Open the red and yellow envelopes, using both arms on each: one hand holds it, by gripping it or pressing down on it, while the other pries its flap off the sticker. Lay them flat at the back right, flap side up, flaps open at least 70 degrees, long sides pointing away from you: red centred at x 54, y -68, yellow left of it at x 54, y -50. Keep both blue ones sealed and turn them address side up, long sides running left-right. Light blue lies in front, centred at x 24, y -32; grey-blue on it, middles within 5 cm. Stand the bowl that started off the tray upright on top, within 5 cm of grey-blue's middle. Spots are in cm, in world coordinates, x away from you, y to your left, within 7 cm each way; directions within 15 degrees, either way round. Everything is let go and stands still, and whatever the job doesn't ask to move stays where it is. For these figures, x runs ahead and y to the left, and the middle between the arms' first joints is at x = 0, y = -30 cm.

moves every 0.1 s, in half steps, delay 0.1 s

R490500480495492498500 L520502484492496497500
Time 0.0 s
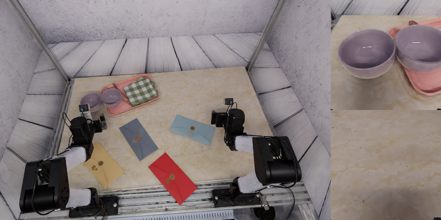C558 R568709381498549587600498504088 L409704369486543589599502514088

R478498459492486497500 L539506468486492492500
R468494439489478494500 L557504453479488489494
R461488431489472494500 L557508442475482486494
R452492426486468492500 L551518433468478484500
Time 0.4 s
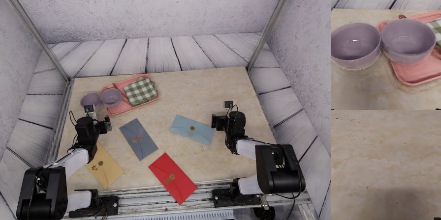C558 R567709374495553585600497508088 L418703365488548587599500513084

R461504444485474495500 L526520449474478488500
R462512440483474494494 L524514452475476490500
R460514434480472493494 L533508451474476488500
R455508421480468493500 L549500443473476487500
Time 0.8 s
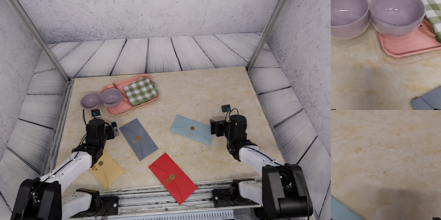C558 R562707366487557581598495519085 L427707356487561578598496519082

R464504441485474495500 L530494456481478490500
R465512436483474494500 L524500452479476491492
R462520429479472491500 L529506446475474490492
R455514417479468491500 L545504440474474488500
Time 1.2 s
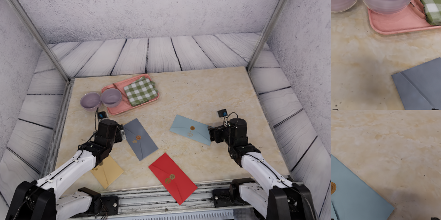C558 R557706357479562576595494531083 L436707349487570570597493525077

R467508436485474493500 L530500454480478493500
R469512435483476494500 L524508450478476493500
R466514429480474493500 L526512445474474495500
R458504420480468493500 L545510440471476492500
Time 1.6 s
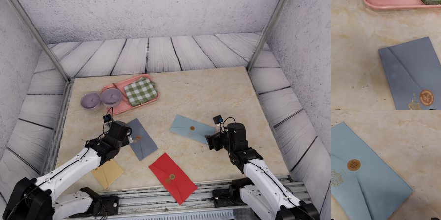C558 R552707347473568568590493542083 L445707342488578561594489531075

R468498439485476495500 L530504454479478495500
R471496441485476495494 L524506452477476496493
R467490436485476495494 L532510443474476495493
R461486427485472495500 L548508436471478492500
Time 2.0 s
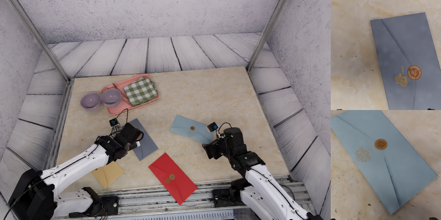C558 R547708336467574558584495554079 L454707335489585551591489539070

R471482447490478497500 L534506448476482494500
R477486447489482494500 L529508448476480492500
R475488441487482494500 L538508443471480492500
R468486427485476493500 L552510435469480491500
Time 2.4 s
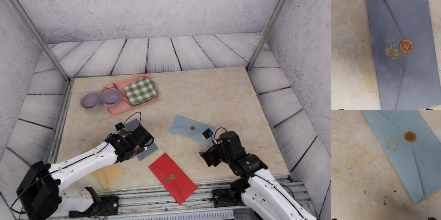C558 R542707327461578549575496566078 L462708328491591541588488546068

R483486451490486495500 L538506447476484492500
R483486451490488495500 L535508446474482493500
R481486445489486494500 L537508439470480494500
R473484435487482494500 L549506438469482492500
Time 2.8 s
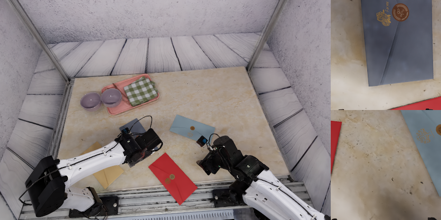C558 R537707317458582539566498575078 L472708322495595531584487552068

R482482453490488497500 L537506445474486495500
R496486478 L526506451475484497500
R502488495 L520504456478486500500
R503486501 L521504460478488500500
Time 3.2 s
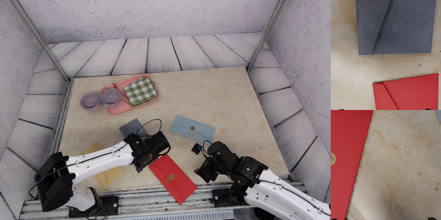C558 R534706309457585531559501581078 L480709315500598520581488558068

R499484503 L518502463481490501500
R499484503 L511502468484490502500
R499484503 L506502472486492503500
R497486503 L503502473487492505500
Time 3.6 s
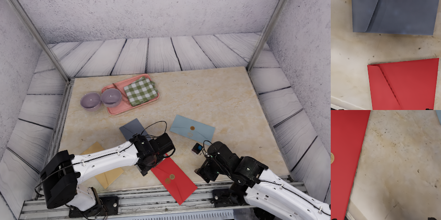C558 R535706309457585531560501580078 L485709311503599514578489561068

R498490501 L501502476487494505500
R500494500 L502502478489494504500
L502502478489494504500
L499502481491496505500
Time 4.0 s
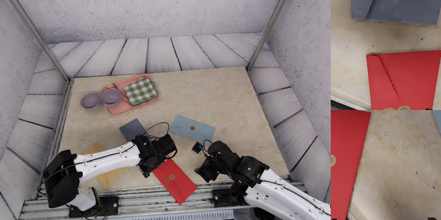C558 R534705310457585531560501580078 L487710309504599510577490564068

L494500485492498507500
L491500488494498507500
L490500491495498508500
L488500492495498508500
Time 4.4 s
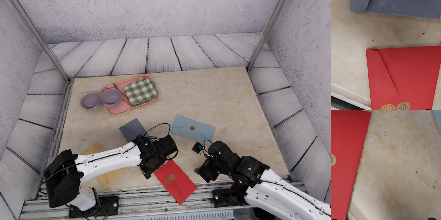C558 R534705310457585532560501580078 L488710308505599509576490564068

L488500492495498508500
L488500492497498508500
L491500493496500506500
L494500496
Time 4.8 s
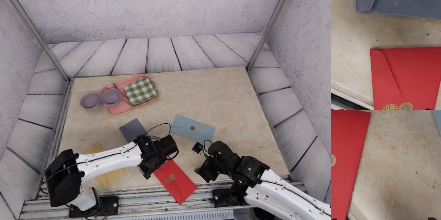C558 R534705310457585532560501580078 L487710307503600507576493565068

hold
hold
hold
hold
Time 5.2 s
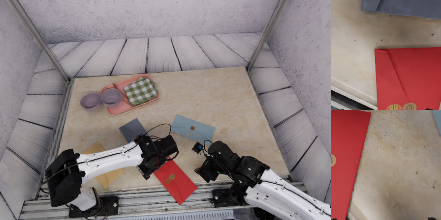C558 R534705310457585532560501580078 L487710307501600506576495565068

hold
L506522498
L511544496
L513562495
L512568493502498499500
L514558497
L515546501504496494500
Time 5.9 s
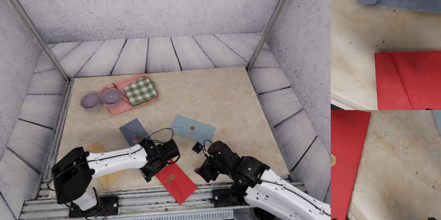C558 R534705310457585532560501580078 L488718306499600505577497564068

L513534501504496494500
L507530502
L504528500
L502530499
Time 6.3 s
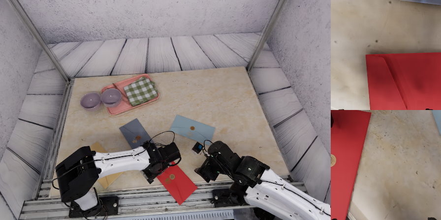C558 R534705310457585532560501580078 L490722306501600506576495565068

L499526498
L497526499
L497526499
L497526499
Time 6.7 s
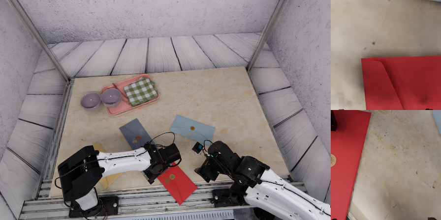C558 R534705310457585532560501580078 L490725306502600506576495565068

L495522498
L495516498
L495512498
L495510498
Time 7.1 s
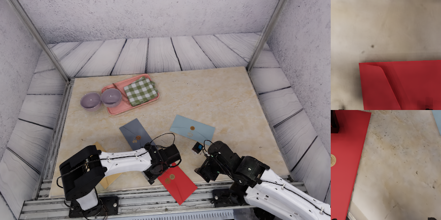C558 R534705310457585532560501580078 L490726306502600506576494565068

L495510498
L495508498
L497506499
L497506499
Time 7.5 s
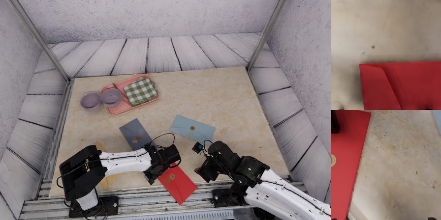C558 R534705310457585532560501580078 L490727306502600507575494565068

L497506499
L497506499
L496506500
L497506499
L497506499
L497506499
L497506499
L497506499
L497506499500500500460
L497506499500500500460
L498506501500500500471
L501504502500500500484
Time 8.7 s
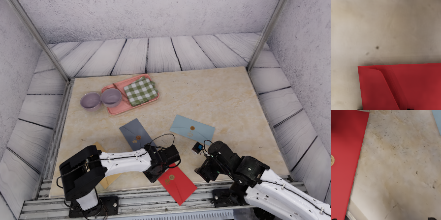C558 R534705310457585532560501580078 L490727306501600506575495566037

L498504501500500500484
L498504501500500500484
L498494501
L498482501
L503462507
L509440518502498499490
L525436542502494499490
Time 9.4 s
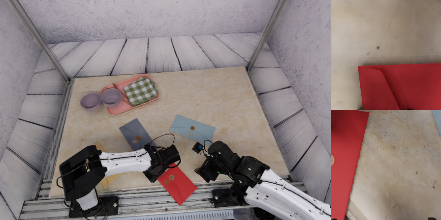C558 R534705310457585532560501580078 L490726306501600506575495566037

L537442563502488499490
L536460578501484502490
L516480554498490505490
L514486553497490508490
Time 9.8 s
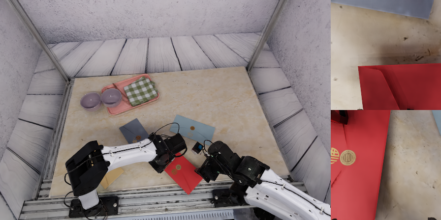C558 R534705310457585532560501580078 L498720315504600508571492570037

L520482557498490505490
L534480577499486503490
L523482560499488503490
R506520500499500496500 L518498553499490503490
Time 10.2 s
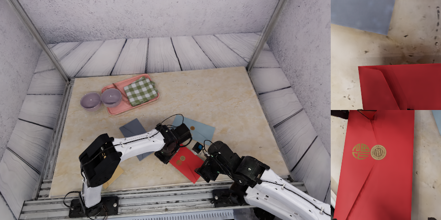C558 R534705310457585532560501580078 L503720325502600508567493574037

R513540499 L517514551498488505490
R513544499498500494500 L515514546498490505490
R504568505495500493500 L506514532499492503490
R490576512496498495500 L495506515
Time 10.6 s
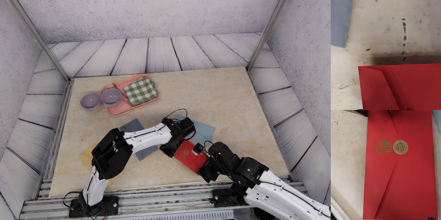C558 R535708310458585532561500579078 L507724332501600507563495577036

R483582517 L497504508
R479572517 L497508508
R473550519 L494510507
R472538517504498505500 L495508508
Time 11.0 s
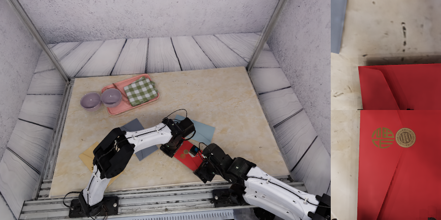C558 R534720312462588530561500579078 L507726333501600507563494578036

R477530513502498506500 L494506507
R488528507 L495502508
R496528500 L494500507
R499524496 L494498507
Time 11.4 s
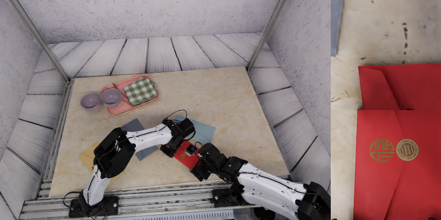C558 R531724315461587531561500579078 L507727333501600507563494578036

R502526493 L494498507
R503530490 L494498507
R506536487 L494498507
R506538487 L494498507
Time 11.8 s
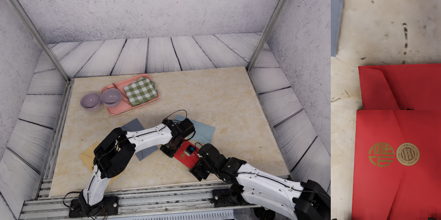C558 R530725315460586532561499579078 L507727333501600507563494578036

R506530489 L496498506
R506524489
R509524486494498496500
R511524483494498496500
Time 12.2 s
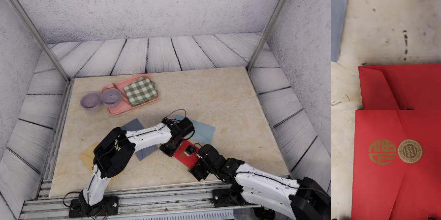C558 R530727316459585532561499579078 L506727334500600507562494578036

R511524483494498496500
R513522484494498496500
R513522484493498494500
R513520482492498495500
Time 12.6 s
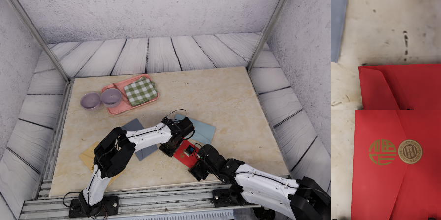C558 R530727316458585533561499579078 L506727334500600507562495578036

R511520483492498495500
R511516485493498494500
R509514486494498496500
R509514486494498496500
R509514486492500497500
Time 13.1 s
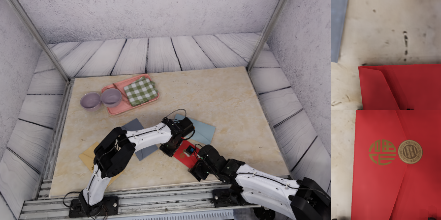C558 R530727316458584534561499579078 L506727334500600507562495578036

R509514486492500495500
R509514486492500495500
R509514486492500495500
R509514486492500495500
R509514486492500495500
R510514488492500495500
R510514488492500495500
R509514486492500495500 L502498499507500495490
R509514486492498495500 L500496500514500491490
R509514486492498495500 L500496500520500484490
R509514486492500495500 L498494501527500481490
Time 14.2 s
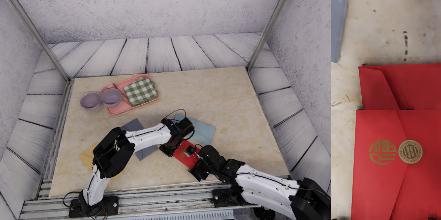C558 R530727316458584534561499579078 L506727334502600509562492578036

R509514486492500495500 L499492503532500477490
R509514486492500495500 L499490503538500475490
R508512488492500497500 L497490503541498472490
R508512488494500496500 L497490503542498471490
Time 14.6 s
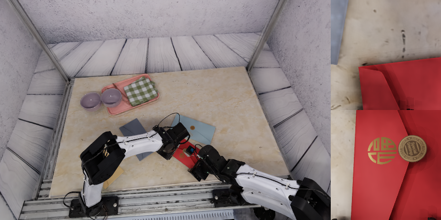C558 R530727316458584534561499580078 L506726334515596523559473576036

R508512488494500496500 L497490503544498470490
R508512488494500496500 L497488503546498469490
R508512488494500496500 L497488503545498468490
R508512488494500496500 L497488503547498467490
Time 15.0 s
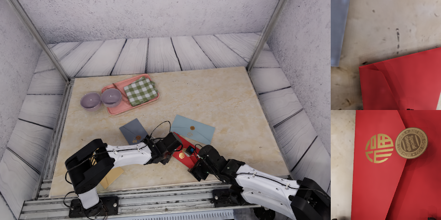C558 R530727316457584534560499580078 L506724333529586542553449568036

R509512490494500496500 L497488503544498470490
R509512490494502496500 L496492501541498473490
R509512490494500496500 L497492503534498476490
R509512490494500496500 L497492503531500480490
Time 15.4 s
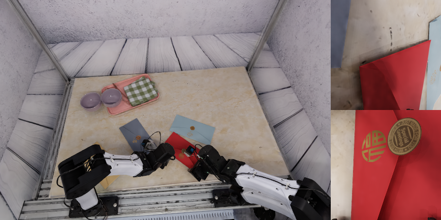C558 R529727316457584534560499580078 L505724332540571558543430556036

R509512490494502496500 L497494503522500485490
R508512488494500496500 L499496503516500492490
R508488488494500496500 L505490507511500496520
R509462490494502496500 L506482510507500497520
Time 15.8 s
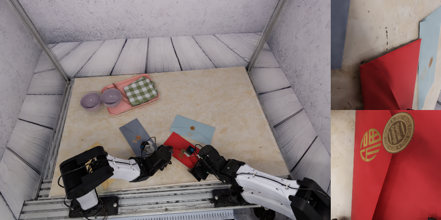C558 R530727316457584534560499580078 L505723332544563564539422550038

R498464484494502496500 L493470492506500498516
R485470482 L477472468
R468470495 L470464462
R468468510508506505488 L470462462
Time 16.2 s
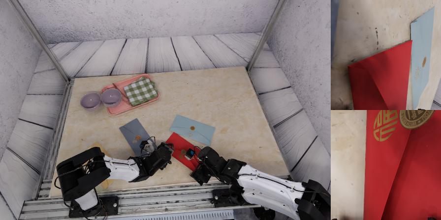C558 R531727310462589526559501581078 L504720331545562565538422549055

R471468520510508509488 L475468469
R471468520511506511493 L474478471
R469468518509504512500 L475484475
R469468518511502511500 L477484479
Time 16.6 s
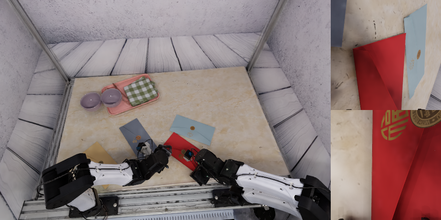C558 R530727309464589527560500580066 L502715327545562564539421548055

R469470518511502513500 L480484482
R469470518509502514500 L481484484
R468470517509502514500 L484484487
R469474518509502514482 L488488490
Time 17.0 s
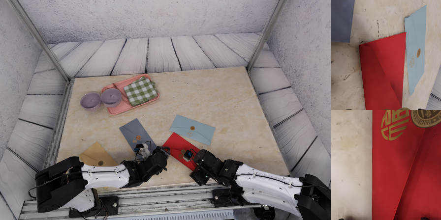C558 R530727309465590527561500580066 L500713325544562564539422549055

R469476518509500514482 L491492493
R468476517508500514491 L492494495
R469476514508498514500 L492492495
R469476514508498514500 L493492494505500496500
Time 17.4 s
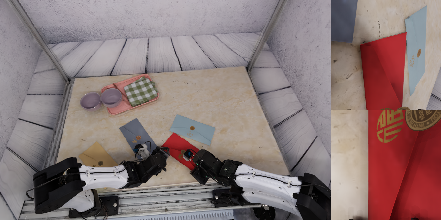C558 R530727310465589528561499579049 L499713324544563564539422549055

R469476514508498514500 L497490497505500496500
R469476514508498514500 L500490500504500494500
R469476514508498514500 L503490503
R469476514508498514500 L503492503
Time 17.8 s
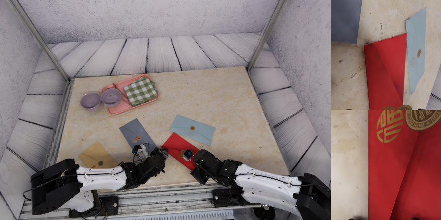C558 R530727310465589528561499579049 L498713323544562565539421548055

R469476514508498514500 L505494502
R471476513508498514500 L503498501
R469476514508498514500
R469476514508498514500
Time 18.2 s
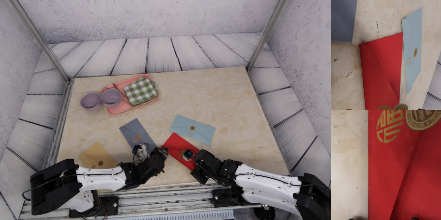C558 R530727310465589528561499579049 L499712324545560566537420547055

R469476514508498514500
R469476514508498514500
R471468513508498514495
R471460513508498514495
R470460511508498514500
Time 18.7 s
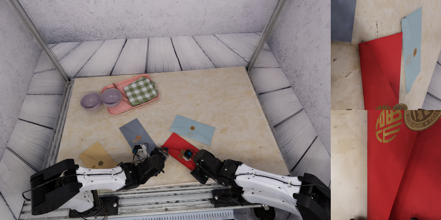C558 R530727310465589528561499579046 L499712324546560566537420547055

R472464511507498512500
R473470513507500512500
R473474513507500512500
R471478513507500512500
R471482513507500512500
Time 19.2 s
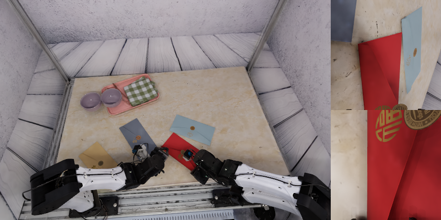C558 R530727310465590528561499579045 L499712324545560566537420547055

R471478513508498514500
R470476516509498514500
R472476515509498514500
R472476515509498514500
R472476515509498514500
R472476515509498514500
R472476515509498514500
R472476515509498514500
R472476515509498514500
R472478515509498514500
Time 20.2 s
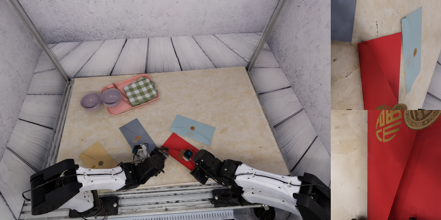C558 R529727310465589528561500579045 L499712324545560566537420547055

R477480513508500510500
R483484511505500509500
R489486511506502504500
R494488511506502504500
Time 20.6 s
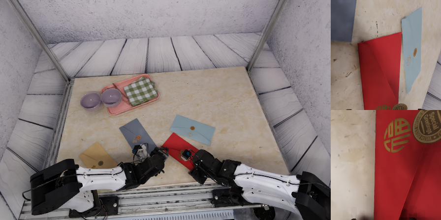C558 R527726310461588528560501580045 L499712324545560566537420547055

R497490510
R497490510
R498492507
R500494506
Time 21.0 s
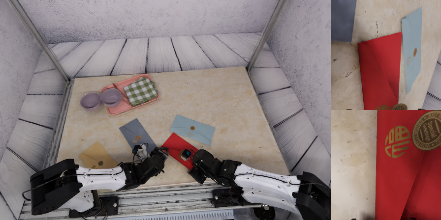C558 R526726310460587529560501580045 L499712324545560566537420547055

R500494506
R500494506
R500496504
hold
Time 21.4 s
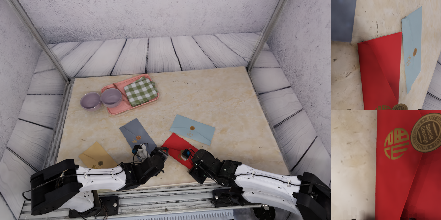C558 R526725311460587529560501580045 L499712324545560566537420547055

hold
hold
hold
hold
R501502497497500499460
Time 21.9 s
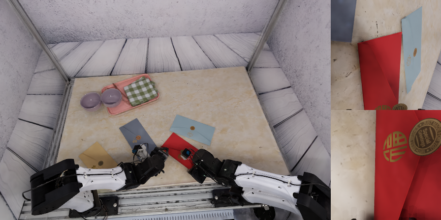C558 R526725311460586530560500580045 L499712324545560566537420547055

R501502497497500499460
R501502497499500498479
R503506497
R503506497
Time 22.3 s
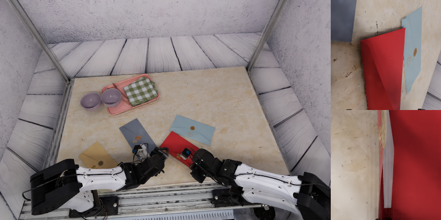C558 R526724311459586530560500580003 L499712324545560566537420547055

R504506499
R504480499 L477492500496500506500
R504454499 L454484498491502510500
R499436498509500495498 L430478497485504512500
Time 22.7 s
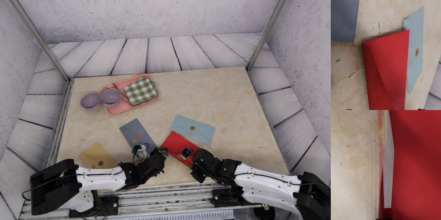C558 R526723311461587530560500580003 L497712323544562565539421548055

R498434494515500490498 L413480497482504513500
R504446488518502480498 L407496491479506519500
R511454489520506475498 L405512481474508523500
R513454495525508475498 L404518479473510523500
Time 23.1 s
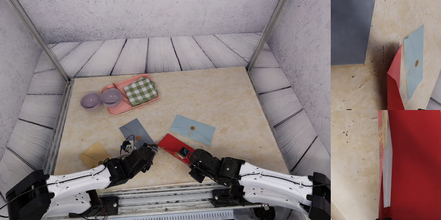C558 R523712310462586535557492582003 L485707325541567562541426553055

R513454499527510475498 L404518479473512523500
R514454503529512476498 L405516476474512521505
R515452505531512475498 L408516473474514521505
R515448507532512477498 L413512473473514519500
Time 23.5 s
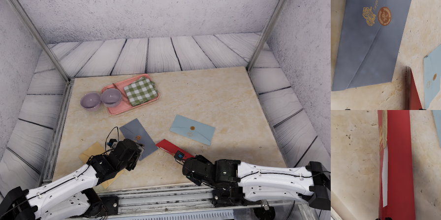C558 R522705308471584546554475580003 L469708325533577554548437561059

R529450525527516481498 L413508475473516519500
R541452544520520486498 L419500478476516516500
R551456555517522489498 L423488483480516514500
R558466568512522491498 L425484484481518512500
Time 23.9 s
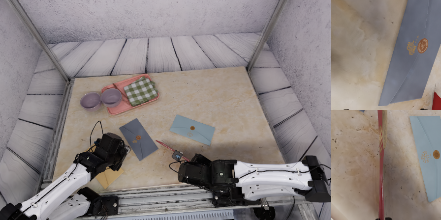C558 R524698310481581556556463574003 L452712324525587542554452569060

R560474573509520495498 L423486484481518512500
R559482576507518495498 L424488486481518512500
R533490547503508497498 L454490486486518508500
R524496546501504497498 L454488487486518508500
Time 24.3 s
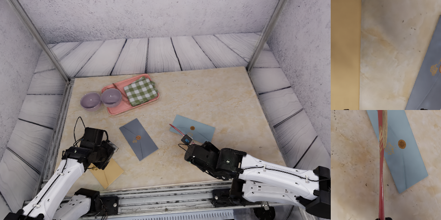C558 R534694323493579561567458562003 L437711323518593532558463573060

R526500552500506500498 L445486491486516509500
R537498569501512502498 L426486496485512512500
R521500550501506502498 L447486497490512508500
R516502547501502502498 L447488495489514511500
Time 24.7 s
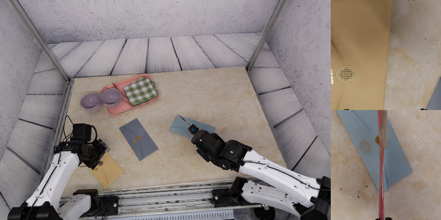C558 R541693332501579561572457555003 L427711322514596523562473574060

R519502555499504503498 L438488494487512511500
R534500571500512504498 L418486497484508515500
R519496555501506504498 L439486498489508511500
R511490558505504507498 L438486496488510513500
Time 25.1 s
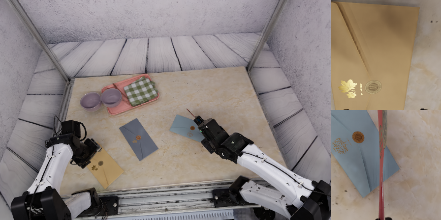C558 R548695340507581559576457549003 L417711321511598516565481574060

R515486567507506508498 L431488494486510514500
R529486581507512506498 L413488497483508517500
R517486562507508506498 L435490497489508515500
R514484563507506506498 L463488497495508510500
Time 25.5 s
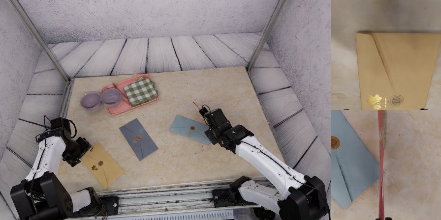C558 R554695349512581557580457543003 L406711321505600508568490573060

R520484569507508506498 L485488495498506505500
R534486583507514506498 L491486499
R522488564508508505498 L494486500
R520488563508508505498 L494486500
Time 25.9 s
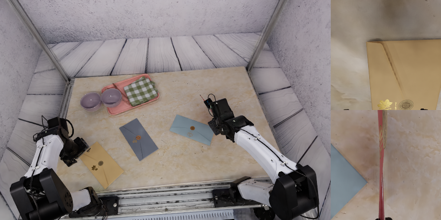C558 R560695359517581556583458536003 L404712321503600507571493571060

R524486568508510505498 L494488500
R537486584508516505498 L494490500
R525488565508510503498 L496494500
R524490563508510503498 L500496500
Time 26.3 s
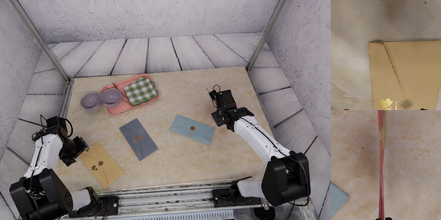C558 R566695368521581555586458529003 L403710321502600507570494571060

R528488568508512503498
R540488583508516503498
R529492564506512504498
R530494561506512504498
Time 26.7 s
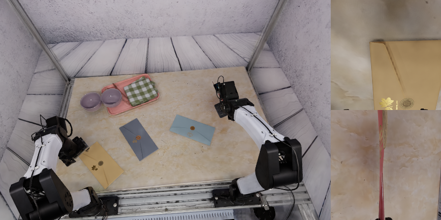C558 R571694378526581554588458522003 L403710321502600506570494571060

R534494566505514502498
R543494580505520502498
R533498558503516503498
R533512552503516503498
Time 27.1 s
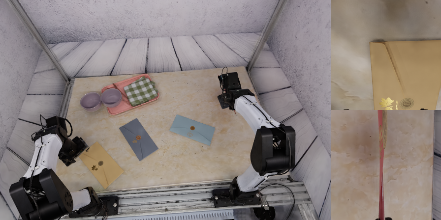C558 R577694389529580553590458514003 L403710321502600506570494571060

R535524553503518501498
R540528560503520501498
R515544546503516501498
R489552528504512505498
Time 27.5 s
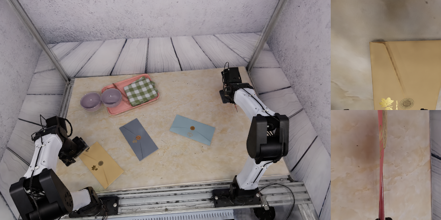C558 R581698397533581549591458508003 L403710321502600506570494571060

R466554517507508506498
R453562512505506509498
R446574504502504510498
R451576502502504512498
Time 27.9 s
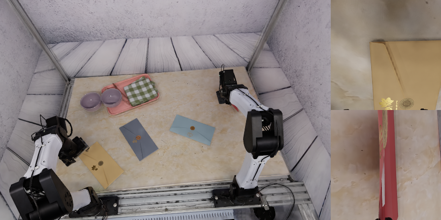C558 R578705400532581549592461505003 L403710321502600506570494571060

R460572502502504512498
R467564502503504514498
R474548506504502511498
R475544503504500511498
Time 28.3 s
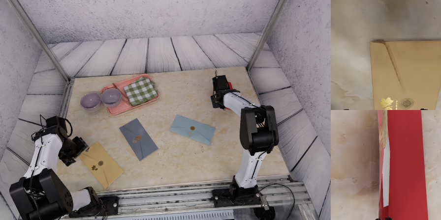C558 R573714399530582548593464503003 L403710321502600506570494571060

R475542503504500509498
R475544501502500510498
R477544500501498508498
R480540499500498506498
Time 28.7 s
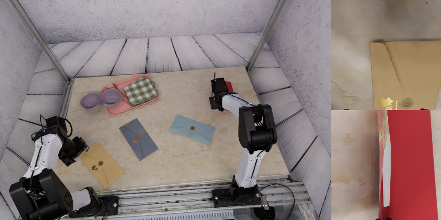C558 R572718400528582549594467502003 L403710321502600506570494571060

R482538498500498506498
R483536500
R482538498
R482536498
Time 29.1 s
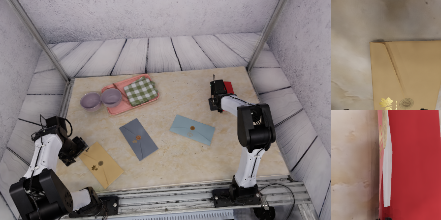C558 R571721400527582549595468502003 L403710321502600506570494571060

R483530496
R485524495
R485520495500498504526
R485520495500498504526
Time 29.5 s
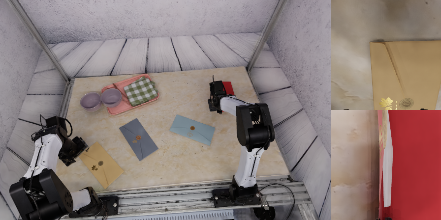C558 R570722400527582550595468502007 L403710321502600506570494571060

R485520495499498503517
R488518496
R493514498
R499506498
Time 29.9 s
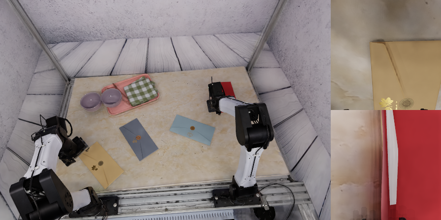C558 R569724400526583550595469503027 L403710321502600506570494571060

hold
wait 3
R497486493 L500524500
R495472487 L500546500
R490452474 L503576497
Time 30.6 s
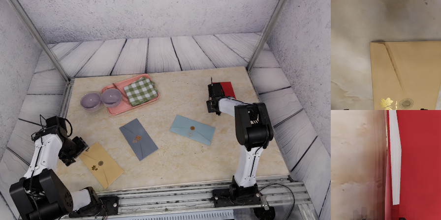C558 R568725399526583549595469503027 L403711321502600507570494571060

R485428465 L504596494
R489426470 L503580497
R491414471 L500558504
R493412464 L497540508
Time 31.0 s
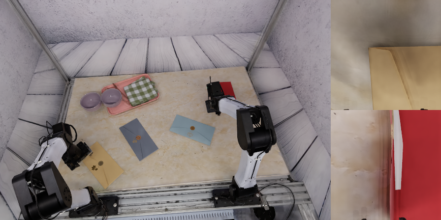C558 R566719396524583550595470504027 L404721320503600505570495571060

R495420464 L499536503
R488424447500496500506 L504540494
R485432439501490502506 L505540492
R486444437501488502500 L505536490
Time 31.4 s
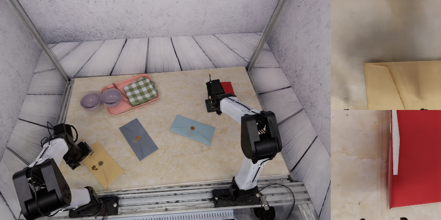C558 R563710390523584549596471505031 L403724322501600508570493571060

R483466438497484503509 L506530489
R483484444497484503509 L506524489
R485494450494482502505 L506522487495500498500
R486490458497484503500 L508520486493500498500
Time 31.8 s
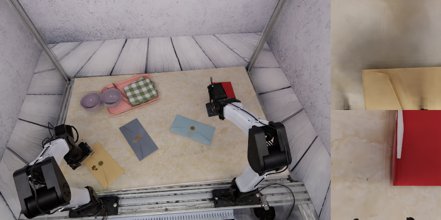C558 R561707381518585550596473510041 L403726322501600509570493571060

R486484469501486502500 L509522484492500497500
R486482475501488502500 L509520484492500497500
R488482479503488501500 L507518485493500498500
R490482480503488501500 L506514487
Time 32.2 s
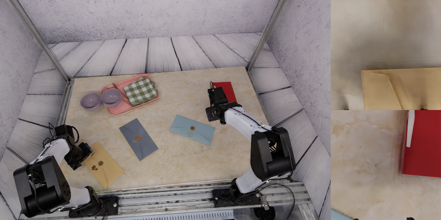C558 R559707377515586549596475515041 L403727322501600508570493571060

R491484478503488501500 L506514487
R491482482503490503500 L506514487
R491480488505492502500 L506514487
R493480494504492500500 L506514487
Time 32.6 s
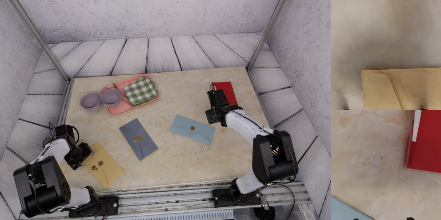C558 R559708373512587549595476519041 L403727322501600508570494571060

R495480498504494500500 L506514487
R496478500504494500500 L506514487
R496478500506496500500 L504514488
R496478500506496500500 L506514487
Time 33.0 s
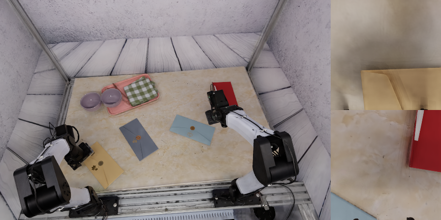C558 R558708373511587549595477520041 L403727322501600508570494571060

R498482501504496500500 L506514487
R500490500 L506514487
L506514487
L506514487
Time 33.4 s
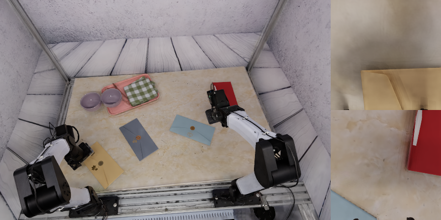C558 R558705373510585551595476521041 L403727322501600508570494571060

L506514487
L506514487
L506514487
L506514487495500498460
L506514487495500498460
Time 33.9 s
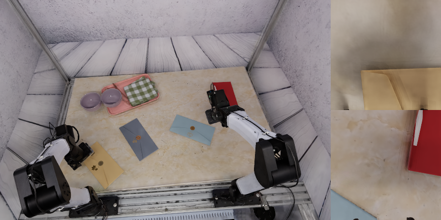C558 R558705373510585551595476521041 L402727321500600508570495571051

L509512495498500494479
L509510495498502494487
L509510495498502494487
L510510494498502494487
L510500494498502494490
L510490494498502494490
L516470496498502494490
L521450498
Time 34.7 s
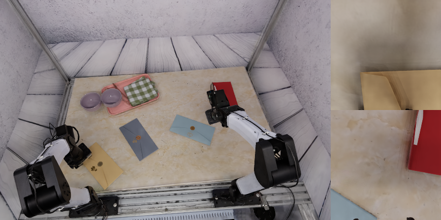C558 R558705373510586551595476522041 L402727321499600507569496572034

L548444503500500496490
L569446512
L585458510500494496490
L586470508499490496490
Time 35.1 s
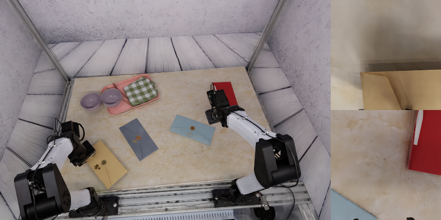C558 R558705373510586551595476522041 L410722322500600507572496569034

L585476510500486496490
L586478512503484497490
L560480511504484499490
L559480514504484500490
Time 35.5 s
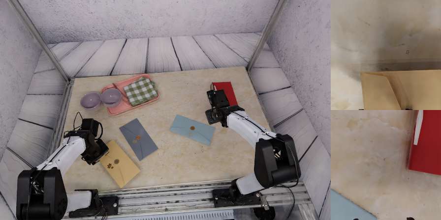C558 R558705373510586551595476522041 L425720322502600505573495568034

L564480516504484500490
L578482519503486501490
L558486516503486501490
R495500487500496500500 L556488517501484502490
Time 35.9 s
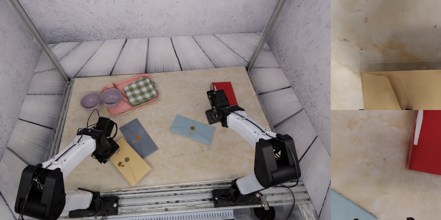C558 R558705373510586551595476522041 L438719324502600506571494570034

R489502472499490503500 L562488517503486501490
R486506458499488503500 L579488521503488501490
R487506460497488503500 L560488518503488501490
R480510448495482504512 L559488520504486500490
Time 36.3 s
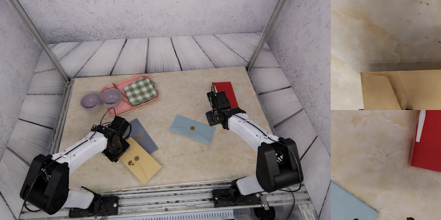C558 R557705370508586551594477524041 L449719325502600505570495571034

R475516435496478506512 L565488520504488500490
R470520415494472507506 L580488523504488500490
R473514435496476506500 L565488518503490501490
R472514438494476507508 L563488519503488501490
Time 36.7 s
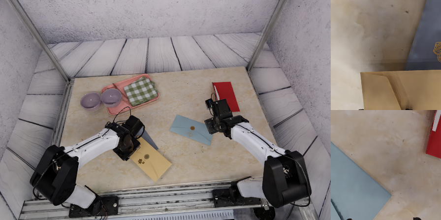C558 R554706360500586551592480533052 L460719327502600505568495573034

R472518432494474507508 L567488519503490501490
R469526413490470508505 L578490519503490503490
R475520430492476507500 L560492511501492504490
R474518433492476507508 L555492509500490504490
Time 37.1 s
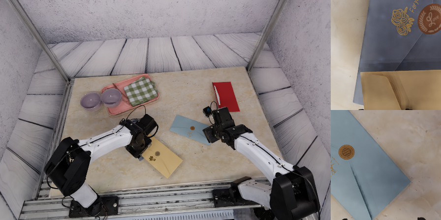C558 R551707350491587549589484544060 L473719330503600507566493574034

R472522427492474507508 L559490509500490504490
R468526412490470506500 L573490513500492504490
R477522428491476505500 L558492506500494504490
R477522428491476505507 L555494505498492505490
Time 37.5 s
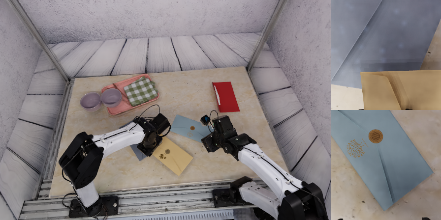C558 R547707340481586547583488554067 L485718332503600507565492576034

R476526421490474506507 L556496506498492505490
R472530410490470506500 L571498511498492505490
R479524429489478504500 L553498505498494505490
R478526427489478504500 L543506501498494507490
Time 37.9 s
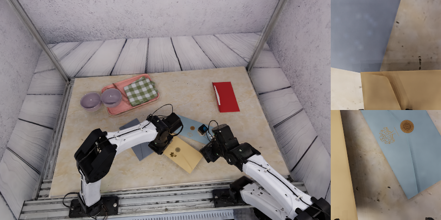C558 R543708330472586543576492565074 L497719334503600508563492577034

R477528419487476505500 L537514501498494507490
R474530405488472507500 L545522504498494507490
R469548418488476507500 L531530503498496507490
R464566439487482505500 L513532499498496507490
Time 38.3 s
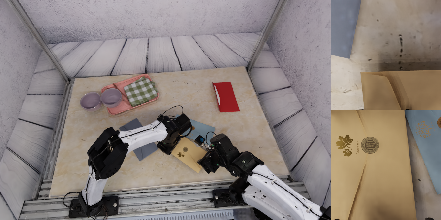C558 R538709318463585538565495576074 L506722334503600507562493578034

R475560462488490502500 L496520501500496504490
R476552492493498503500 L497514503
R473538514500504506500 L494514502
R471542520502502506500 L492514501
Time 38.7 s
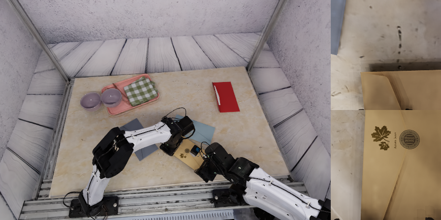C558 R535718312461587530560499580074 L507725334502600507561493579034

R474538516502502506500 L492514501
R479520517505502507500 L492512501
R482514513505502509500 L491512499
R486516509505502507500 L491510499
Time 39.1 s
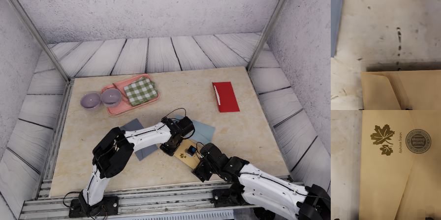C558 R533724313462588528560500580074 L507726334502600508561493579034

R493518505 L490510497
R496520501 L490510497498500505490
R497524499 L492508497
R499524498 L495506498
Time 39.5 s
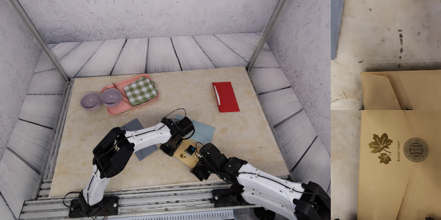C558 R531725315460586530560500580074 L507726334502600508561493579034

R500524496 L497502497
R502526495 L497498497
R504526494 L499498496
R506524493 L499498496
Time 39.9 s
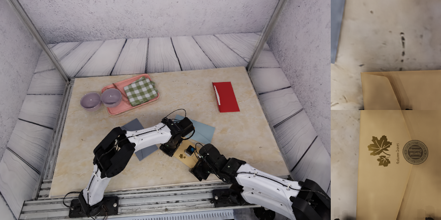C558 R530727315458585531560500580074 L507727334501600508561493579034

R506518493 L499498496
R505516492
R509518490
R510522488496500495500
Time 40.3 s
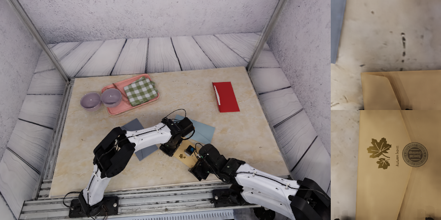C558 R530727316458585532560500580074 L507727334501600508561494579034

R509518490
R509516490496500495500
R509514490494500496500
R509514490494500496500
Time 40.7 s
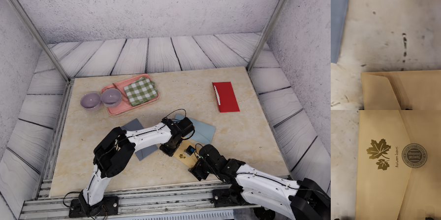C558 R530727316457584533560499580074 L506727334500600507561494579034

R509514490494500496500
R509514490494500496500
R509514490494500496500
R511514489494500496500
R510514488494500496500
R511514489494500496500
R511514489494500496500
R510514488494500496500 L500498500507502495490
R510514488494500496500 L499496498514502491490
R511514489494500496500 L499494498520502486490
R511514489493500494500 L498492501525500482490
R511514489493502494500 L500490500533500479490
R510514488493500494500 L500490500536500476490
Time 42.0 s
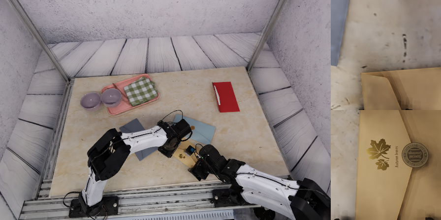C558 R529727316457584533560499580074 L506726334508599515560484578034

R511514489493502494500 L500488500541500472490
R511514489493502494500 L500486500544500470490
R511514489493502494500 L500486500546498469490
R511514489493502494500 L500486500545498468490
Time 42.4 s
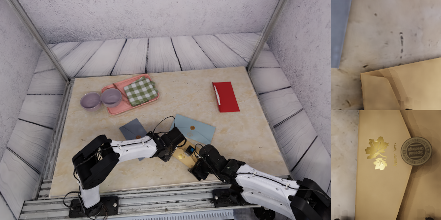C558 R529727316456584533560500580074 L505725334521592533556461573034

R514514491493502494500 L501486502547500467490
R514514491493502494500 L501484502547500467490
R514514491493502494500 L501486502544498468490
R513514489493502494500 L501486502541498472490
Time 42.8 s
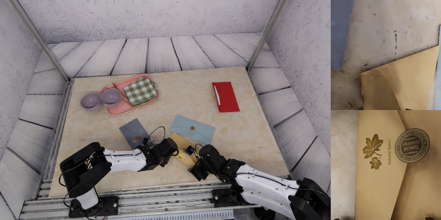C558 R529727316456584533560500580074 L505724333535578551548438562034

R511514489493500494500 L501486504538498475490
R510512492496502495500 L501488504532500477490
R512512491496502495500 L501490504524500484490
R512512491496502495500 L501492504517500489490
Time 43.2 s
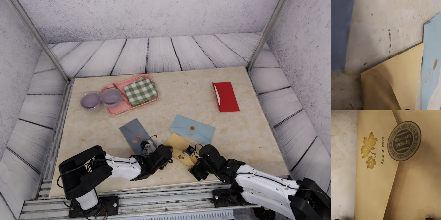C558 R529727316456584533560500580074 L504723332543566562540425552034

R512488491495502493500 L505486509512500493523
R512462491495502493500 L507478512510498494523
R501464485493502494500 L495468493507498495516
R487470482 L478470470
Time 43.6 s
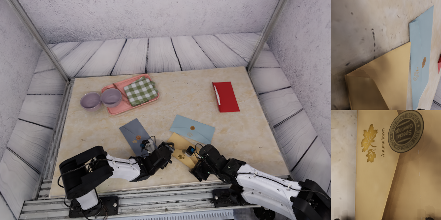C558 R531727314460586530560501580074 L506721333545561565539421548055

R469468492 L471462464
R465468505507502508491 L473454470503496492500
R468466517511504511491 L478452483506492489500
R467468519511504511495 L482458487506490487500
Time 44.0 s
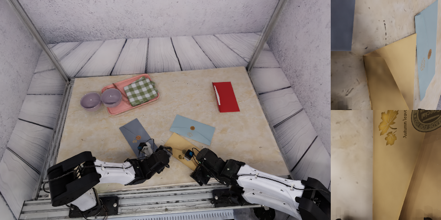C558 R531727310463589527559500580068 L502719327544565562544424548055

R466468517509502514500 L486462492506488487500
R465468515509500514500 L488464496507488485500
R465468515508500514500 L489462498507488485500
R463468514508498514500 L489462500507490485500
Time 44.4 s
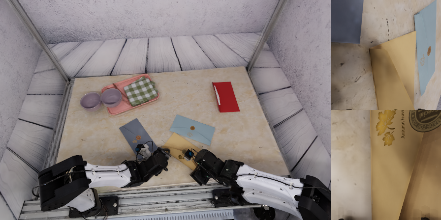C558 R531727310465589528561499579066 L500717323543566562545425548055

R463468514508498514500 L494462502508490482500
R463472514508498516482 L498468505508490482500
R463474514508498516482 L500472506509490484500
R464476512506496517491 L502472510508490482500
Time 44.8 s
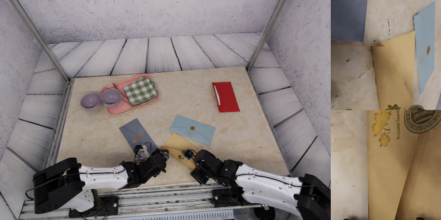C558 R530727310466589529562498579053 L498716322543566562546425548055

R468476510506496515500 L502470512508490482500
R468474510506496515500 L502470512508490482500
R468474510506496515500 L504468511508490482500
R469476510506496515500 L507470512508490482500
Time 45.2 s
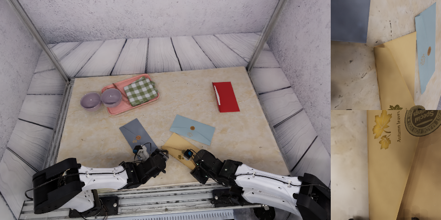C558 R530727310466589530562498579049 L497716322542566562545425548055

R469476510506496515500 L511474511507494485500
R471476509506496515500 L511482506504496488500
R477480507504496511500 L508488503502498493500
R484482508505498509500 L504492500
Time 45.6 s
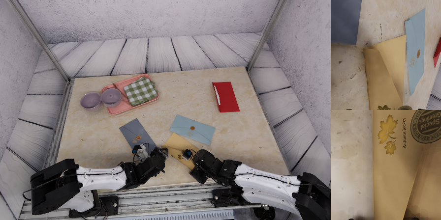C558 R528727310463588528561500579049 L498713324544561566538421548055

R489484511506500504500 L502496499
R491486510506500504500
R495488508
R495490508
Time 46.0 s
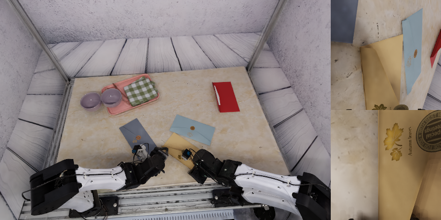C558 R527726310460587528560501580049 L498712324544561566537420548055

R497492508
R498496505
hold
hold
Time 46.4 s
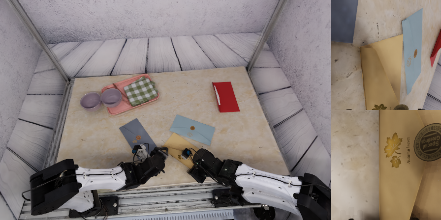C558 R526725311459586530560501580049 L498712324544561566537420548055

hold
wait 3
R503502501499500498460
R502500499499500498460
R502500499499500498472
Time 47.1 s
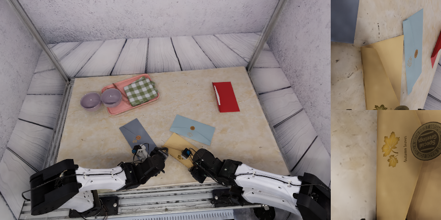C558 R526725311459586530560501580019 L498712324544561566538421548055

R504502499499500498492
R504502499
R504504499
R504504499
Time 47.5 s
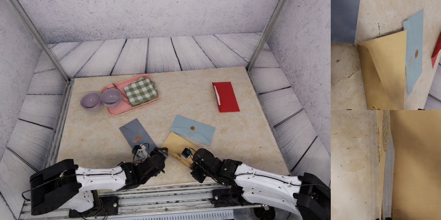C558 R526724311459586530560501580003 L498712324544561566538421548055

R504478499 L496494500503510503500
R503454497 L491488499505518507500
R500428494511500489498 L480478497507532512500
R500418489523502481498 L467480498508540521500
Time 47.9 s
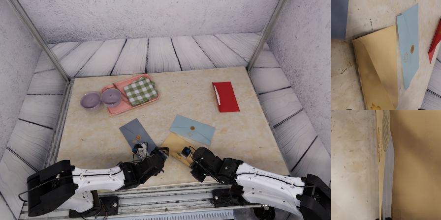C558 R525720312459586531560500580003 L499709323548559565539419544055

R504424483532504471498 L457488493509548529500
R515432490536510465498 L458498486508554533500
R523436500540516463498 L459504482507558536500
R526432507544520464498 L459506477507560536500
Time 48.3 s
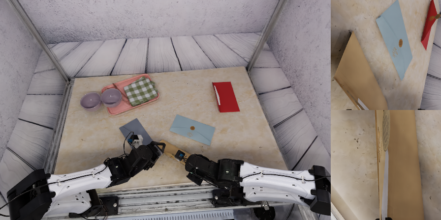C558 R521706307465584541552481583003 L494701325556558559552420530055

R534438538536526471498 L465506477506558532495
R539442569526534479498 L472498477507556529495
R543456578518534487498 L484494480507548523500
R542468587514534491498 L483498477504546522500
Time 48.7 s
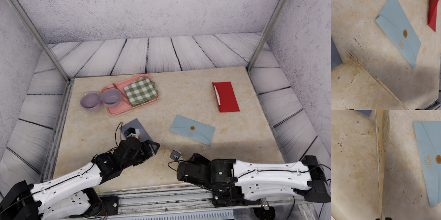C558 R521697311479581555555463575003 L487698324560563549567427512051

R532484584508528493498 L482498481503542520500
R528494590506526493498 L480490486505540518500
R512494564506516498498 L489490487504532511500
R504492565505514502498 L489490487504532511500
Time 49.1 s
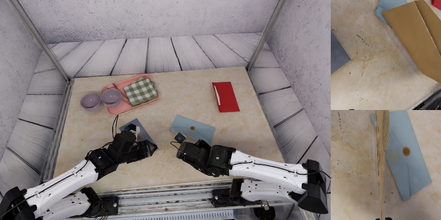C558 R528695325494580560566458562003 L483697323561568540575434498051

R502490572504516505498 L487490488505534513500
R506490588502522506498 L482482492505536513500
R500492566502516506498 L487486494504530509500
R497492565502514506498 L488492490504532511500
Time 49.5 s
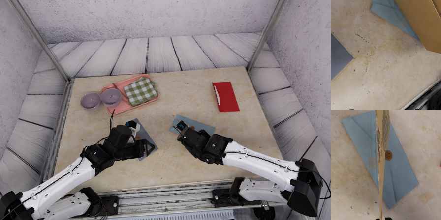C558 R531694337503579561572456554003 L480694322562570534577438486051

R499494571502516506498 L484496487502534512500
R505494586502522506498 L481492490503536514500
R502496568503518507498 L486494492502528510500
R502494566503516507498 L488496490502530512495
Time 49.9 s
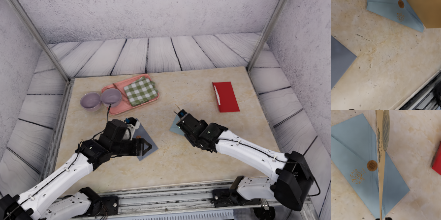C558 R532694348509579560577456546003 L477691322563573528578443474051

R504494571503518507498 L484496487501532513495
R508492589502524506498 L481492490501536515500
R505496569502518506498 L486494492500530511500
R504498567502518506498 L487498488500530511500
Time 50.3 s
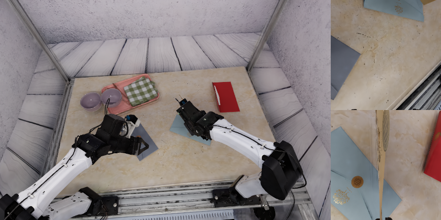C558 R533694359515579559582456537003 L474688322561576522577449462047

R509498569504520505498 L484498485500532511500
R512498587504526505498 L480492488501534513500
R512500566501522504498 L486494491501528508500
R514500565501524504498 L485494489499530509500
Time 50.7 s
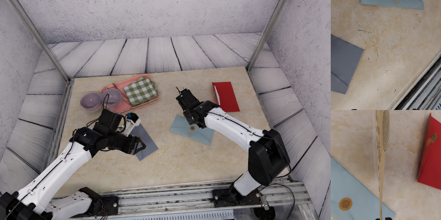C558 R534693371520579558585457529003 L471685322559579517574455450047

R518498568501526504498 L482496487497532510500
R523500581501530502498 L479490491500534511500
R523506560500526500498 L486494491498528507500
R525518555499526498498 L484494487499530509500
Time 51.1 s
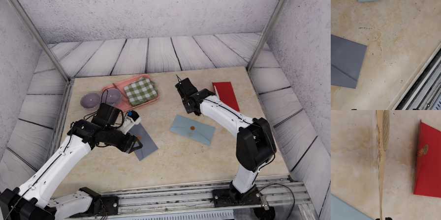C558 R535692384525579556589459519003 L468682322556582512570462439047

R526526556499528498498 L482492486497532510500
R527530571499530498498 L479490489498534511500
R510548554499526498498 L485496489497526508500
R492564531498520501498 L491506486493518505500
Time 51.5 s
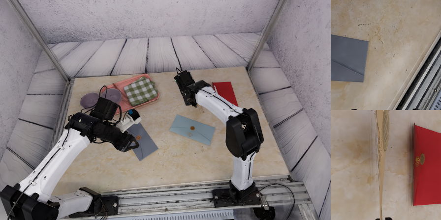C558 R536696395530579553591459509003 L465679322552585507562467429047

R475570507499512503498 L496512489493510503500
R462570502500510506498 L498510494492504501500
R453568501504506509498 L499508498493502498500
R451570500502506512498 L500508500493500498500
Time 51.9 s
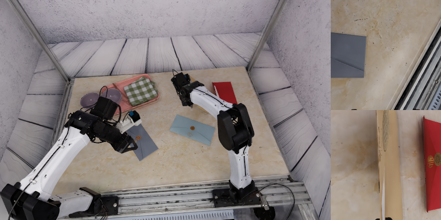C558 R533705397532580550591460505003 L464679321551586503559468426047

R461572498502506512498 L500506500
R467574498501506513498
R479562495500504511498
R481556496499504509498
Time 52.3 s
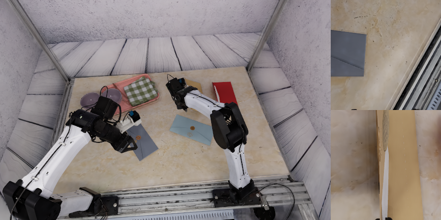C558 R528712398529581551593464504003 L464680321551586501559467426047

R483552496499504509498
R483550496498502507498
R486552491496502506498
R488550490496502506498
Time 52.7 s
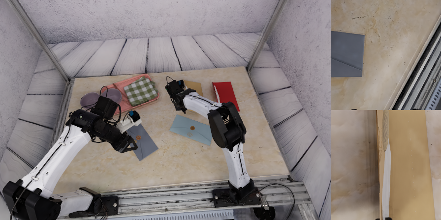C558 R526716398527581552594466503003 L464680321552586501558466426047

R490548491
R492546490
R492548490
R494546490
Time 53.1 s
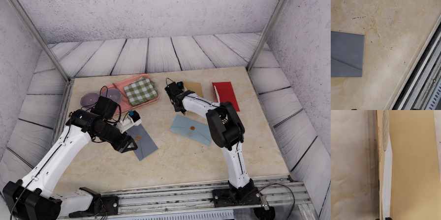C558 R525719398526581552595468503003 L464680321552586501558466427047

R494540490
R496534489
R496530489496502501526
R497528486496502501526
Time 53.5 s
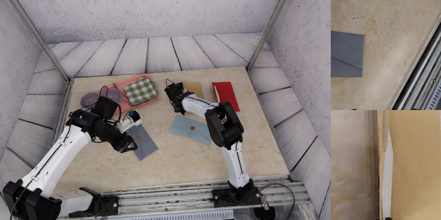C558 R525721399526581552595468502007 L464680321552586501558466427047

R497528486496502500517
R497528486
R498524490
R502518493
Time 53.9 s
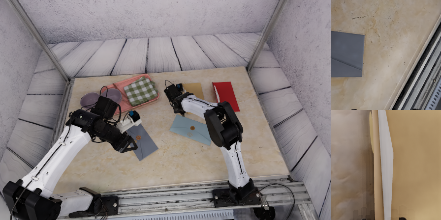C558 R524723398526582551595468502027 L464680321552586501558466427046

R501508497
hold
hold
hold
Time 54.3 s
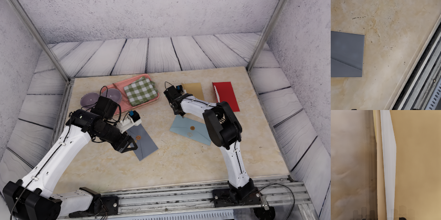C558 R524725397527582550595468502027 L464680321552586501558466427046

R495486493
R492472486
R487448473
R484424463
R484388457
R482354458508502503500
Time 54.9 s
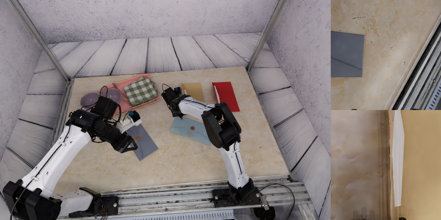C558 R522724392527584547594467504027 L464680321552586501558466427046

R485362461503492503505
R494386462498484501505
R503432458488472496508
R504466455478462493506
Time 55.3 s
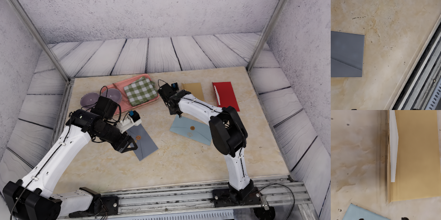C558 R518709387523584549595469508033 L464680321552586501558466427046

R501482452474454495508
R500488451474452495506
R497484454475450497509
R496480456476448499506
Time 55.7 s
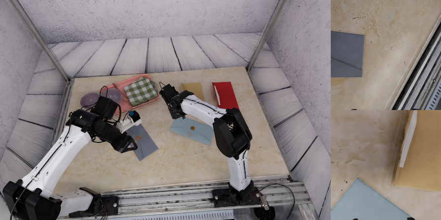C558 R517710380517589541590469530043 L464680321552586501558466427046

R494478457476448499508
R497480454475448497506
R500482455475448497509
R504484454475448497506
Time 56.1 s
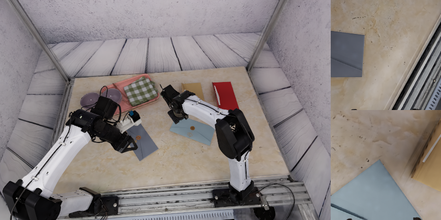C558 R515711374509594532580474554054 L464680321552586501558466427046

R505484451474450499508
R505482451474450499505
R507478463481464501500
R506476466483464500500
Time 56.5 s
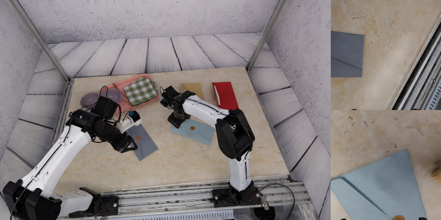C558 R515713368505598521565481574062 L464680321552586501558466427046

R506476470485466501500
R506476472485468501500
R505474481490476502500
R505474481490478502500
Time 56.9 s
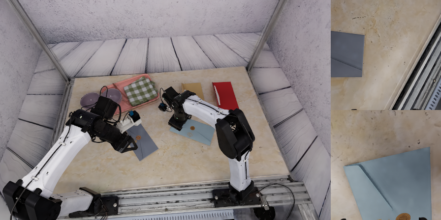C558 R514714364503599514553486584062 L464680321552586501558466427046

R504476481490478502500
R504476481488476502500
R503478480486474503500
R502478484488480502500
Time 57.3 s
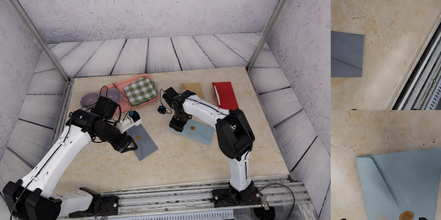C558 R514713361503599510545490589062 L464680321552586501558466427046

R504482488492486501500
R506484493494492500500
R506486493494494502500
R507486495496496501500
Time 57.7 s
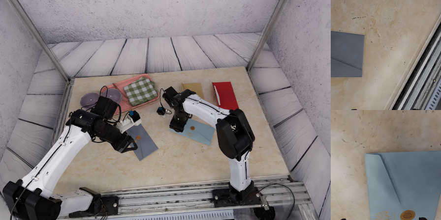C558 R514713360502600508540492591062 L464680321552586501558466427046

R505486496
R506486498
R504488499
R502492499
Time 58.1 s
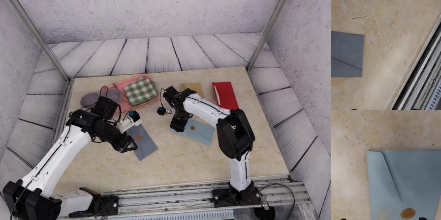C558 R515712359502600506538494592062 L464680321552586501558466427046

R502494499
R500494500
R498494501
R499494503
R499494503
R498494501
R499494503
R498494501
R498494501
R500496500
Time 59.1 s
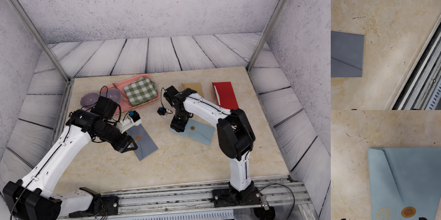C558 R515712359502600505538495592062 L464680321552586501558466427046

R501498502
hold
hold
hold
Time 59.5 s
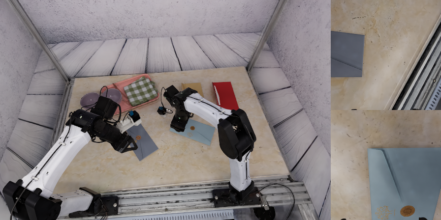C558 R515711359501600506538494592062 L464680321552586501558466427046

R498526501
R496548501
R496568500
R497574497
R495574498
R495572498
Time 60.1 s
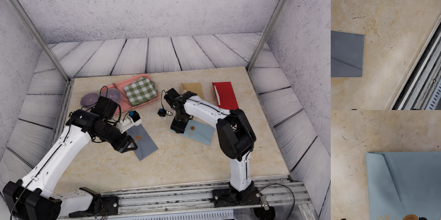C558 R515716359500600507538493592062 L464680321552586501558466427046

R495564498494502496500
R498560494494502496500
R499556492494502496500
R502556489494500496500
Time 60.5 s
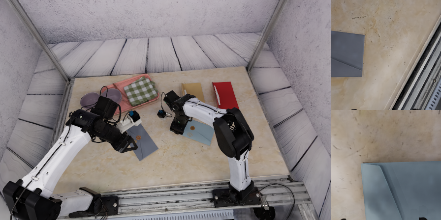C558 R514720360499600508539493592062 L464680321552586501558466427046

R502552489492500495500
R504554488492500495500
R502556489492500495500
R504556488492500495500
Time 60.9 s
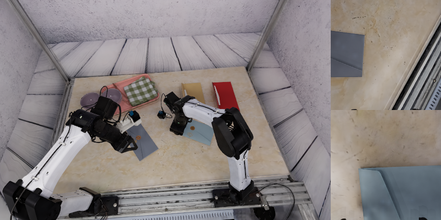C558 R514723361499600509539492592062 L464680321551586501558466427046

R503550486492500495500
R505546485492500495500
R504540483492500495500
R505540485492500495500
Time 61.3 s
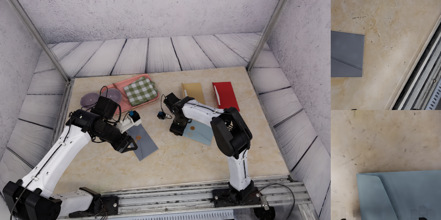C558 R514724361499600509539492592062 L464680321551586501558466427046

R504540483491500493500
R504540483491500493500
R507534485492500495500
R505522490494500496500
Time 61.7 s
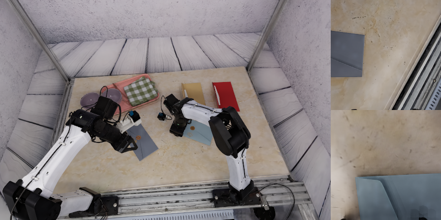C558 R514727360500600507539493592062 L464680321551586501558466427046

R500500500500500500500
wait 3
R501504497
R501506497
R501510497
R501512497
R501512497
R501512497
R501512497
R501512497
R501512497
R501512497
R501512497
R501512497
R501512497
R501512497
R501512497
R501512497
R502512499
R502512499499500498460
R501512497500500500460
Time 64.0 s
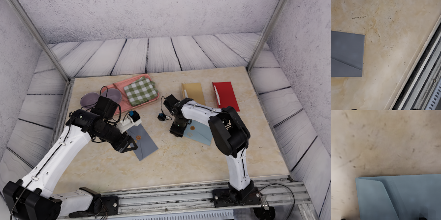C558 R514727360500600506539494592053 L464680321551586501559466427046

R503508501501500497477
R504508499499500498486
R504508499499500498486
R504508499499500498487
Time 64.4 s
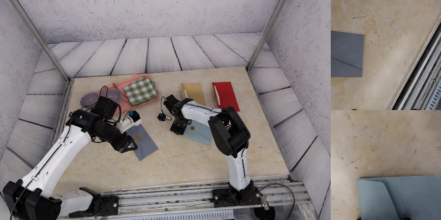C558 R514727360500600507539494592035 L464680321551586501559466427046

R502498499
R502488499
R500468496501500497490
R497448497506498498490
R484426487518494497490
R470404477533490496490
R472408483532490499490
R471422481538490498490
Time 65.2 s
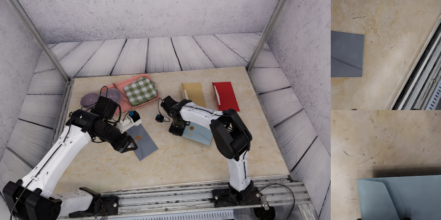C558 R511722356501599512535488593035 L464680321551586501559466427046

R474444482544492496490
R474456476551490493490
R457448478557488497490
R450440487563488502490
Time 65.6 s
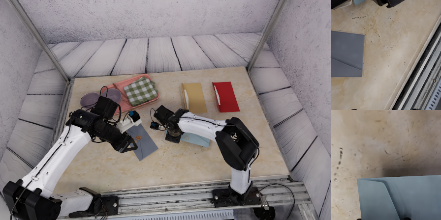C558 R507719349504596527525473593035 L464680321551586501559466427046

R451436495564490505490
R452440497566490505490
R451442495566492505490
R450444493566492505490
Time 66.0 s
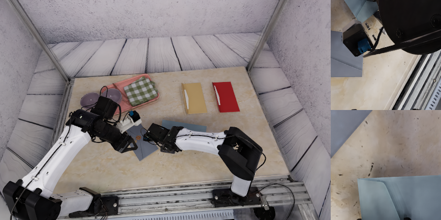C558 R501717342501587550514451586035 L464680321551586501559466427046

R448444492565492507490
R450444491566492509490
R450446491566492509490
R448450488565490507490 L512500504503508503500
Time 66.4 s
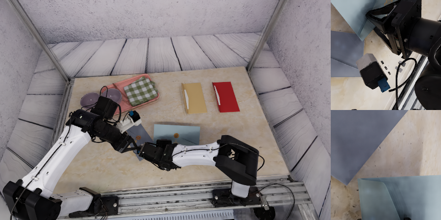C558 R494716337496572570505430572035 L464680321551586501559466427046

R447454486564490505490 L524500508505516507500
R449460483563490504490 L543500518509530512500
R450458481563490504490 L559492525513542517500
R449454479564492505490 L564488527517548517500
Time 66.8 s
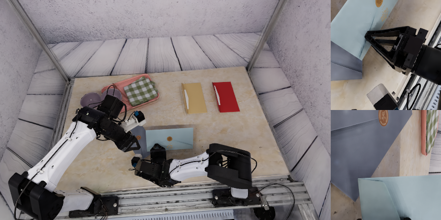C558 R486716331488552585497415552035 L468681322548588497554468422046

R448452475565492507490 L561490524516548520500
R447458473563492508490 L557494519514548520500
R448462471562492511490 L557494519513550523500
R463456482546498513490 L546506513512542519500
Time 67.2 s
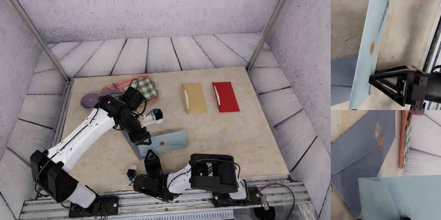C558 R479719326478529593488404527035 L479681328539592493536478409046

R478446493531504518490 L536518503508534516500
R488436502519508521490 L519532493504522511500
R495444504512510519490 L515532494505514507500
R499462503509508512490 L513530495503510503500
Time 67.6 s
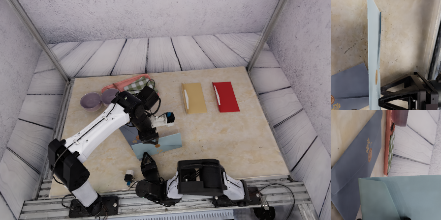C558 R475717325475516595489401513035 L485684330531595490524483404046

R501468502506508510490 L510522498503506501500
R501470502506508510490 L513518499504506500500
R500476500505506509490 L513518499503506501500
R497482499503504507490 L511522496
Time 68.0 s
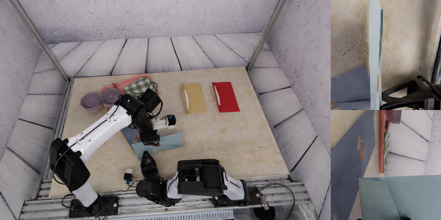C558 R476715325477513596492401511035 L485687330530595491522484404046

R495488498 L511520496
R495492498 L511524496
R496494500 L514524497
R497498499 L512520498
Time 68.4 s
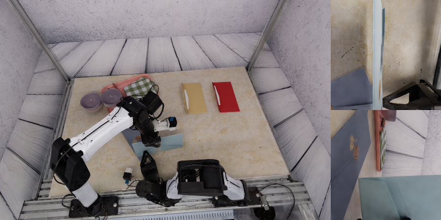C558 R475713325478511597494401510035 L486690329530595491521484404046

L510512498
L506508498
L505506496
L505506496
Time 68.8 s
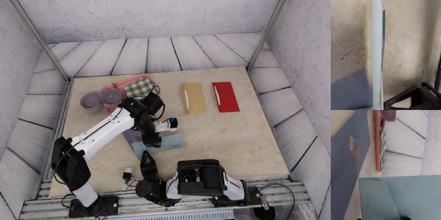C558 R475713325478511597494401510035 L487691329530595491521484403046

L504506494
L503506497
L501504497
hold
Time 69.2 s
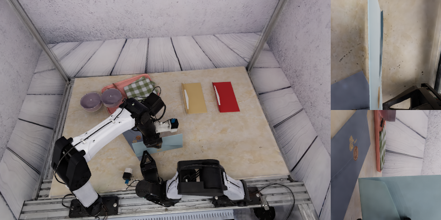C558 R475713325478511597495401510035 L487692329529595491520484403046

hold
hold
L500500500500500500460
L500500500500500500460
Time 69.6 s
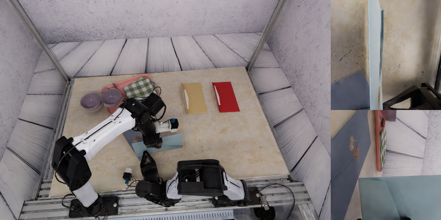C558 R475713325478511597494401510035 L487692329529595491520484403036

L500500500500500500475
L500500496499500498495
R499498503 L503498490
R499498503 L502498489495500498500
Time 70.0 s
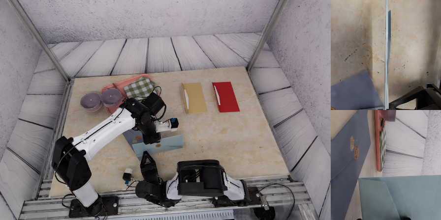C558 R475713325478511597495401510035 L487692330528596493520487403002

R499496503 L502498489495500498500
R499496503499500498520 L502498489495500498499
R498496501500498500520 L503498490
R498496501500500500515 L503496492
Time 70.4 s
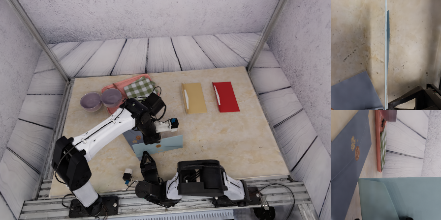C558 R475713325477511597494401510046 L487692330529595492520486403002

L502494499
L502494499
L502494499
R507492478 L500494500
R510484453 L502494499
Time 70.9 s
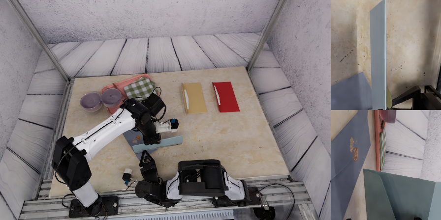C558 R475712324477511597494401510053 L488693329529595491520485403002

R542478452496502501500 L502494499
R571476462493504503500 L500496504
R585480482493510503500 L501496513506500500499
R598486503492514501500 L497498514507500502499
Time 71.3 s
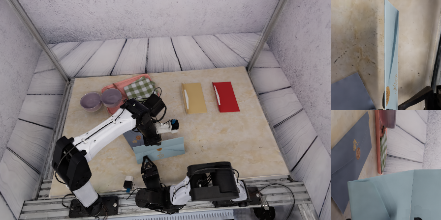C558 R478708316472515595495401514054 L489692328531594489520483404002

R609498516493516498500 L490502506
R621504520492514495500 L485506501500500506499
R597508519493512494500 L490504502
R593510518493510494500 L496502506
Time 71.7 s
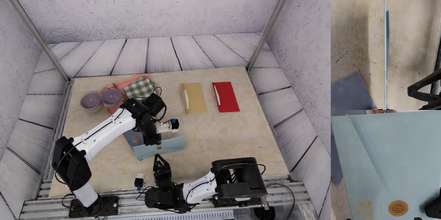C558 R491704316474520595500402520054 L488692328530595489520483404002

R594516517491508493500 L500502504
R607518517488508490500 L500502504
R584516513488506492500 L501500504
R584516513488504492500 L503500503
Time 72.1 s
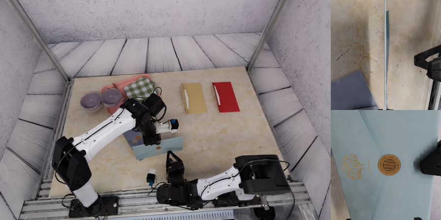C558 R503701319477523594503403525054 L487692328529595490520483404002

R593522514488504490500
R606522515485504489500
R582518512488504490500
R581518510484504487500
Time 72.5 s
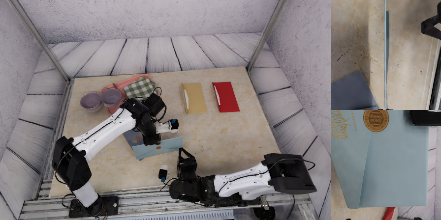C558 R515699320477529593507405531054 L488692328529595490520484403002

R587520509481504484500
R594520511479504484500
R576502509469504486500
R556492506458504484500
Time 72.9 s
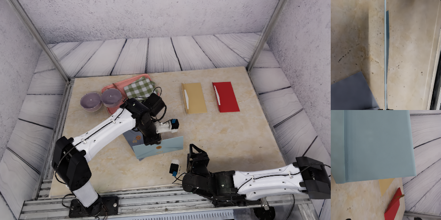C558 R526695323478535591512408538054 L488692329529595490520484403002

R539478502447504486500 L504496500509500501499
R532466499443504492500 L509490501519500504499
R534474493439504491495 L516488502534500504499
R535478491436502490495 L525482503545500506499
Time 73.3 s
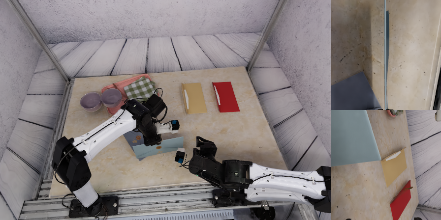C558 R530684325480553583517419556053 L488693328527596494519488402002

R532480488434500491495 L528484511553498505499
R528480483433498493500 L528486522558494506499
R524482480431496494500 L526490529560492505499
R521480477431496494500 L527490530562490504499
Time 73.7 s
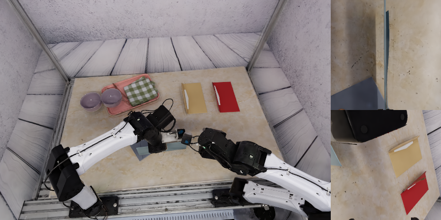C558 R535672328481571568525437573048 L492693326523596515513512402002

R518476474430494497500 L529490532563490504499
R517476472429494499500 L532490533565490501499
R513498467445492497500 L533490535565490501499
R507518461460490496500 L533490537566490498499
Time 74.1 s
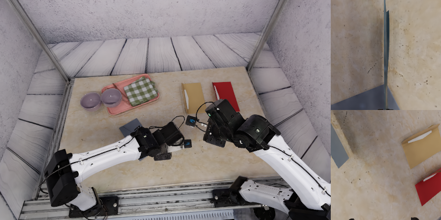C558 R538662330482586548531459586048 L496696326519590539508538408002

R502534461471488492500 L535490536567490496499
R500528472478492493500 L534494534567490496499
R500522483483494494500 L536498533567490496499
R499520487487496494500 L538502533568492498499
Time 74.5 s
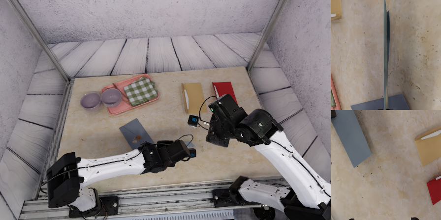C558 R539663326480590538528468590048 L500699327517576562505562422002

R499516492490498495500 L537518531566492500499
R499510496495498498500 L537528529566494500499
R499506498 L530532527557494497499
L524532523547492493499
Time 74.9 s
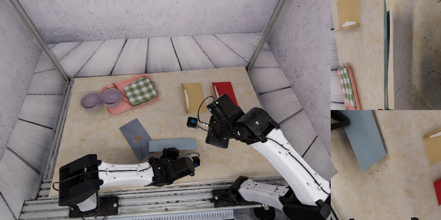C558 R539664325481592534526472592048 L505707328515557580499581442002

L521524520536492488499
L518522514529492487499
L513520512521494488499
L510520509517494489499
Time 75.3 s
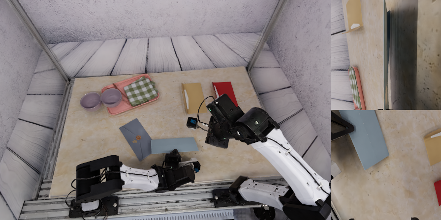C558 R539665325481592533526472592048 L506715329515546588499589454002

L507514508514494491499
L507514506510494492499
L505508507508494493499
L502504506507494495499
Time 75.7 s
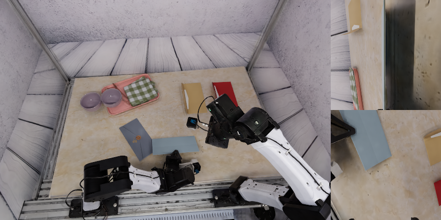C558 R539665325481592533526472592048 L507718330516542589501590457002

L500500504507494495517
L498500505507494497517
L498502505506494498512
L497502503506494498500
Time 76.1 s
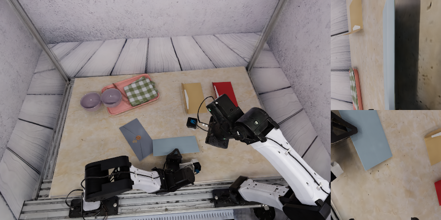C558 R539665325482593533526472592048 L508718330516541590502591458017

L497502503504496499500
hold
L502502493496498495500
L502508482488498496500
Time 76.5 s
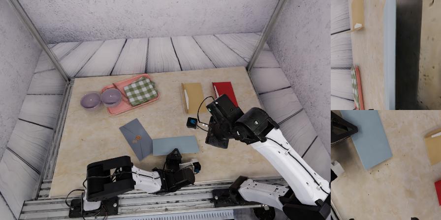C558 R539665325482593533526472592048 L507719330515540591503591460017

L501512476482500498500
L504512473478500498500
L508508469475502497500
L509504467475502497500
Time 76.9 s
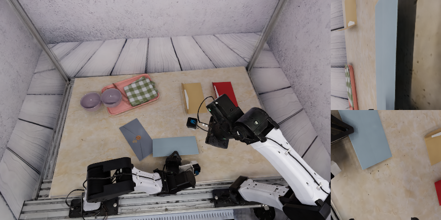C558 R539665325482593533526472592048 L507721327513544589504589455017

L506498472479502495500
L507488474481502496500
L507482478485500495500
L510476477485500493500
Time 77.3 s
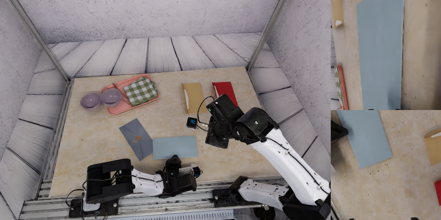C558 R539665325482593533526472592048 L507723324513551585503586448017

L510476477486502492500
L508476476487502494500
L507478478488502496500
L509480484490502495500
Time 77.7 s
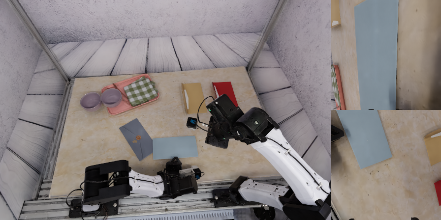C558 R539665325482593533526472592048 L507723321513554583503584445017

L509480490492500495500
L508480493492500495500
L509478495493502494500
L509480495493502494500
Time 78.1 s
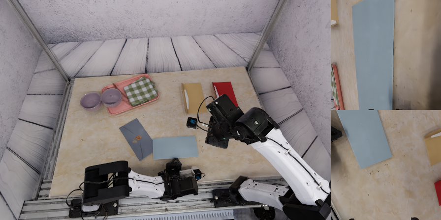C558 R539665325482593533526472592048 L507723320513555583504583444017

L509480495493502494500
L507482495494502496500
L505488496
L501496497
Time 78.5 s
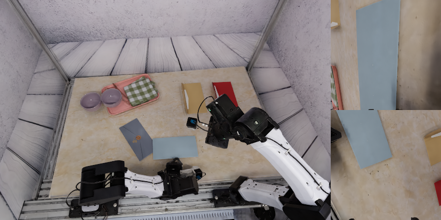C558 R539665325482593533526472592048 L508720319515556581505582442017

hold
hold
hold
hold
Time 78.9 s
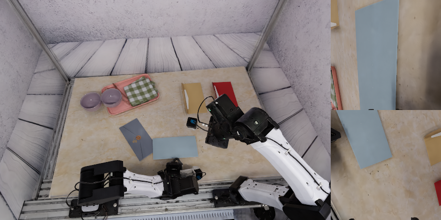C558 R539665325482593533526472592048 L508720319515557581505581441017

hold
L502474499
L500450496
L493438498498490494500
L483440500494480490500
L465470505487468488507
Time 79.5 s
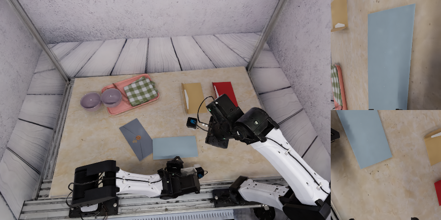C558 R539665325482593533526472592048 L509712319515557581509580441017

L452498508483460489507
L445512508480456488507
L443514513480454486500
L441514514479452484506
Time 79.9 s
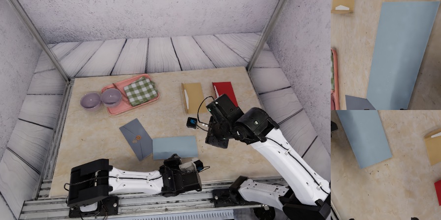C558 R539665325482593533526472592048 L505709318507562578526574439026

L443514513478452483500
L446514510478452483506
L448510509478452481500
L450508509478452481506
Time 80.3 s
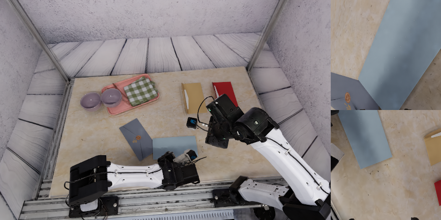C558 R539665325482593533526472592048 L499710320496569572548564440033

L448508509478450481500
L450506509478452481506
L449504507478452481500
L450504504478452481506
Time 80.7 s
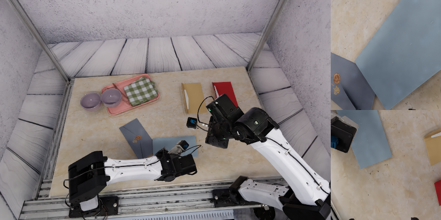C558 R539665325482593533526472592048 L494711322489577562568552448040

L450502504478452481500
L452504503478454481506
L452504503478454481500
L454504503478454481506
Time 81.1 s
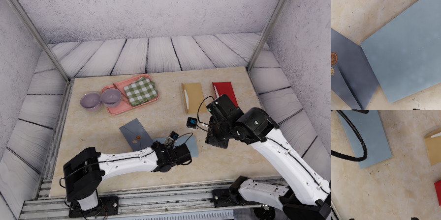C558 R539665325482593533526472592048 L488710323485585551585538462048

L454504503478454481500
L456504502478454481506
L458504501476456481500
L458504501476456481506
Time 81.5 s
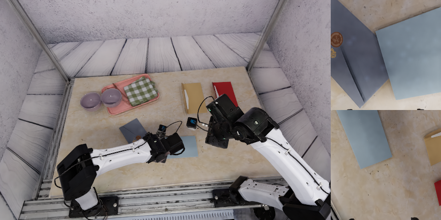C558 R539665325482593533526472592048 L483710325485591539595524481055

L457506499476456481500
L459504499476456481505
L458504497476456481500
L458506497476456481500
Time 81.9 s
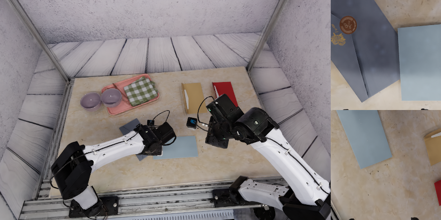C558 R539665325482593533526472592048 L478710328488596526599512502061

L457506495474456482500
L457508495474458482500
L457510493474458482500
L460510490474460482500
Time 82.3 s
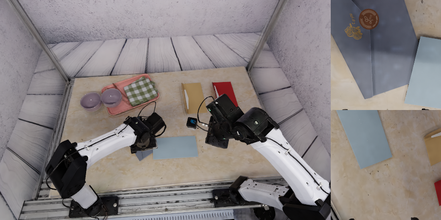C558 R539665325482593533526472592048 L473709330495599515597501525062

L465510486475466484500
L469512482476472488500
L477514479481482495500
L477514479481484496500
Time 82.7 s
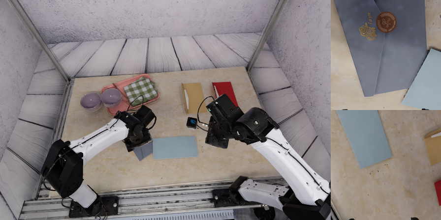C558 R539665325482593533526472592048 L470708332503600508590494542062

L473514480483482494500
L468514484481480495500
L468514484481478495500
L478514483483486496500
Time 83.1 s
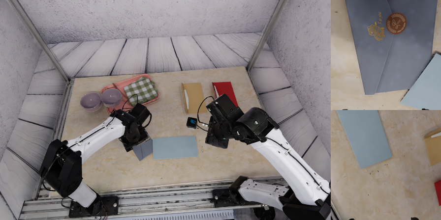C558 R539665325482593533526472592048 L468708333507600503585492551062

L484514480487492499500
L487514477488498502500
L485514478490498502500
L485514478491500504500
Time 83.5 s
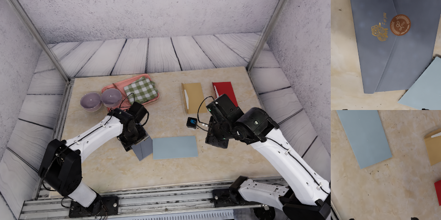C558 R539665325482593533526472592048 L467708333510599502583491555062

L486514480491500504500
L488510485493500503500
L492506490
L493504494
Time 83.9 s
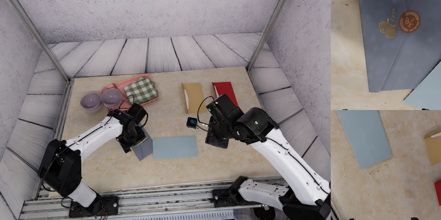C558 R539665325482593533526472592048 L466709331509600499583493556062

L497502497
hold
hold
hold
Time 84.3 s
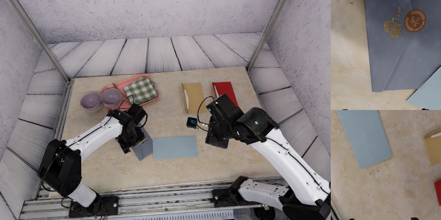C558 R539665325482593533526472592048 L465709331509600498582494556062

L502524499
L501548497
L504564499
L508564505
L514558514
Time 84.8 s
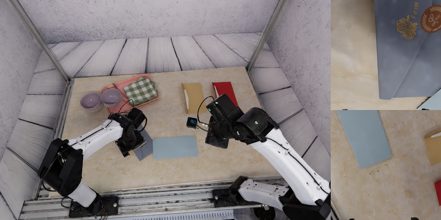C558 R539665325482593533526472592048 L464715328507600495583496556062

L516552515
L516538513
L513532512
L512530510
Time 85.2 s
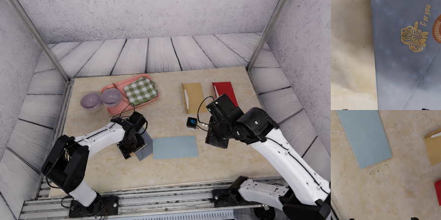C558 R539665325482593533526472592048 L464722329508600496583495556062

L512530508
L511528506
L509526507
L508528505
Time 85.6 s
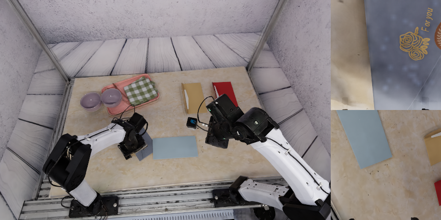C558 R539665325482593533526472592048 L464724329509600497583494556062

L508530503
L508524503
L508518505
L508514505
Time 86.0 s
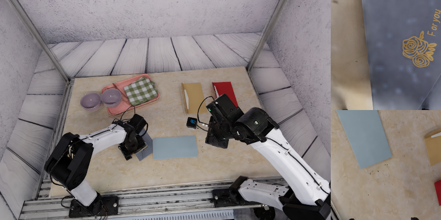C558 R539665325482593533526472592048 L464727329508600497583494556062

L508514503
L508514503
L508514503
L508514503
L508514503
L508514503
L508514503
L510514503
L510514503
L506514504
L506514504500498500460
L506514504500498500460
L508512505500498500477
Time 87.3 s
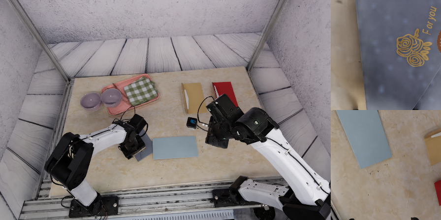C558 R539665325482593533526472592048 L464727329507600497583496556038

L509512507502500499488
L509512507502500499488
L509512507502498499488
L509508507
L509502507
L500498506
L494494507
L478492504
L467492502
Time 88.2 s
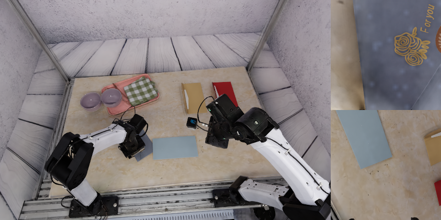C558 R539665325482593533526472592048 L464727329507600496583496556033

L453490501
L444488500
L447468495
L450448491503504503490
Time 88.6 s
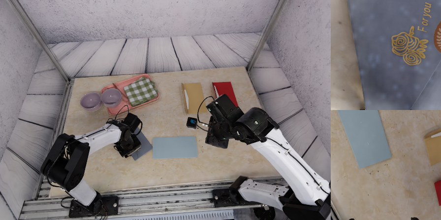C558 R539665325482593533526472592048 L459726330510599497581493558032

L488434490515500494490
L524426489525496486490
L557440487533490479490
L579456487537486473490
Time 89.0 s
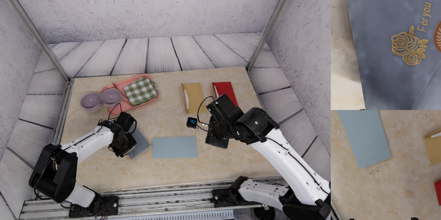C558 R539665325482593533526472592048 L458719329514599504581486557032

L559472497527484477490
L564472510531480475490
L574468519538478470490
L560470516534482476490
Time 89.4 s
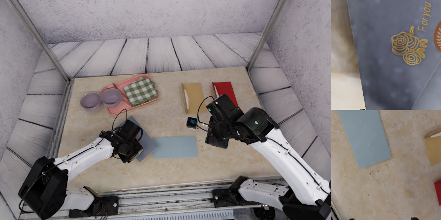C558 R539665325482593533526472592048 L468717324523596516576472558032

L567464519536480471490
L575460527542476469490
L561464524537480473490
L569458523540478470490
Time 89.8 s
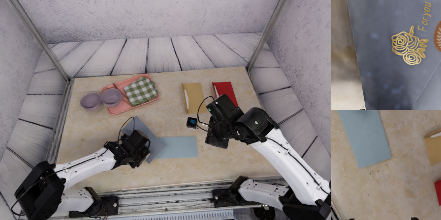C558 R539665325482593533526472592048 L478717322532590529571457556032

L575452529544474464490
L561454526538478470490
L568452527540476465490
L575454529544474464490
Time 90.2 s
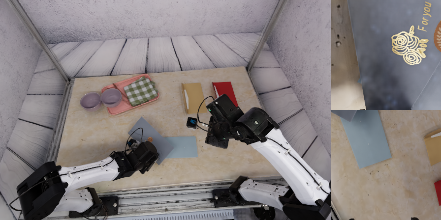C558 R539665325482593533526472592048 L488716321539581543562442553032

L559462525536478471490
L566458522537478467490
L575448527543474460490
L560454522537478467490
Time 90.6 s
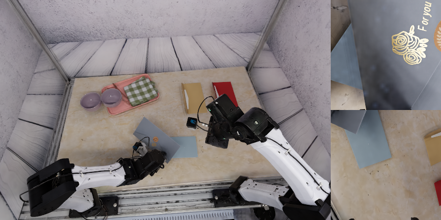C558 R539665325482593533526472592048 L498715322544570557552429547032

L567452517538478464490
L572442521543474460490
L557446521536478465490
R488508502492502501500 L570438516538478460490
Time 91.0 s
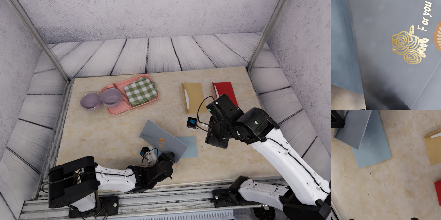C558 R539665325482593533526472592048 L507717321546556568543418538032

R474518504484504502500 L583422520543476451490
R474516504484504504500 L570430520536478459490
R454522503473508508500 L573432511537480458490
R436524501467510515500 L575424512541478456490
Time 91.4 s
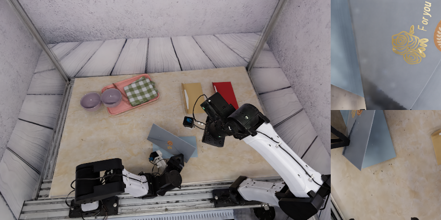C558 R537669326484595527527478594048 L518716320548540578531409527032

R444518498471510513500 L563434512535480463490
R437524496466510513500 L563440504535482463490
R428522496463512516500 L565436503540480459490
R438514496470510516500 L555442505532482466490
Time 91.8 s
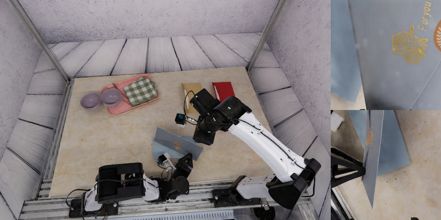C558 R529674328483598513532493594048 L529713321547520586517402514032

R446526493473508513500 L527450503522486474490
R453526490479506512500 L500442506512488480490
R462518489483504511500 L500450506509492484490
R468530489488502507500 L502460506506494489490
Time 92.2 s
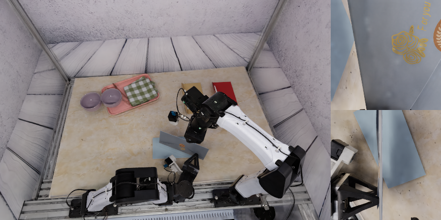C558 R522678329480598503536505593048 L534711320545508589508400505032

R476534488491502505500 L504464505505496492490
R480536488493500505500 L503472503503496492490
R484522491493500505500 L503480501502498495490
R483516494496500506500 L503484501
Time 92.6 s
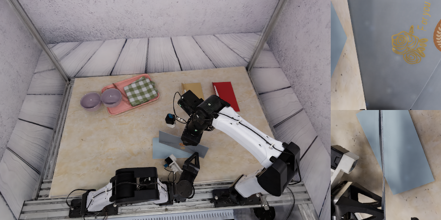C558 R519683328479598500537508593048 L534708321544505590505400503032

R485516493496500506500 L502488499
R486520491495500504500 L502490499
R486520491495500504500 L502492499
R486518491495500504500 L502492499
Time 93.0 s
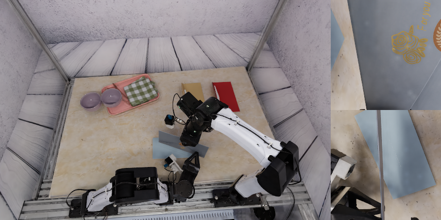C558 R518686329478598500537508593048 L534707321543504590504400503032

R486518491495500504500 L502496499
R488514490494500502500
R489508489494500502500
R492506490494500502500
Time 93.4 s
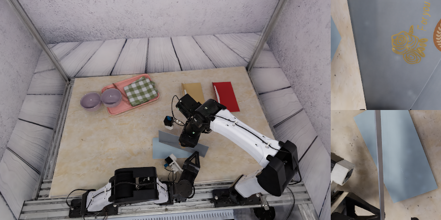C558 R517688329478597501537508593048 L534706321543504590503400502032

R494506490494500502500
R494506490494500502500
R494506490494500500500
R494504490494500502500
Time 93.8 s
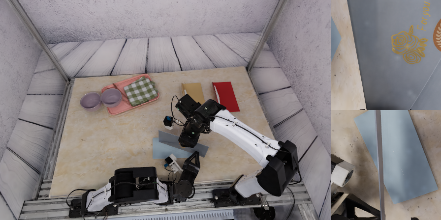C558 R517688329477597501537508593048 L534706321543504590503400502032

R497502493
R498502494
hold
hold
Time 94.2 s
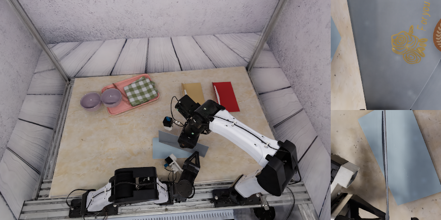C558 R516688328476597499537510592048 L534706321543504590503400502032

hold
R502500499499500498460
R502500499499500498460
R502500499499500498473
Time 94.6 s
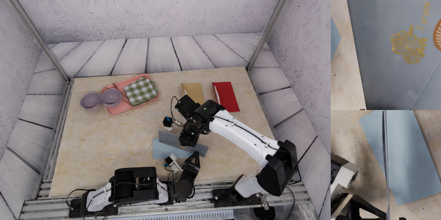C558 R516688327476597498537511592017 L534706321543504590503400502032

R502500499500500500494
R499498496
R499498496
R499498496
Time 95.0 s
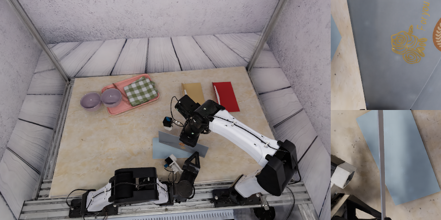C558 R517689328477597500536509593002 L534706321543504590503400503032

R499498496 L499502503501500502522
R499498496 L499502503500500500522
L499502503500500500516
hold
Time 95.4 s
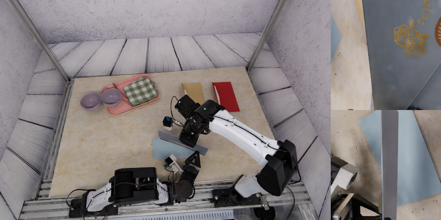C558 R516688328476597499537511592002 L534706321543504590503400503053

hold
hold
L488494481
L480486458
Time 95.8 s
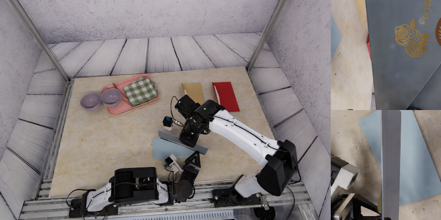C558 R516688328476597498538511592002 L534706321543504590503400503053

R499500503507496497499 L451480457498496505500
R499502503516494496499 L426474464497494508500
R500502504519494495499 L426478481494490507500
R497500510528494494499 L421490500493488509500
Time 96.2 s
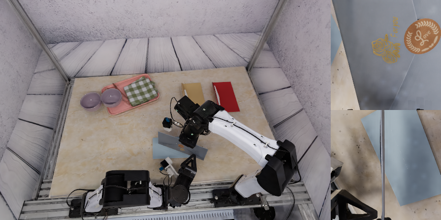C558 R516689326477597497536511593002 L528702316544505590506400503053

R496494519538494494499 L417502513491488514500
R495492521545494494499 L405508519490488519500
R498492522536498495499 L428510519493490515500
R496490529539498496499 L432510518493492515500
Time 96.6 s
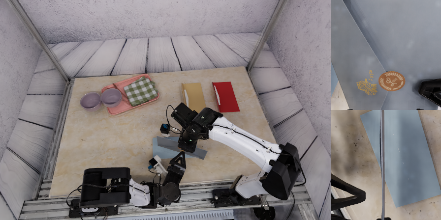C558 R515691324480598506530500595002 L516699318539510591509401507053

R495492532541498495499 L427516515492492518500
R494494528545496495499 L409512520489492521500
R496488527538498498499 L433508515491494516500
R494484530540500498499 L435512514491494516500
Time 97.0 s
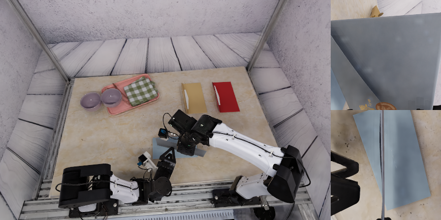C558 R514692324482597518526487596002 L505697322534515593514402511053

R491484533542500499499 L428522515489496521500
R489488528546496497499 L408520518488494524500
R494486528538500498499 L431514511490496519500
R492484531542500499499 L436518512490496519500
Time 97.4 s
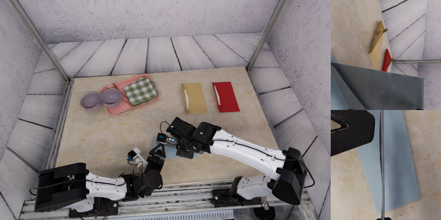C558 R514694324484594529521475594002 L494695326530520593518403515053

R489484534545498500499 L430526514488496524500
R490490530549496498499 L412526521486492525500
R489490532552496497499 L410522528477490519500
R485486534557496497499 L417530534470490518500
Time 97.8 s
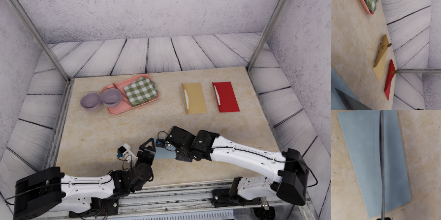C558 R513696325485590541516461591002 L483693330525525594521404520053

R485482534554496501499 L430540531467492515500
R484482536555496503499 L441540529463492510500
R484484536556496502499 L445532534461492504500
R483482534555496503499 L450524532464492501500
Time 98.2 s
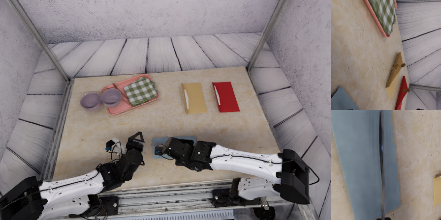C558 R512700325485582555508445583002 L470695338515539591522409535053

R481484533555496503499 L449522530463492497500
R479482534557498504499 L449526530460492496500
R480482531553498505499 L453522529464492497500
R479486529553498505499 L454524531464492497495
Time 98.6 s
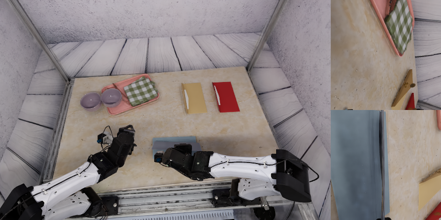C558 R511704326483571568501431572002 L459695347508552585516415551053

R479492529555498503499 L452530531460492496495
R480492527553498503499 L454528531463492497500
R481494524545502506499 L452524531463494497500
R483492524540504510499 L452526531460494496500
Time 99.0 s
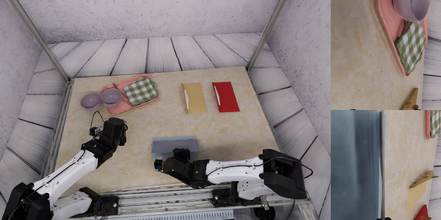C558 R510710327481559578493420559002 L449696354503565576507424565049

R484490521535506512499 L454526531463494497500
R489494517528508513499 L454526531463494497500
R489496515527508513499 L451526529460492496500
R491496514524508512499 L452526527463492497500
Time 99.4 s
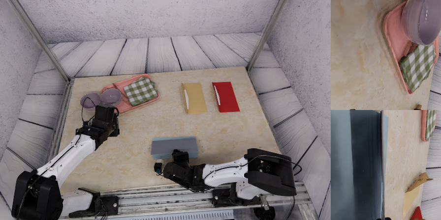C558 R509715328479552583492415552002 L439696362500576565499435576049

R494498513521508511499 L451526528461492498500
R496494512520508512499 L448528526458490497500
R496490512520508512499 L451528523460490496500
R498490511516508509499 L448528522460490496495
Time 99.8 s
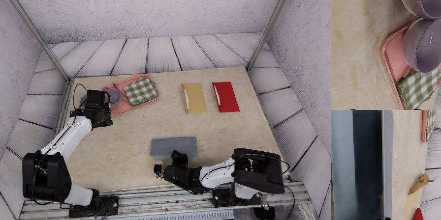C558 R508719328479549585493413548002 L429696371498585553491447584049

R498488511516508509499 L447532518455490496495
R500486511514508508499 L451530517457490495500
R502484512514508508499 L447532518455488496500
R504482511513508506499 L447534514453488494500
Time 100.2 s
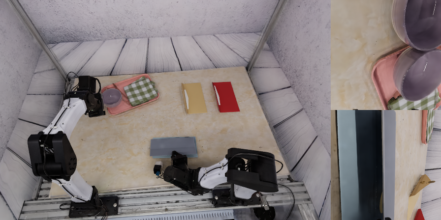C558 R508721329478547585494412547002 L419696380497591541482460590045

R504482511513508506499 L452534510455488496500
R506482510512510504517 L449536507453488494500
R506484510512510504517 L449538502448486494500
R506484510512510504512 L453536505450488493500
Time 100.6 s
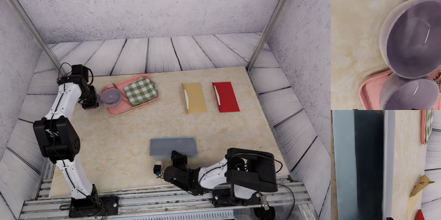C558 R507721329477547585495412547011 L409697389497596528474473593045

R504488500505508502500 L474538482457492495500
R504492488496506501500 L498538456464498495500
R503500480488504502500 L514532447469500497500
R502498478484504502500 L514526463478502498500
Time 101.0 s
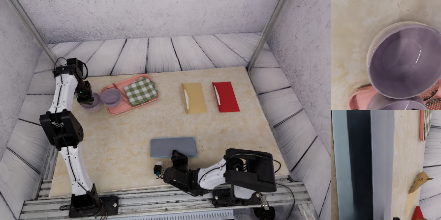C558 R508721328480546586495411546017 L403698393498599517469483594045

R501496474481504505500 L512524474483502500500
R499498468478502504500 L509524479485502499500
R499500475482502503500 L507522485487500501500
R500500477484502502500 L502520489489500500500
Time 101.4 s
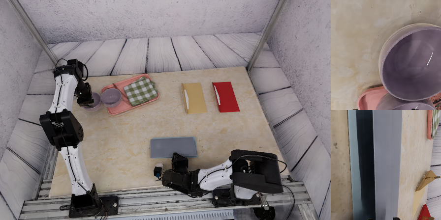C558 R509721324481552583496415552017 L404699390499599512469488594045

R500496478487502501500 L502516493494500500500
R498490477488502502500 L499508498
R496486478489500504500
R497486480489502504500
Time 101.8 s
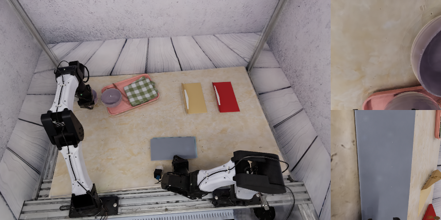C558 R509722321482556581495417556017 L404701389499600508469492595045

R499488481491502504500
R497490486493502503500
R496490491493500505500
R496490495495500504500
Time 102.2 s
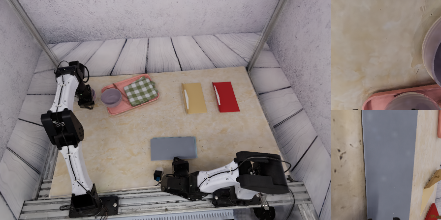C558 R510721319482558579495419558017 L404702389499600508469492595045

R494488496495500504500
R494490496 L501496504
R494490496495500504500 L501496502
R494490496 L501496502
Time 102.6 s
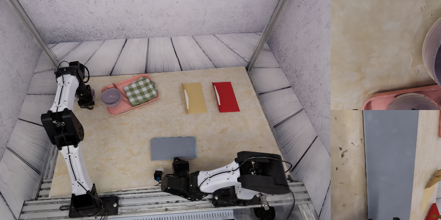C558 R510721319482559579496419559017 L404702389499600508469492595045

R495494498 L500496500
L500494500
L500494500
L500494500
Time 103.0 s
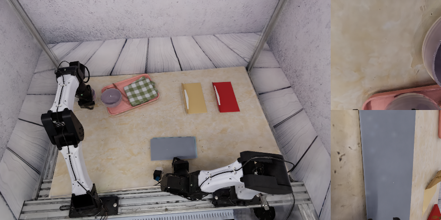C558 R509720319481560578497420560017 L404702389499600508469492595045

L500496500
L500496500
R499478498 L491496505501504508500
R500454496 L485498510499510515500
R518434497 L472500517499518524500
R540426498 L464504524499524530500
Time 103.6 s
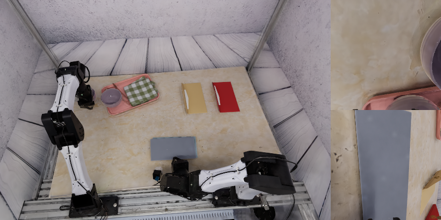C558 R508716318480560578498420560017 L403701389495600509471490595045

R551448500 L465514520496522529500
R567464502500502489500 L464526518492522531500
R579472504502502489500 L463530521492524531500
R584474506502502489500 L462528523492524531500
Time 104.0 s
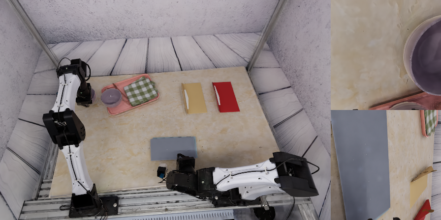C558 R514704318478559578501420560017 L399700391482598510482487598045

R592476505501500487500 L461528526493524533500
R597482508500500483500 L459528527493524533500
R593488509499500481500 L461528526493524533500
R595490507499500481500 L460530524493524533500
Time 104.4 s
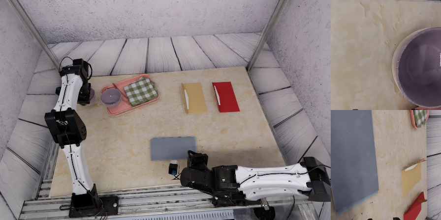C558 R525696318476557578505420560017 L394701394470595512495486599045

R594490505500498478500 L460532524492524535500
R589492504500498478500 L461528526493524533500
R563502504498498479500 L461528528496524534500
R535512502498496479500 L460530530498524533500
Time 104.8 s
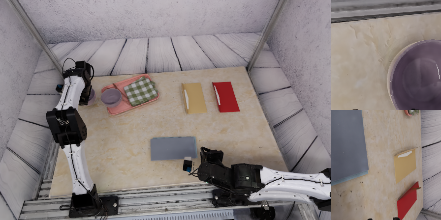C558 R537690319476556579506420559017 L390705395458590513507489599045

R513516499497496482500 L466540524497520527500
R506510500499496487500 L475532525502514521500
R503508501499498492500 L481524524506510517500
R503506501500500494500 L484520521507506512500
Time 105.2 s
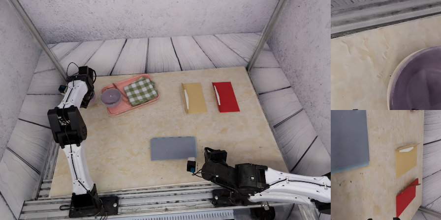C558 R540691319478558578500420560017 L386712396450586514517494598045

R501504502 L489518517505504509500
R501504502 L491510516505502507500
L492514514504502505500
L493520509
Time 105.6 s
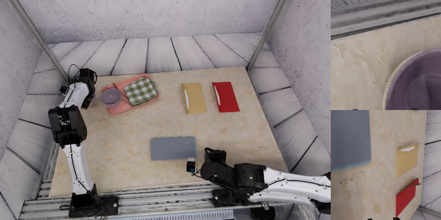C558 R540692319480559578498420560017 L385715398448584516519492598045

L494526507
L494524507
L494518507
L494516507
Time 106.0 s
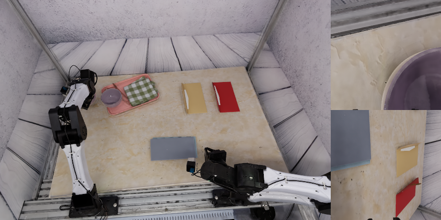C558 R540692319480559578498420560017 L385716398448584517519491598045

L495516504
L495516504
L495516504
L494514502
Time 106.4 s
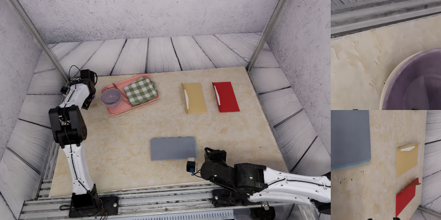C558 R540692319480559578498420560017 L385716398448583518519491598045

L496516501
L497514499
L499510498
hold
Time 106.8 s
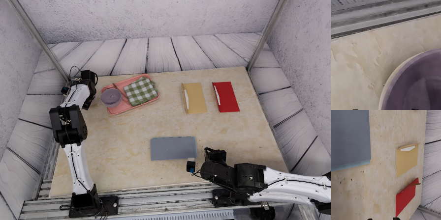C558 R540692319480559578498420560017 L385718399447583518520492598045

hold
hold
L500500500500500500460
L500500500500500500460
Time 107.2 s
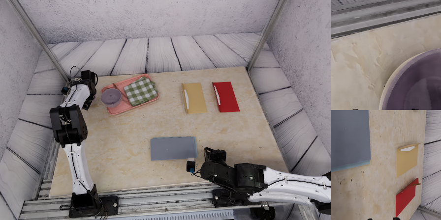C558 R540692319480559578498420560017 L385718399447583518520492598034

L499500498500500500478
L501500497500500500494
L501500497500500500494
L501500497500500500494
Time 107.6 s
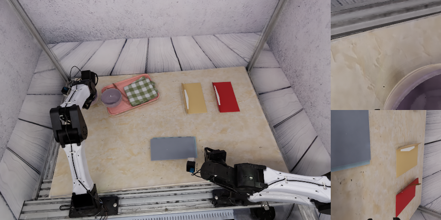C558 R540692319480559578498420560017 L385718399447583518520492598007

L501490497
L501478497
L510456492499502498494
L521432488499506498494
L548402475502516499494
L576372464504526499494
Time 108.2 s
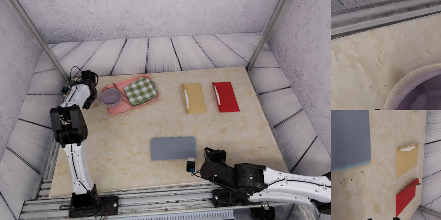C558 R540692319480559578498420560017 L385718397447583516521495598007

L566378477510522498494
L573364485516526498494
L581372477516530498494
L589396464512532498494
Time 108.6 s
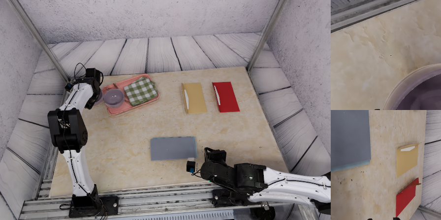C558 R540692319480559578498420560017 L396706391449584520532498595007

L598410465511534496494
L592422471515532494494
L561436485515522494494
L561444487517522494494
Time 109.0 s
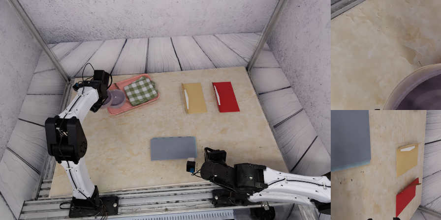C558 R540692319480559578498420560017 L410700382453584526548500588007

L566450488519524495494
L577452477518528495494
L565446490521522494494
L568446498522522491494
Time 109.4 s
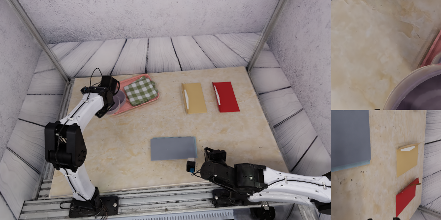C558 R540692319480559578498420560017 L420700375456585529559502581007

L571454496524522491494
L578462485521526492494
L565458492521522492494
L570456497522522490494
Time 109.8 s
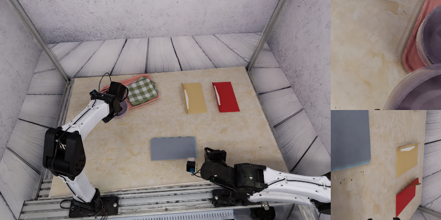C558 R540692319480559578498420560017 L429701370461585534568502573007

L573456495522522490494
L582462486522526490494
L568460493520520490494
L570460492519522488494
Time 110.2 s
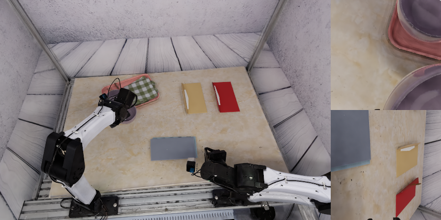C558 R540692319480559578498420560017 L440703364466585539577502564007

L574460493520522486494
L583464483518526487494
L572462492518520487494
L574462493518520487494
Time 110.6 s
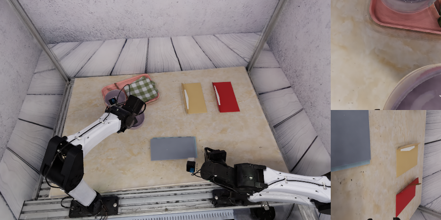C558 R540692319480559578498420560017 L449704359471585544584501554007

L577464490518522485494
L585466482516524485494
L573462489516520485494
L576462490517520483494
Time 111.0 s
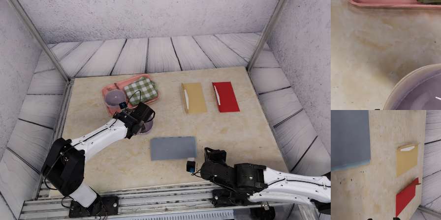C558 R540692319480559578498420560017 L459706354477585547590501543007

L579466487515520484494
L589468481515524484494
L577464488515520484494
L577468488513520484494
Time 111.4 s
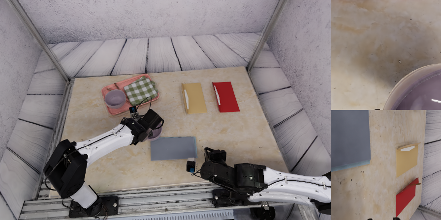C558 R540692319480559578498420560017 L469707348483585550595500531007

L580472484513520482494
L591474480511524483494
L578476485511520485494
L580482484509520486494
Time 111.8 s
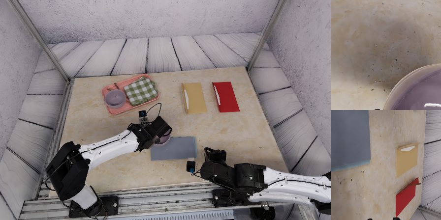C558 R540692319480559578498420560017 L479707343491585553598499520007

L580488486508520486494
L582494484506520487494
L566486494506516487494
L549490505507508485494
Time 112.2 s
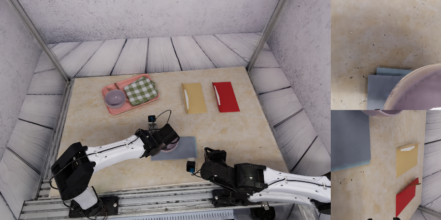C558 R540692319480559578498420560017 L487710338496585553600499509007

L537496514508504482494
L531496514507502485494
L528502511506502487494
L528500513506502487494
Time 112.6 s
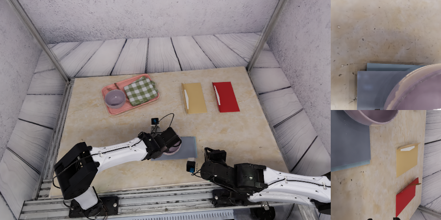C558 R540692319480559578498420560017 L489713337498585553600498507007

L528496513507502485494
L527496513507502485494
L529494515507502485494
L529490515507500485494
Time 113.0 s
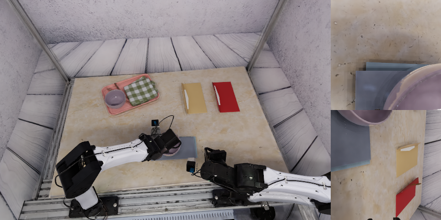C558 R540692319480559578498420560017 L489716337498584554600498506007

L528490513506500487494
L526492512506500487494
L524496512504500488494
L523500510504500488494
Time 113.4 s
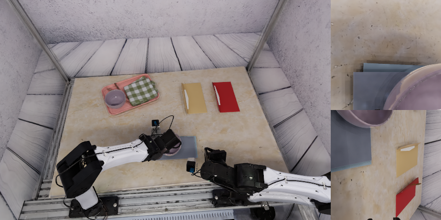C558 R540692319480559578498420560017 L489716338499584554600497506007

L521500511505500490494
L521500509503500490494
L520500507503500490494
L520498507503500490494
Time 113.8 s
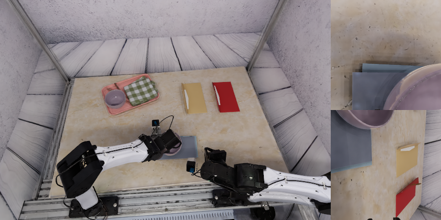C558 R540692319480559578498420560017 L490716338500584555600496506007

L518498508503500490494
L518498508501500491494
L517498506502500493494
L514498503500502494494
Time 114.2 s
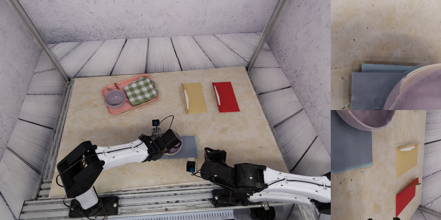C558 R540692319480559578498420560017 L491716339501583556600494506007

L511498502
L509498501
L508498499
L506498498
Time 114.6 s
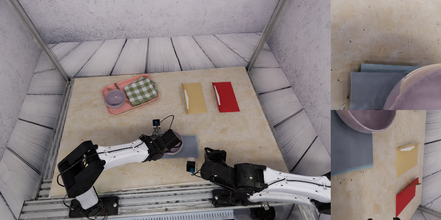C558 R540692319480559578498420560017 L492717339502583556600493506007

L506498498
L504498499
hold
hold
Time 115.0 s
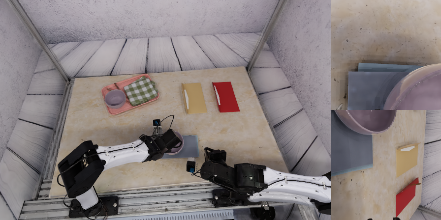C558 R540692319480559578498420560017 L492717339504583556600492505007

hold
L498496501
L498496501
L496496501
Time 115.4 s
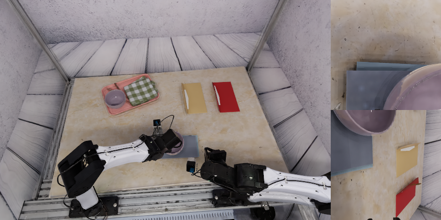C558 R540692319480559578498420560017 L493717339505583555599491505007

L496496501
L496496501
L496496501503498501524
L496496501503498501524
L496496501503498501518
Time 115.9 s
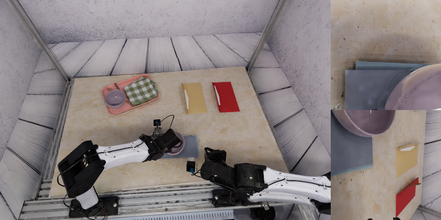C558 R540692319480559578498420560017 L493717339505583555599491505021

L494498500
L494498500
L494498500
L494486502
L494472502
L496450500
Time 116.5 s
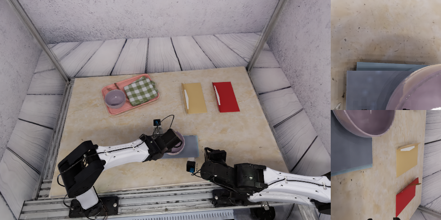C558 R540692319480559578498420560017 L493716339504583555600492505030

L498428501
L497414499
L495412498
L490442495
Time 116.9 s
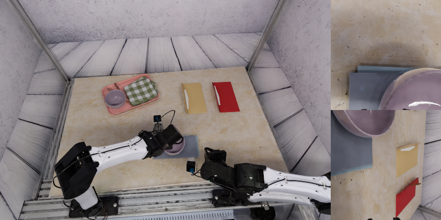C558 R540692319480559578498420560017 L494707340505583556599490505030

L486470492
L486492492498500505500
L489494494
L495490498
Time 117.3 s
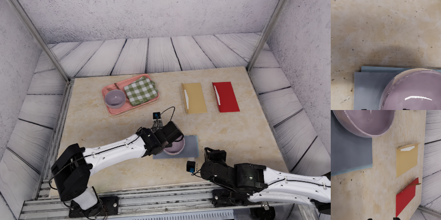C558 R540692319480559578498420560017 L493703339504583555599492506030

L497490499
L498490501
L500488500
L501490502
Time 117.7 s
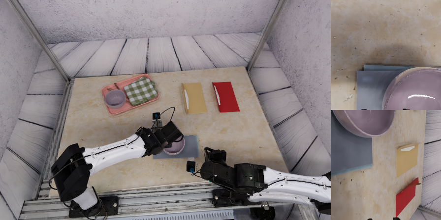C558 R540692319480559578498420560017 L492702339503583555600493506030

L501494502
hold
hold
hold
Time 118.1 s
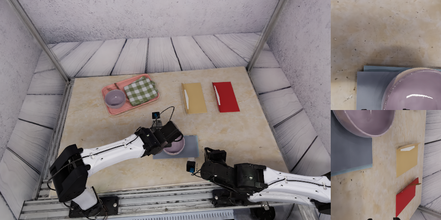C558 R540692319480559578498420560017 L492701339504583556599492506030

L484500519497508503500
L467502538494516507500
L451502555491522510500
L448502561486530509500
L456506558486538509500
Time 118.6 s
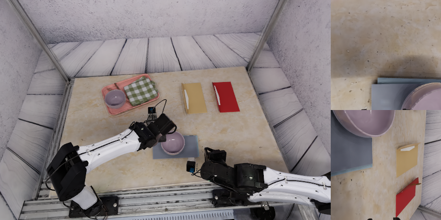C558 R540692319480559578498420560017 L485701346501584554600497503030

L479504540489534504500
L483504539489536504507
L479506546487538505507
L465510559484540508500
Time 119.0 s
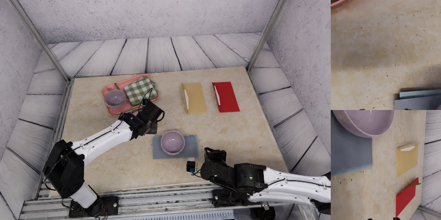C558 R540692319480559578498420560017 L477700354503587550600501492034

L472520543484532508500
L475532535480536510500
L471536535478538510500
L463532548478540510500
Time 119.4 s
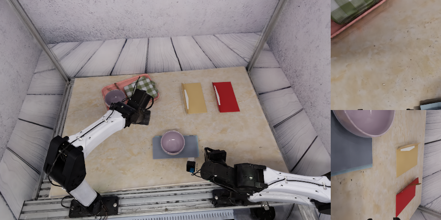C558 R540692319480559578498420560017 L469698363505589546598505480036

L467530538481530507500
L471530535481534507506
L471530535479536508506
L463530548478540509500
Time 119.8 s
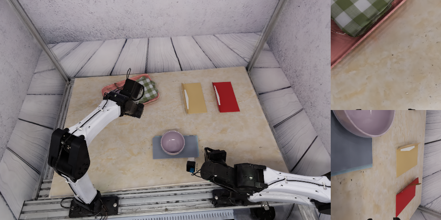C558 R540692319480559578498420560017 L461698372505591541595509469040

L468532534479530508500
L467536530479532508500
L467538530477534507500
L463534544477536507500
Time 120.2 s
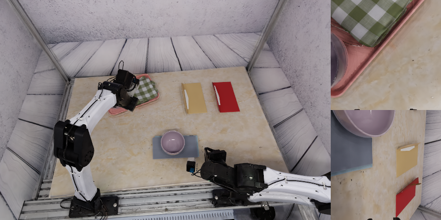C558 R540692319480559578498420560017 L453697381504593536589513457042

L465536533479530506500
L471540520478528504500
L482540509477526502500
L488536513479524502500
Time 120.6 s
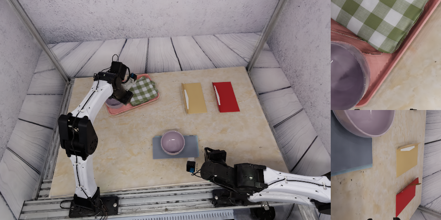C558 R540692319480559578498420560017 L445697389502595532583516447042

L485538512480520499500
L487540505480518499500
L492542501481516496500
L496540500483514496500
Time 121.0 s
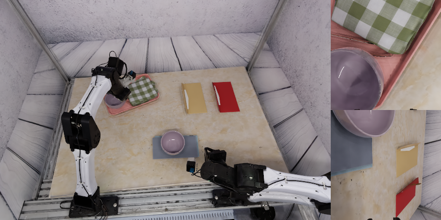C558 R540692319480559578498420560017 L441696394501596528578517440042

L498540501483512496500
L499540503483510496500
L498540505485510495500
L499542498485508495500
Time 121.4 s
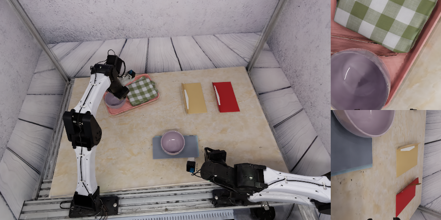C558 R540692319480559578498420560017 L440696396501596527576517437042

L502542495485506493500
L508540493486506492500
L509540495488504492500
L509540495488504492500
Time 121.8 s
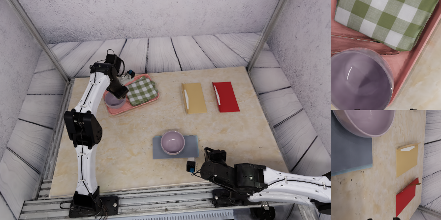C558 R540692319480559578498420560017 L439696396500597525574517435042

L509540495488504492500
L509538495489502494500
L507528495492502495500
L505512496
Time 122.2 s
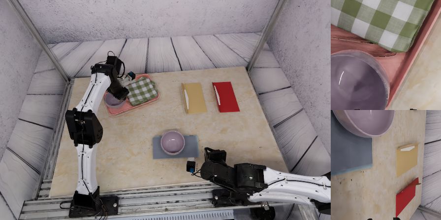C558 R540692319480559578498420560017 L439701396503598521574512434042

hold
hold
hold
hold
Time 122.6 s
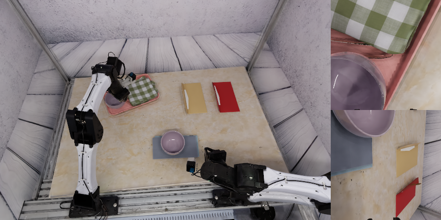C558 R540692319480559578498420560017 L440701395505598520574510433042

L488516496
L477532496
L474540499
L476522511513500499500
L490502525519500499500
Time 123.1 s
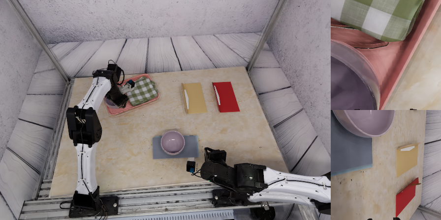C558 R540692319480559578498420560017 L436713391503599511574505433042

L501490530523502498500
L506484532523502498500
L506490526521502498500
L506478526519500499500
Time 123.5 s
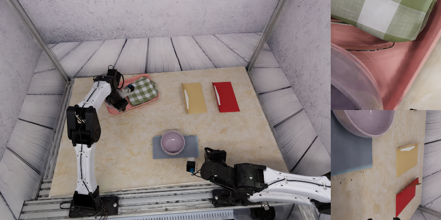C558 R540692319480559578498420560017 L435720391503599512574506433042

L505468524519500499500
L506458521516500498460
L505460518515500499460
L505458513513500499481
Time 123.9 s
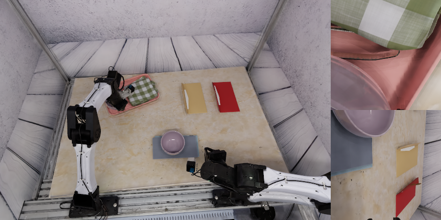C558 R540692319480559578498420560017 L435721393504599516574508433015

L505470507508500499491
L504468509508500499491
L504466511511500500491
L499464513509500501491
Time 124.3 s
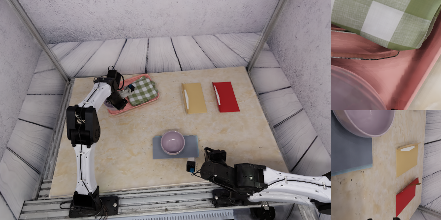C558 R540692319480559578498420560017 L435721393504599516574508433010

L494466513509500501491
L484476515
L479486517
L479486517
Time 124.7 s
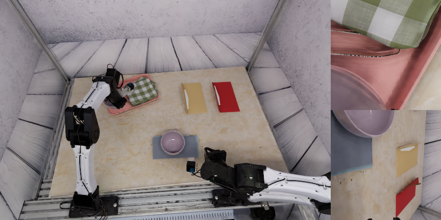C558 R540692319480559578498420560017 L435717393504598518574509433010

L477490519
L479496517
L480498516
L482504515
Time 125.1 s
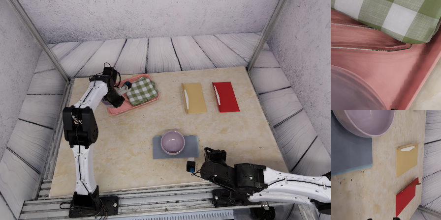C558 R540692319480559578498420560017 L432716394504598519574510434010

L484510515
L488512513
L492512514
L494512513
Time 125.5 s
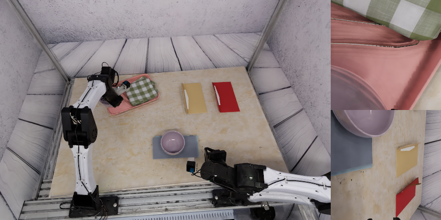C558 R540692319480559578498420560017 L430715395504598520574510434010

L496512512
L496512512
L496512512
L496514512
L497518508
L497522503
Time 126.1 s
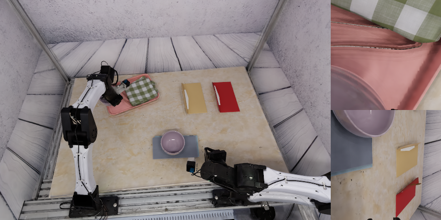C558 R540692319480559578498420560017 L430714396504598522574512434010

L500518500
L501510502
hold
hold
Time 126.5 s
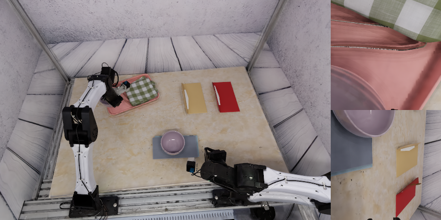C558 R540692319480559578498420560017 L430717396504598520574510433010

hold
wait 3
L502502499
L504504499
L504508499
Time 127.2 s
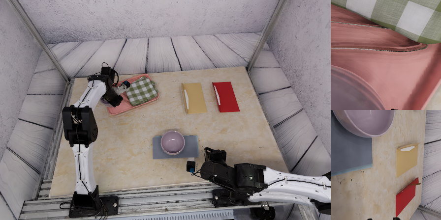C558 R540692319480559578498420560017 L430717397504598520574511433010

L505512496
L506516493
L509520490
L508518488
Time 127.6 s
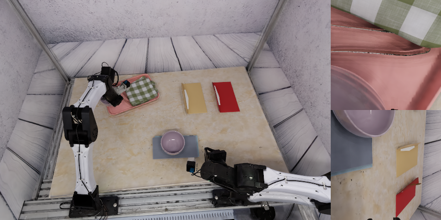C558 R540692319480559578498420560017 L430718397504598522574512433010

L507514491
L505510492496498500523
L505510490496498500523
L505510490496500500518
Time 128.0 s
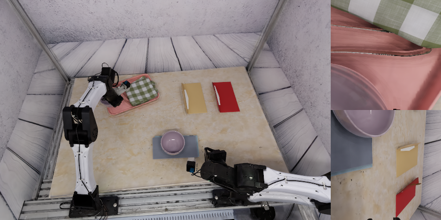C558 R540692319480559578498420560017 L430718398504597522574512433022

L506512487
L505512485494498500500
L503512486494498500500
L501498487494498500500
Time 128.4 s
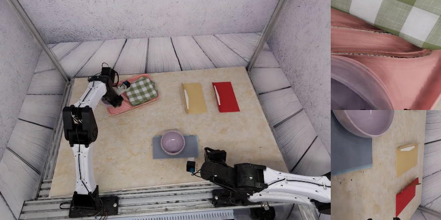C558 R540692319480559578498420560017 L430718398504597522574512434031

L501482491
L501460491
L502440495
L501432480
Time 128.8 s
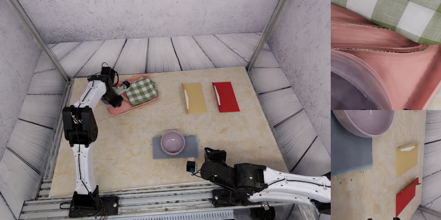C558 R540692319480559578498420560017 L430716397504598521574511434031

L499434460
L497438430
L496430416
L495432431
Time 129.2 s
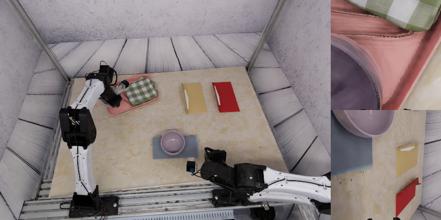C558 R540692319480559578498420560017 L429711390504598517574509434031

L495438436508500499500
L495452436506500500500
L494462427
L498462456508500499500
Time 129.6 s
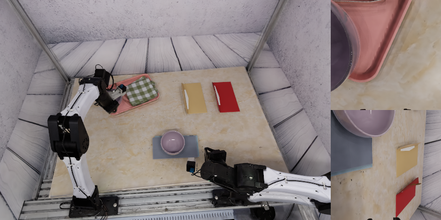C558 R540692319480559578498420560017 L429705378504599516574508433031

L498462467510500498500
L497466471510500498500
L497470469506500500500
L498470473506500500500
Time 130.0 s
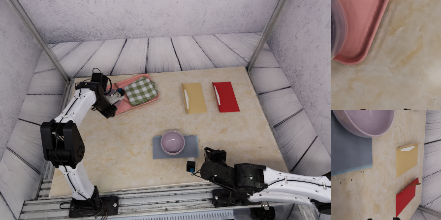C558 R540692319480559578498420560017 L428702371504598517574509434031

L498470479508500499500
L498474477506500500500
L499474481506500500500
L500474483506500500500
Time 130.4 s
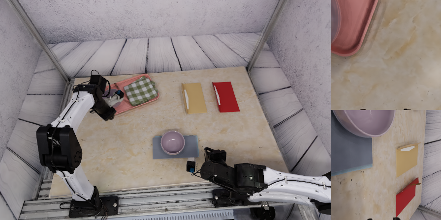C558 R540692319480559578498420560017 L428701367504598517574509434031

L497476482506500500500
L498476484
L498478490
L499480496
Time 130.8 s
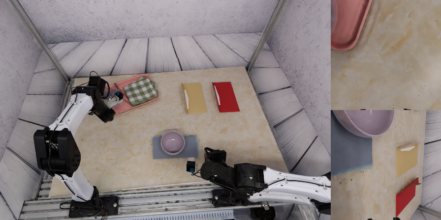C558 R540692319480559578498420560017 L428700364504598518574509434031

L499482496
L499482498
L499482498
L499484498
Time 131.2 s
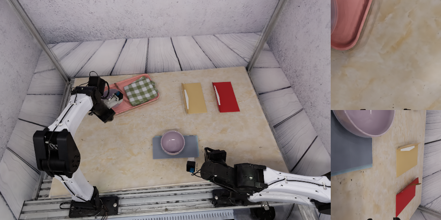C558 R540692319480559578498420560017 L428699364504598518574510434031

L499490498
hold
hold
hold
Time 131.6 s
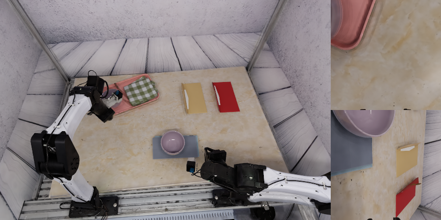C558 R540692319480559578498420560017 L428697364504598521574511434031

hold
hold
hold
hold
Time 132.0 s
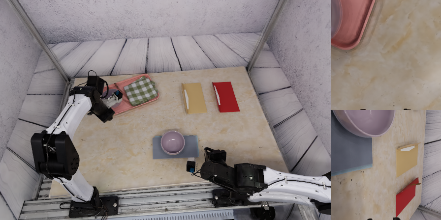C558 R540692319480559578498420560017 L428697364504598520574511434031

hold
hold
hold
hold
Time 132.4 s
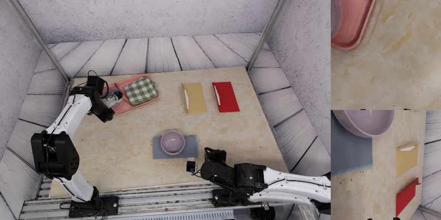C558 R540692319480559578498420560017 L428697364504598520574511434031

hold
hold
hold
hold
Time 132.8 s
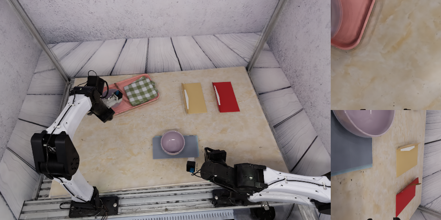C558 R540692319480559578498420560017 L428697364504598521574511434031

done
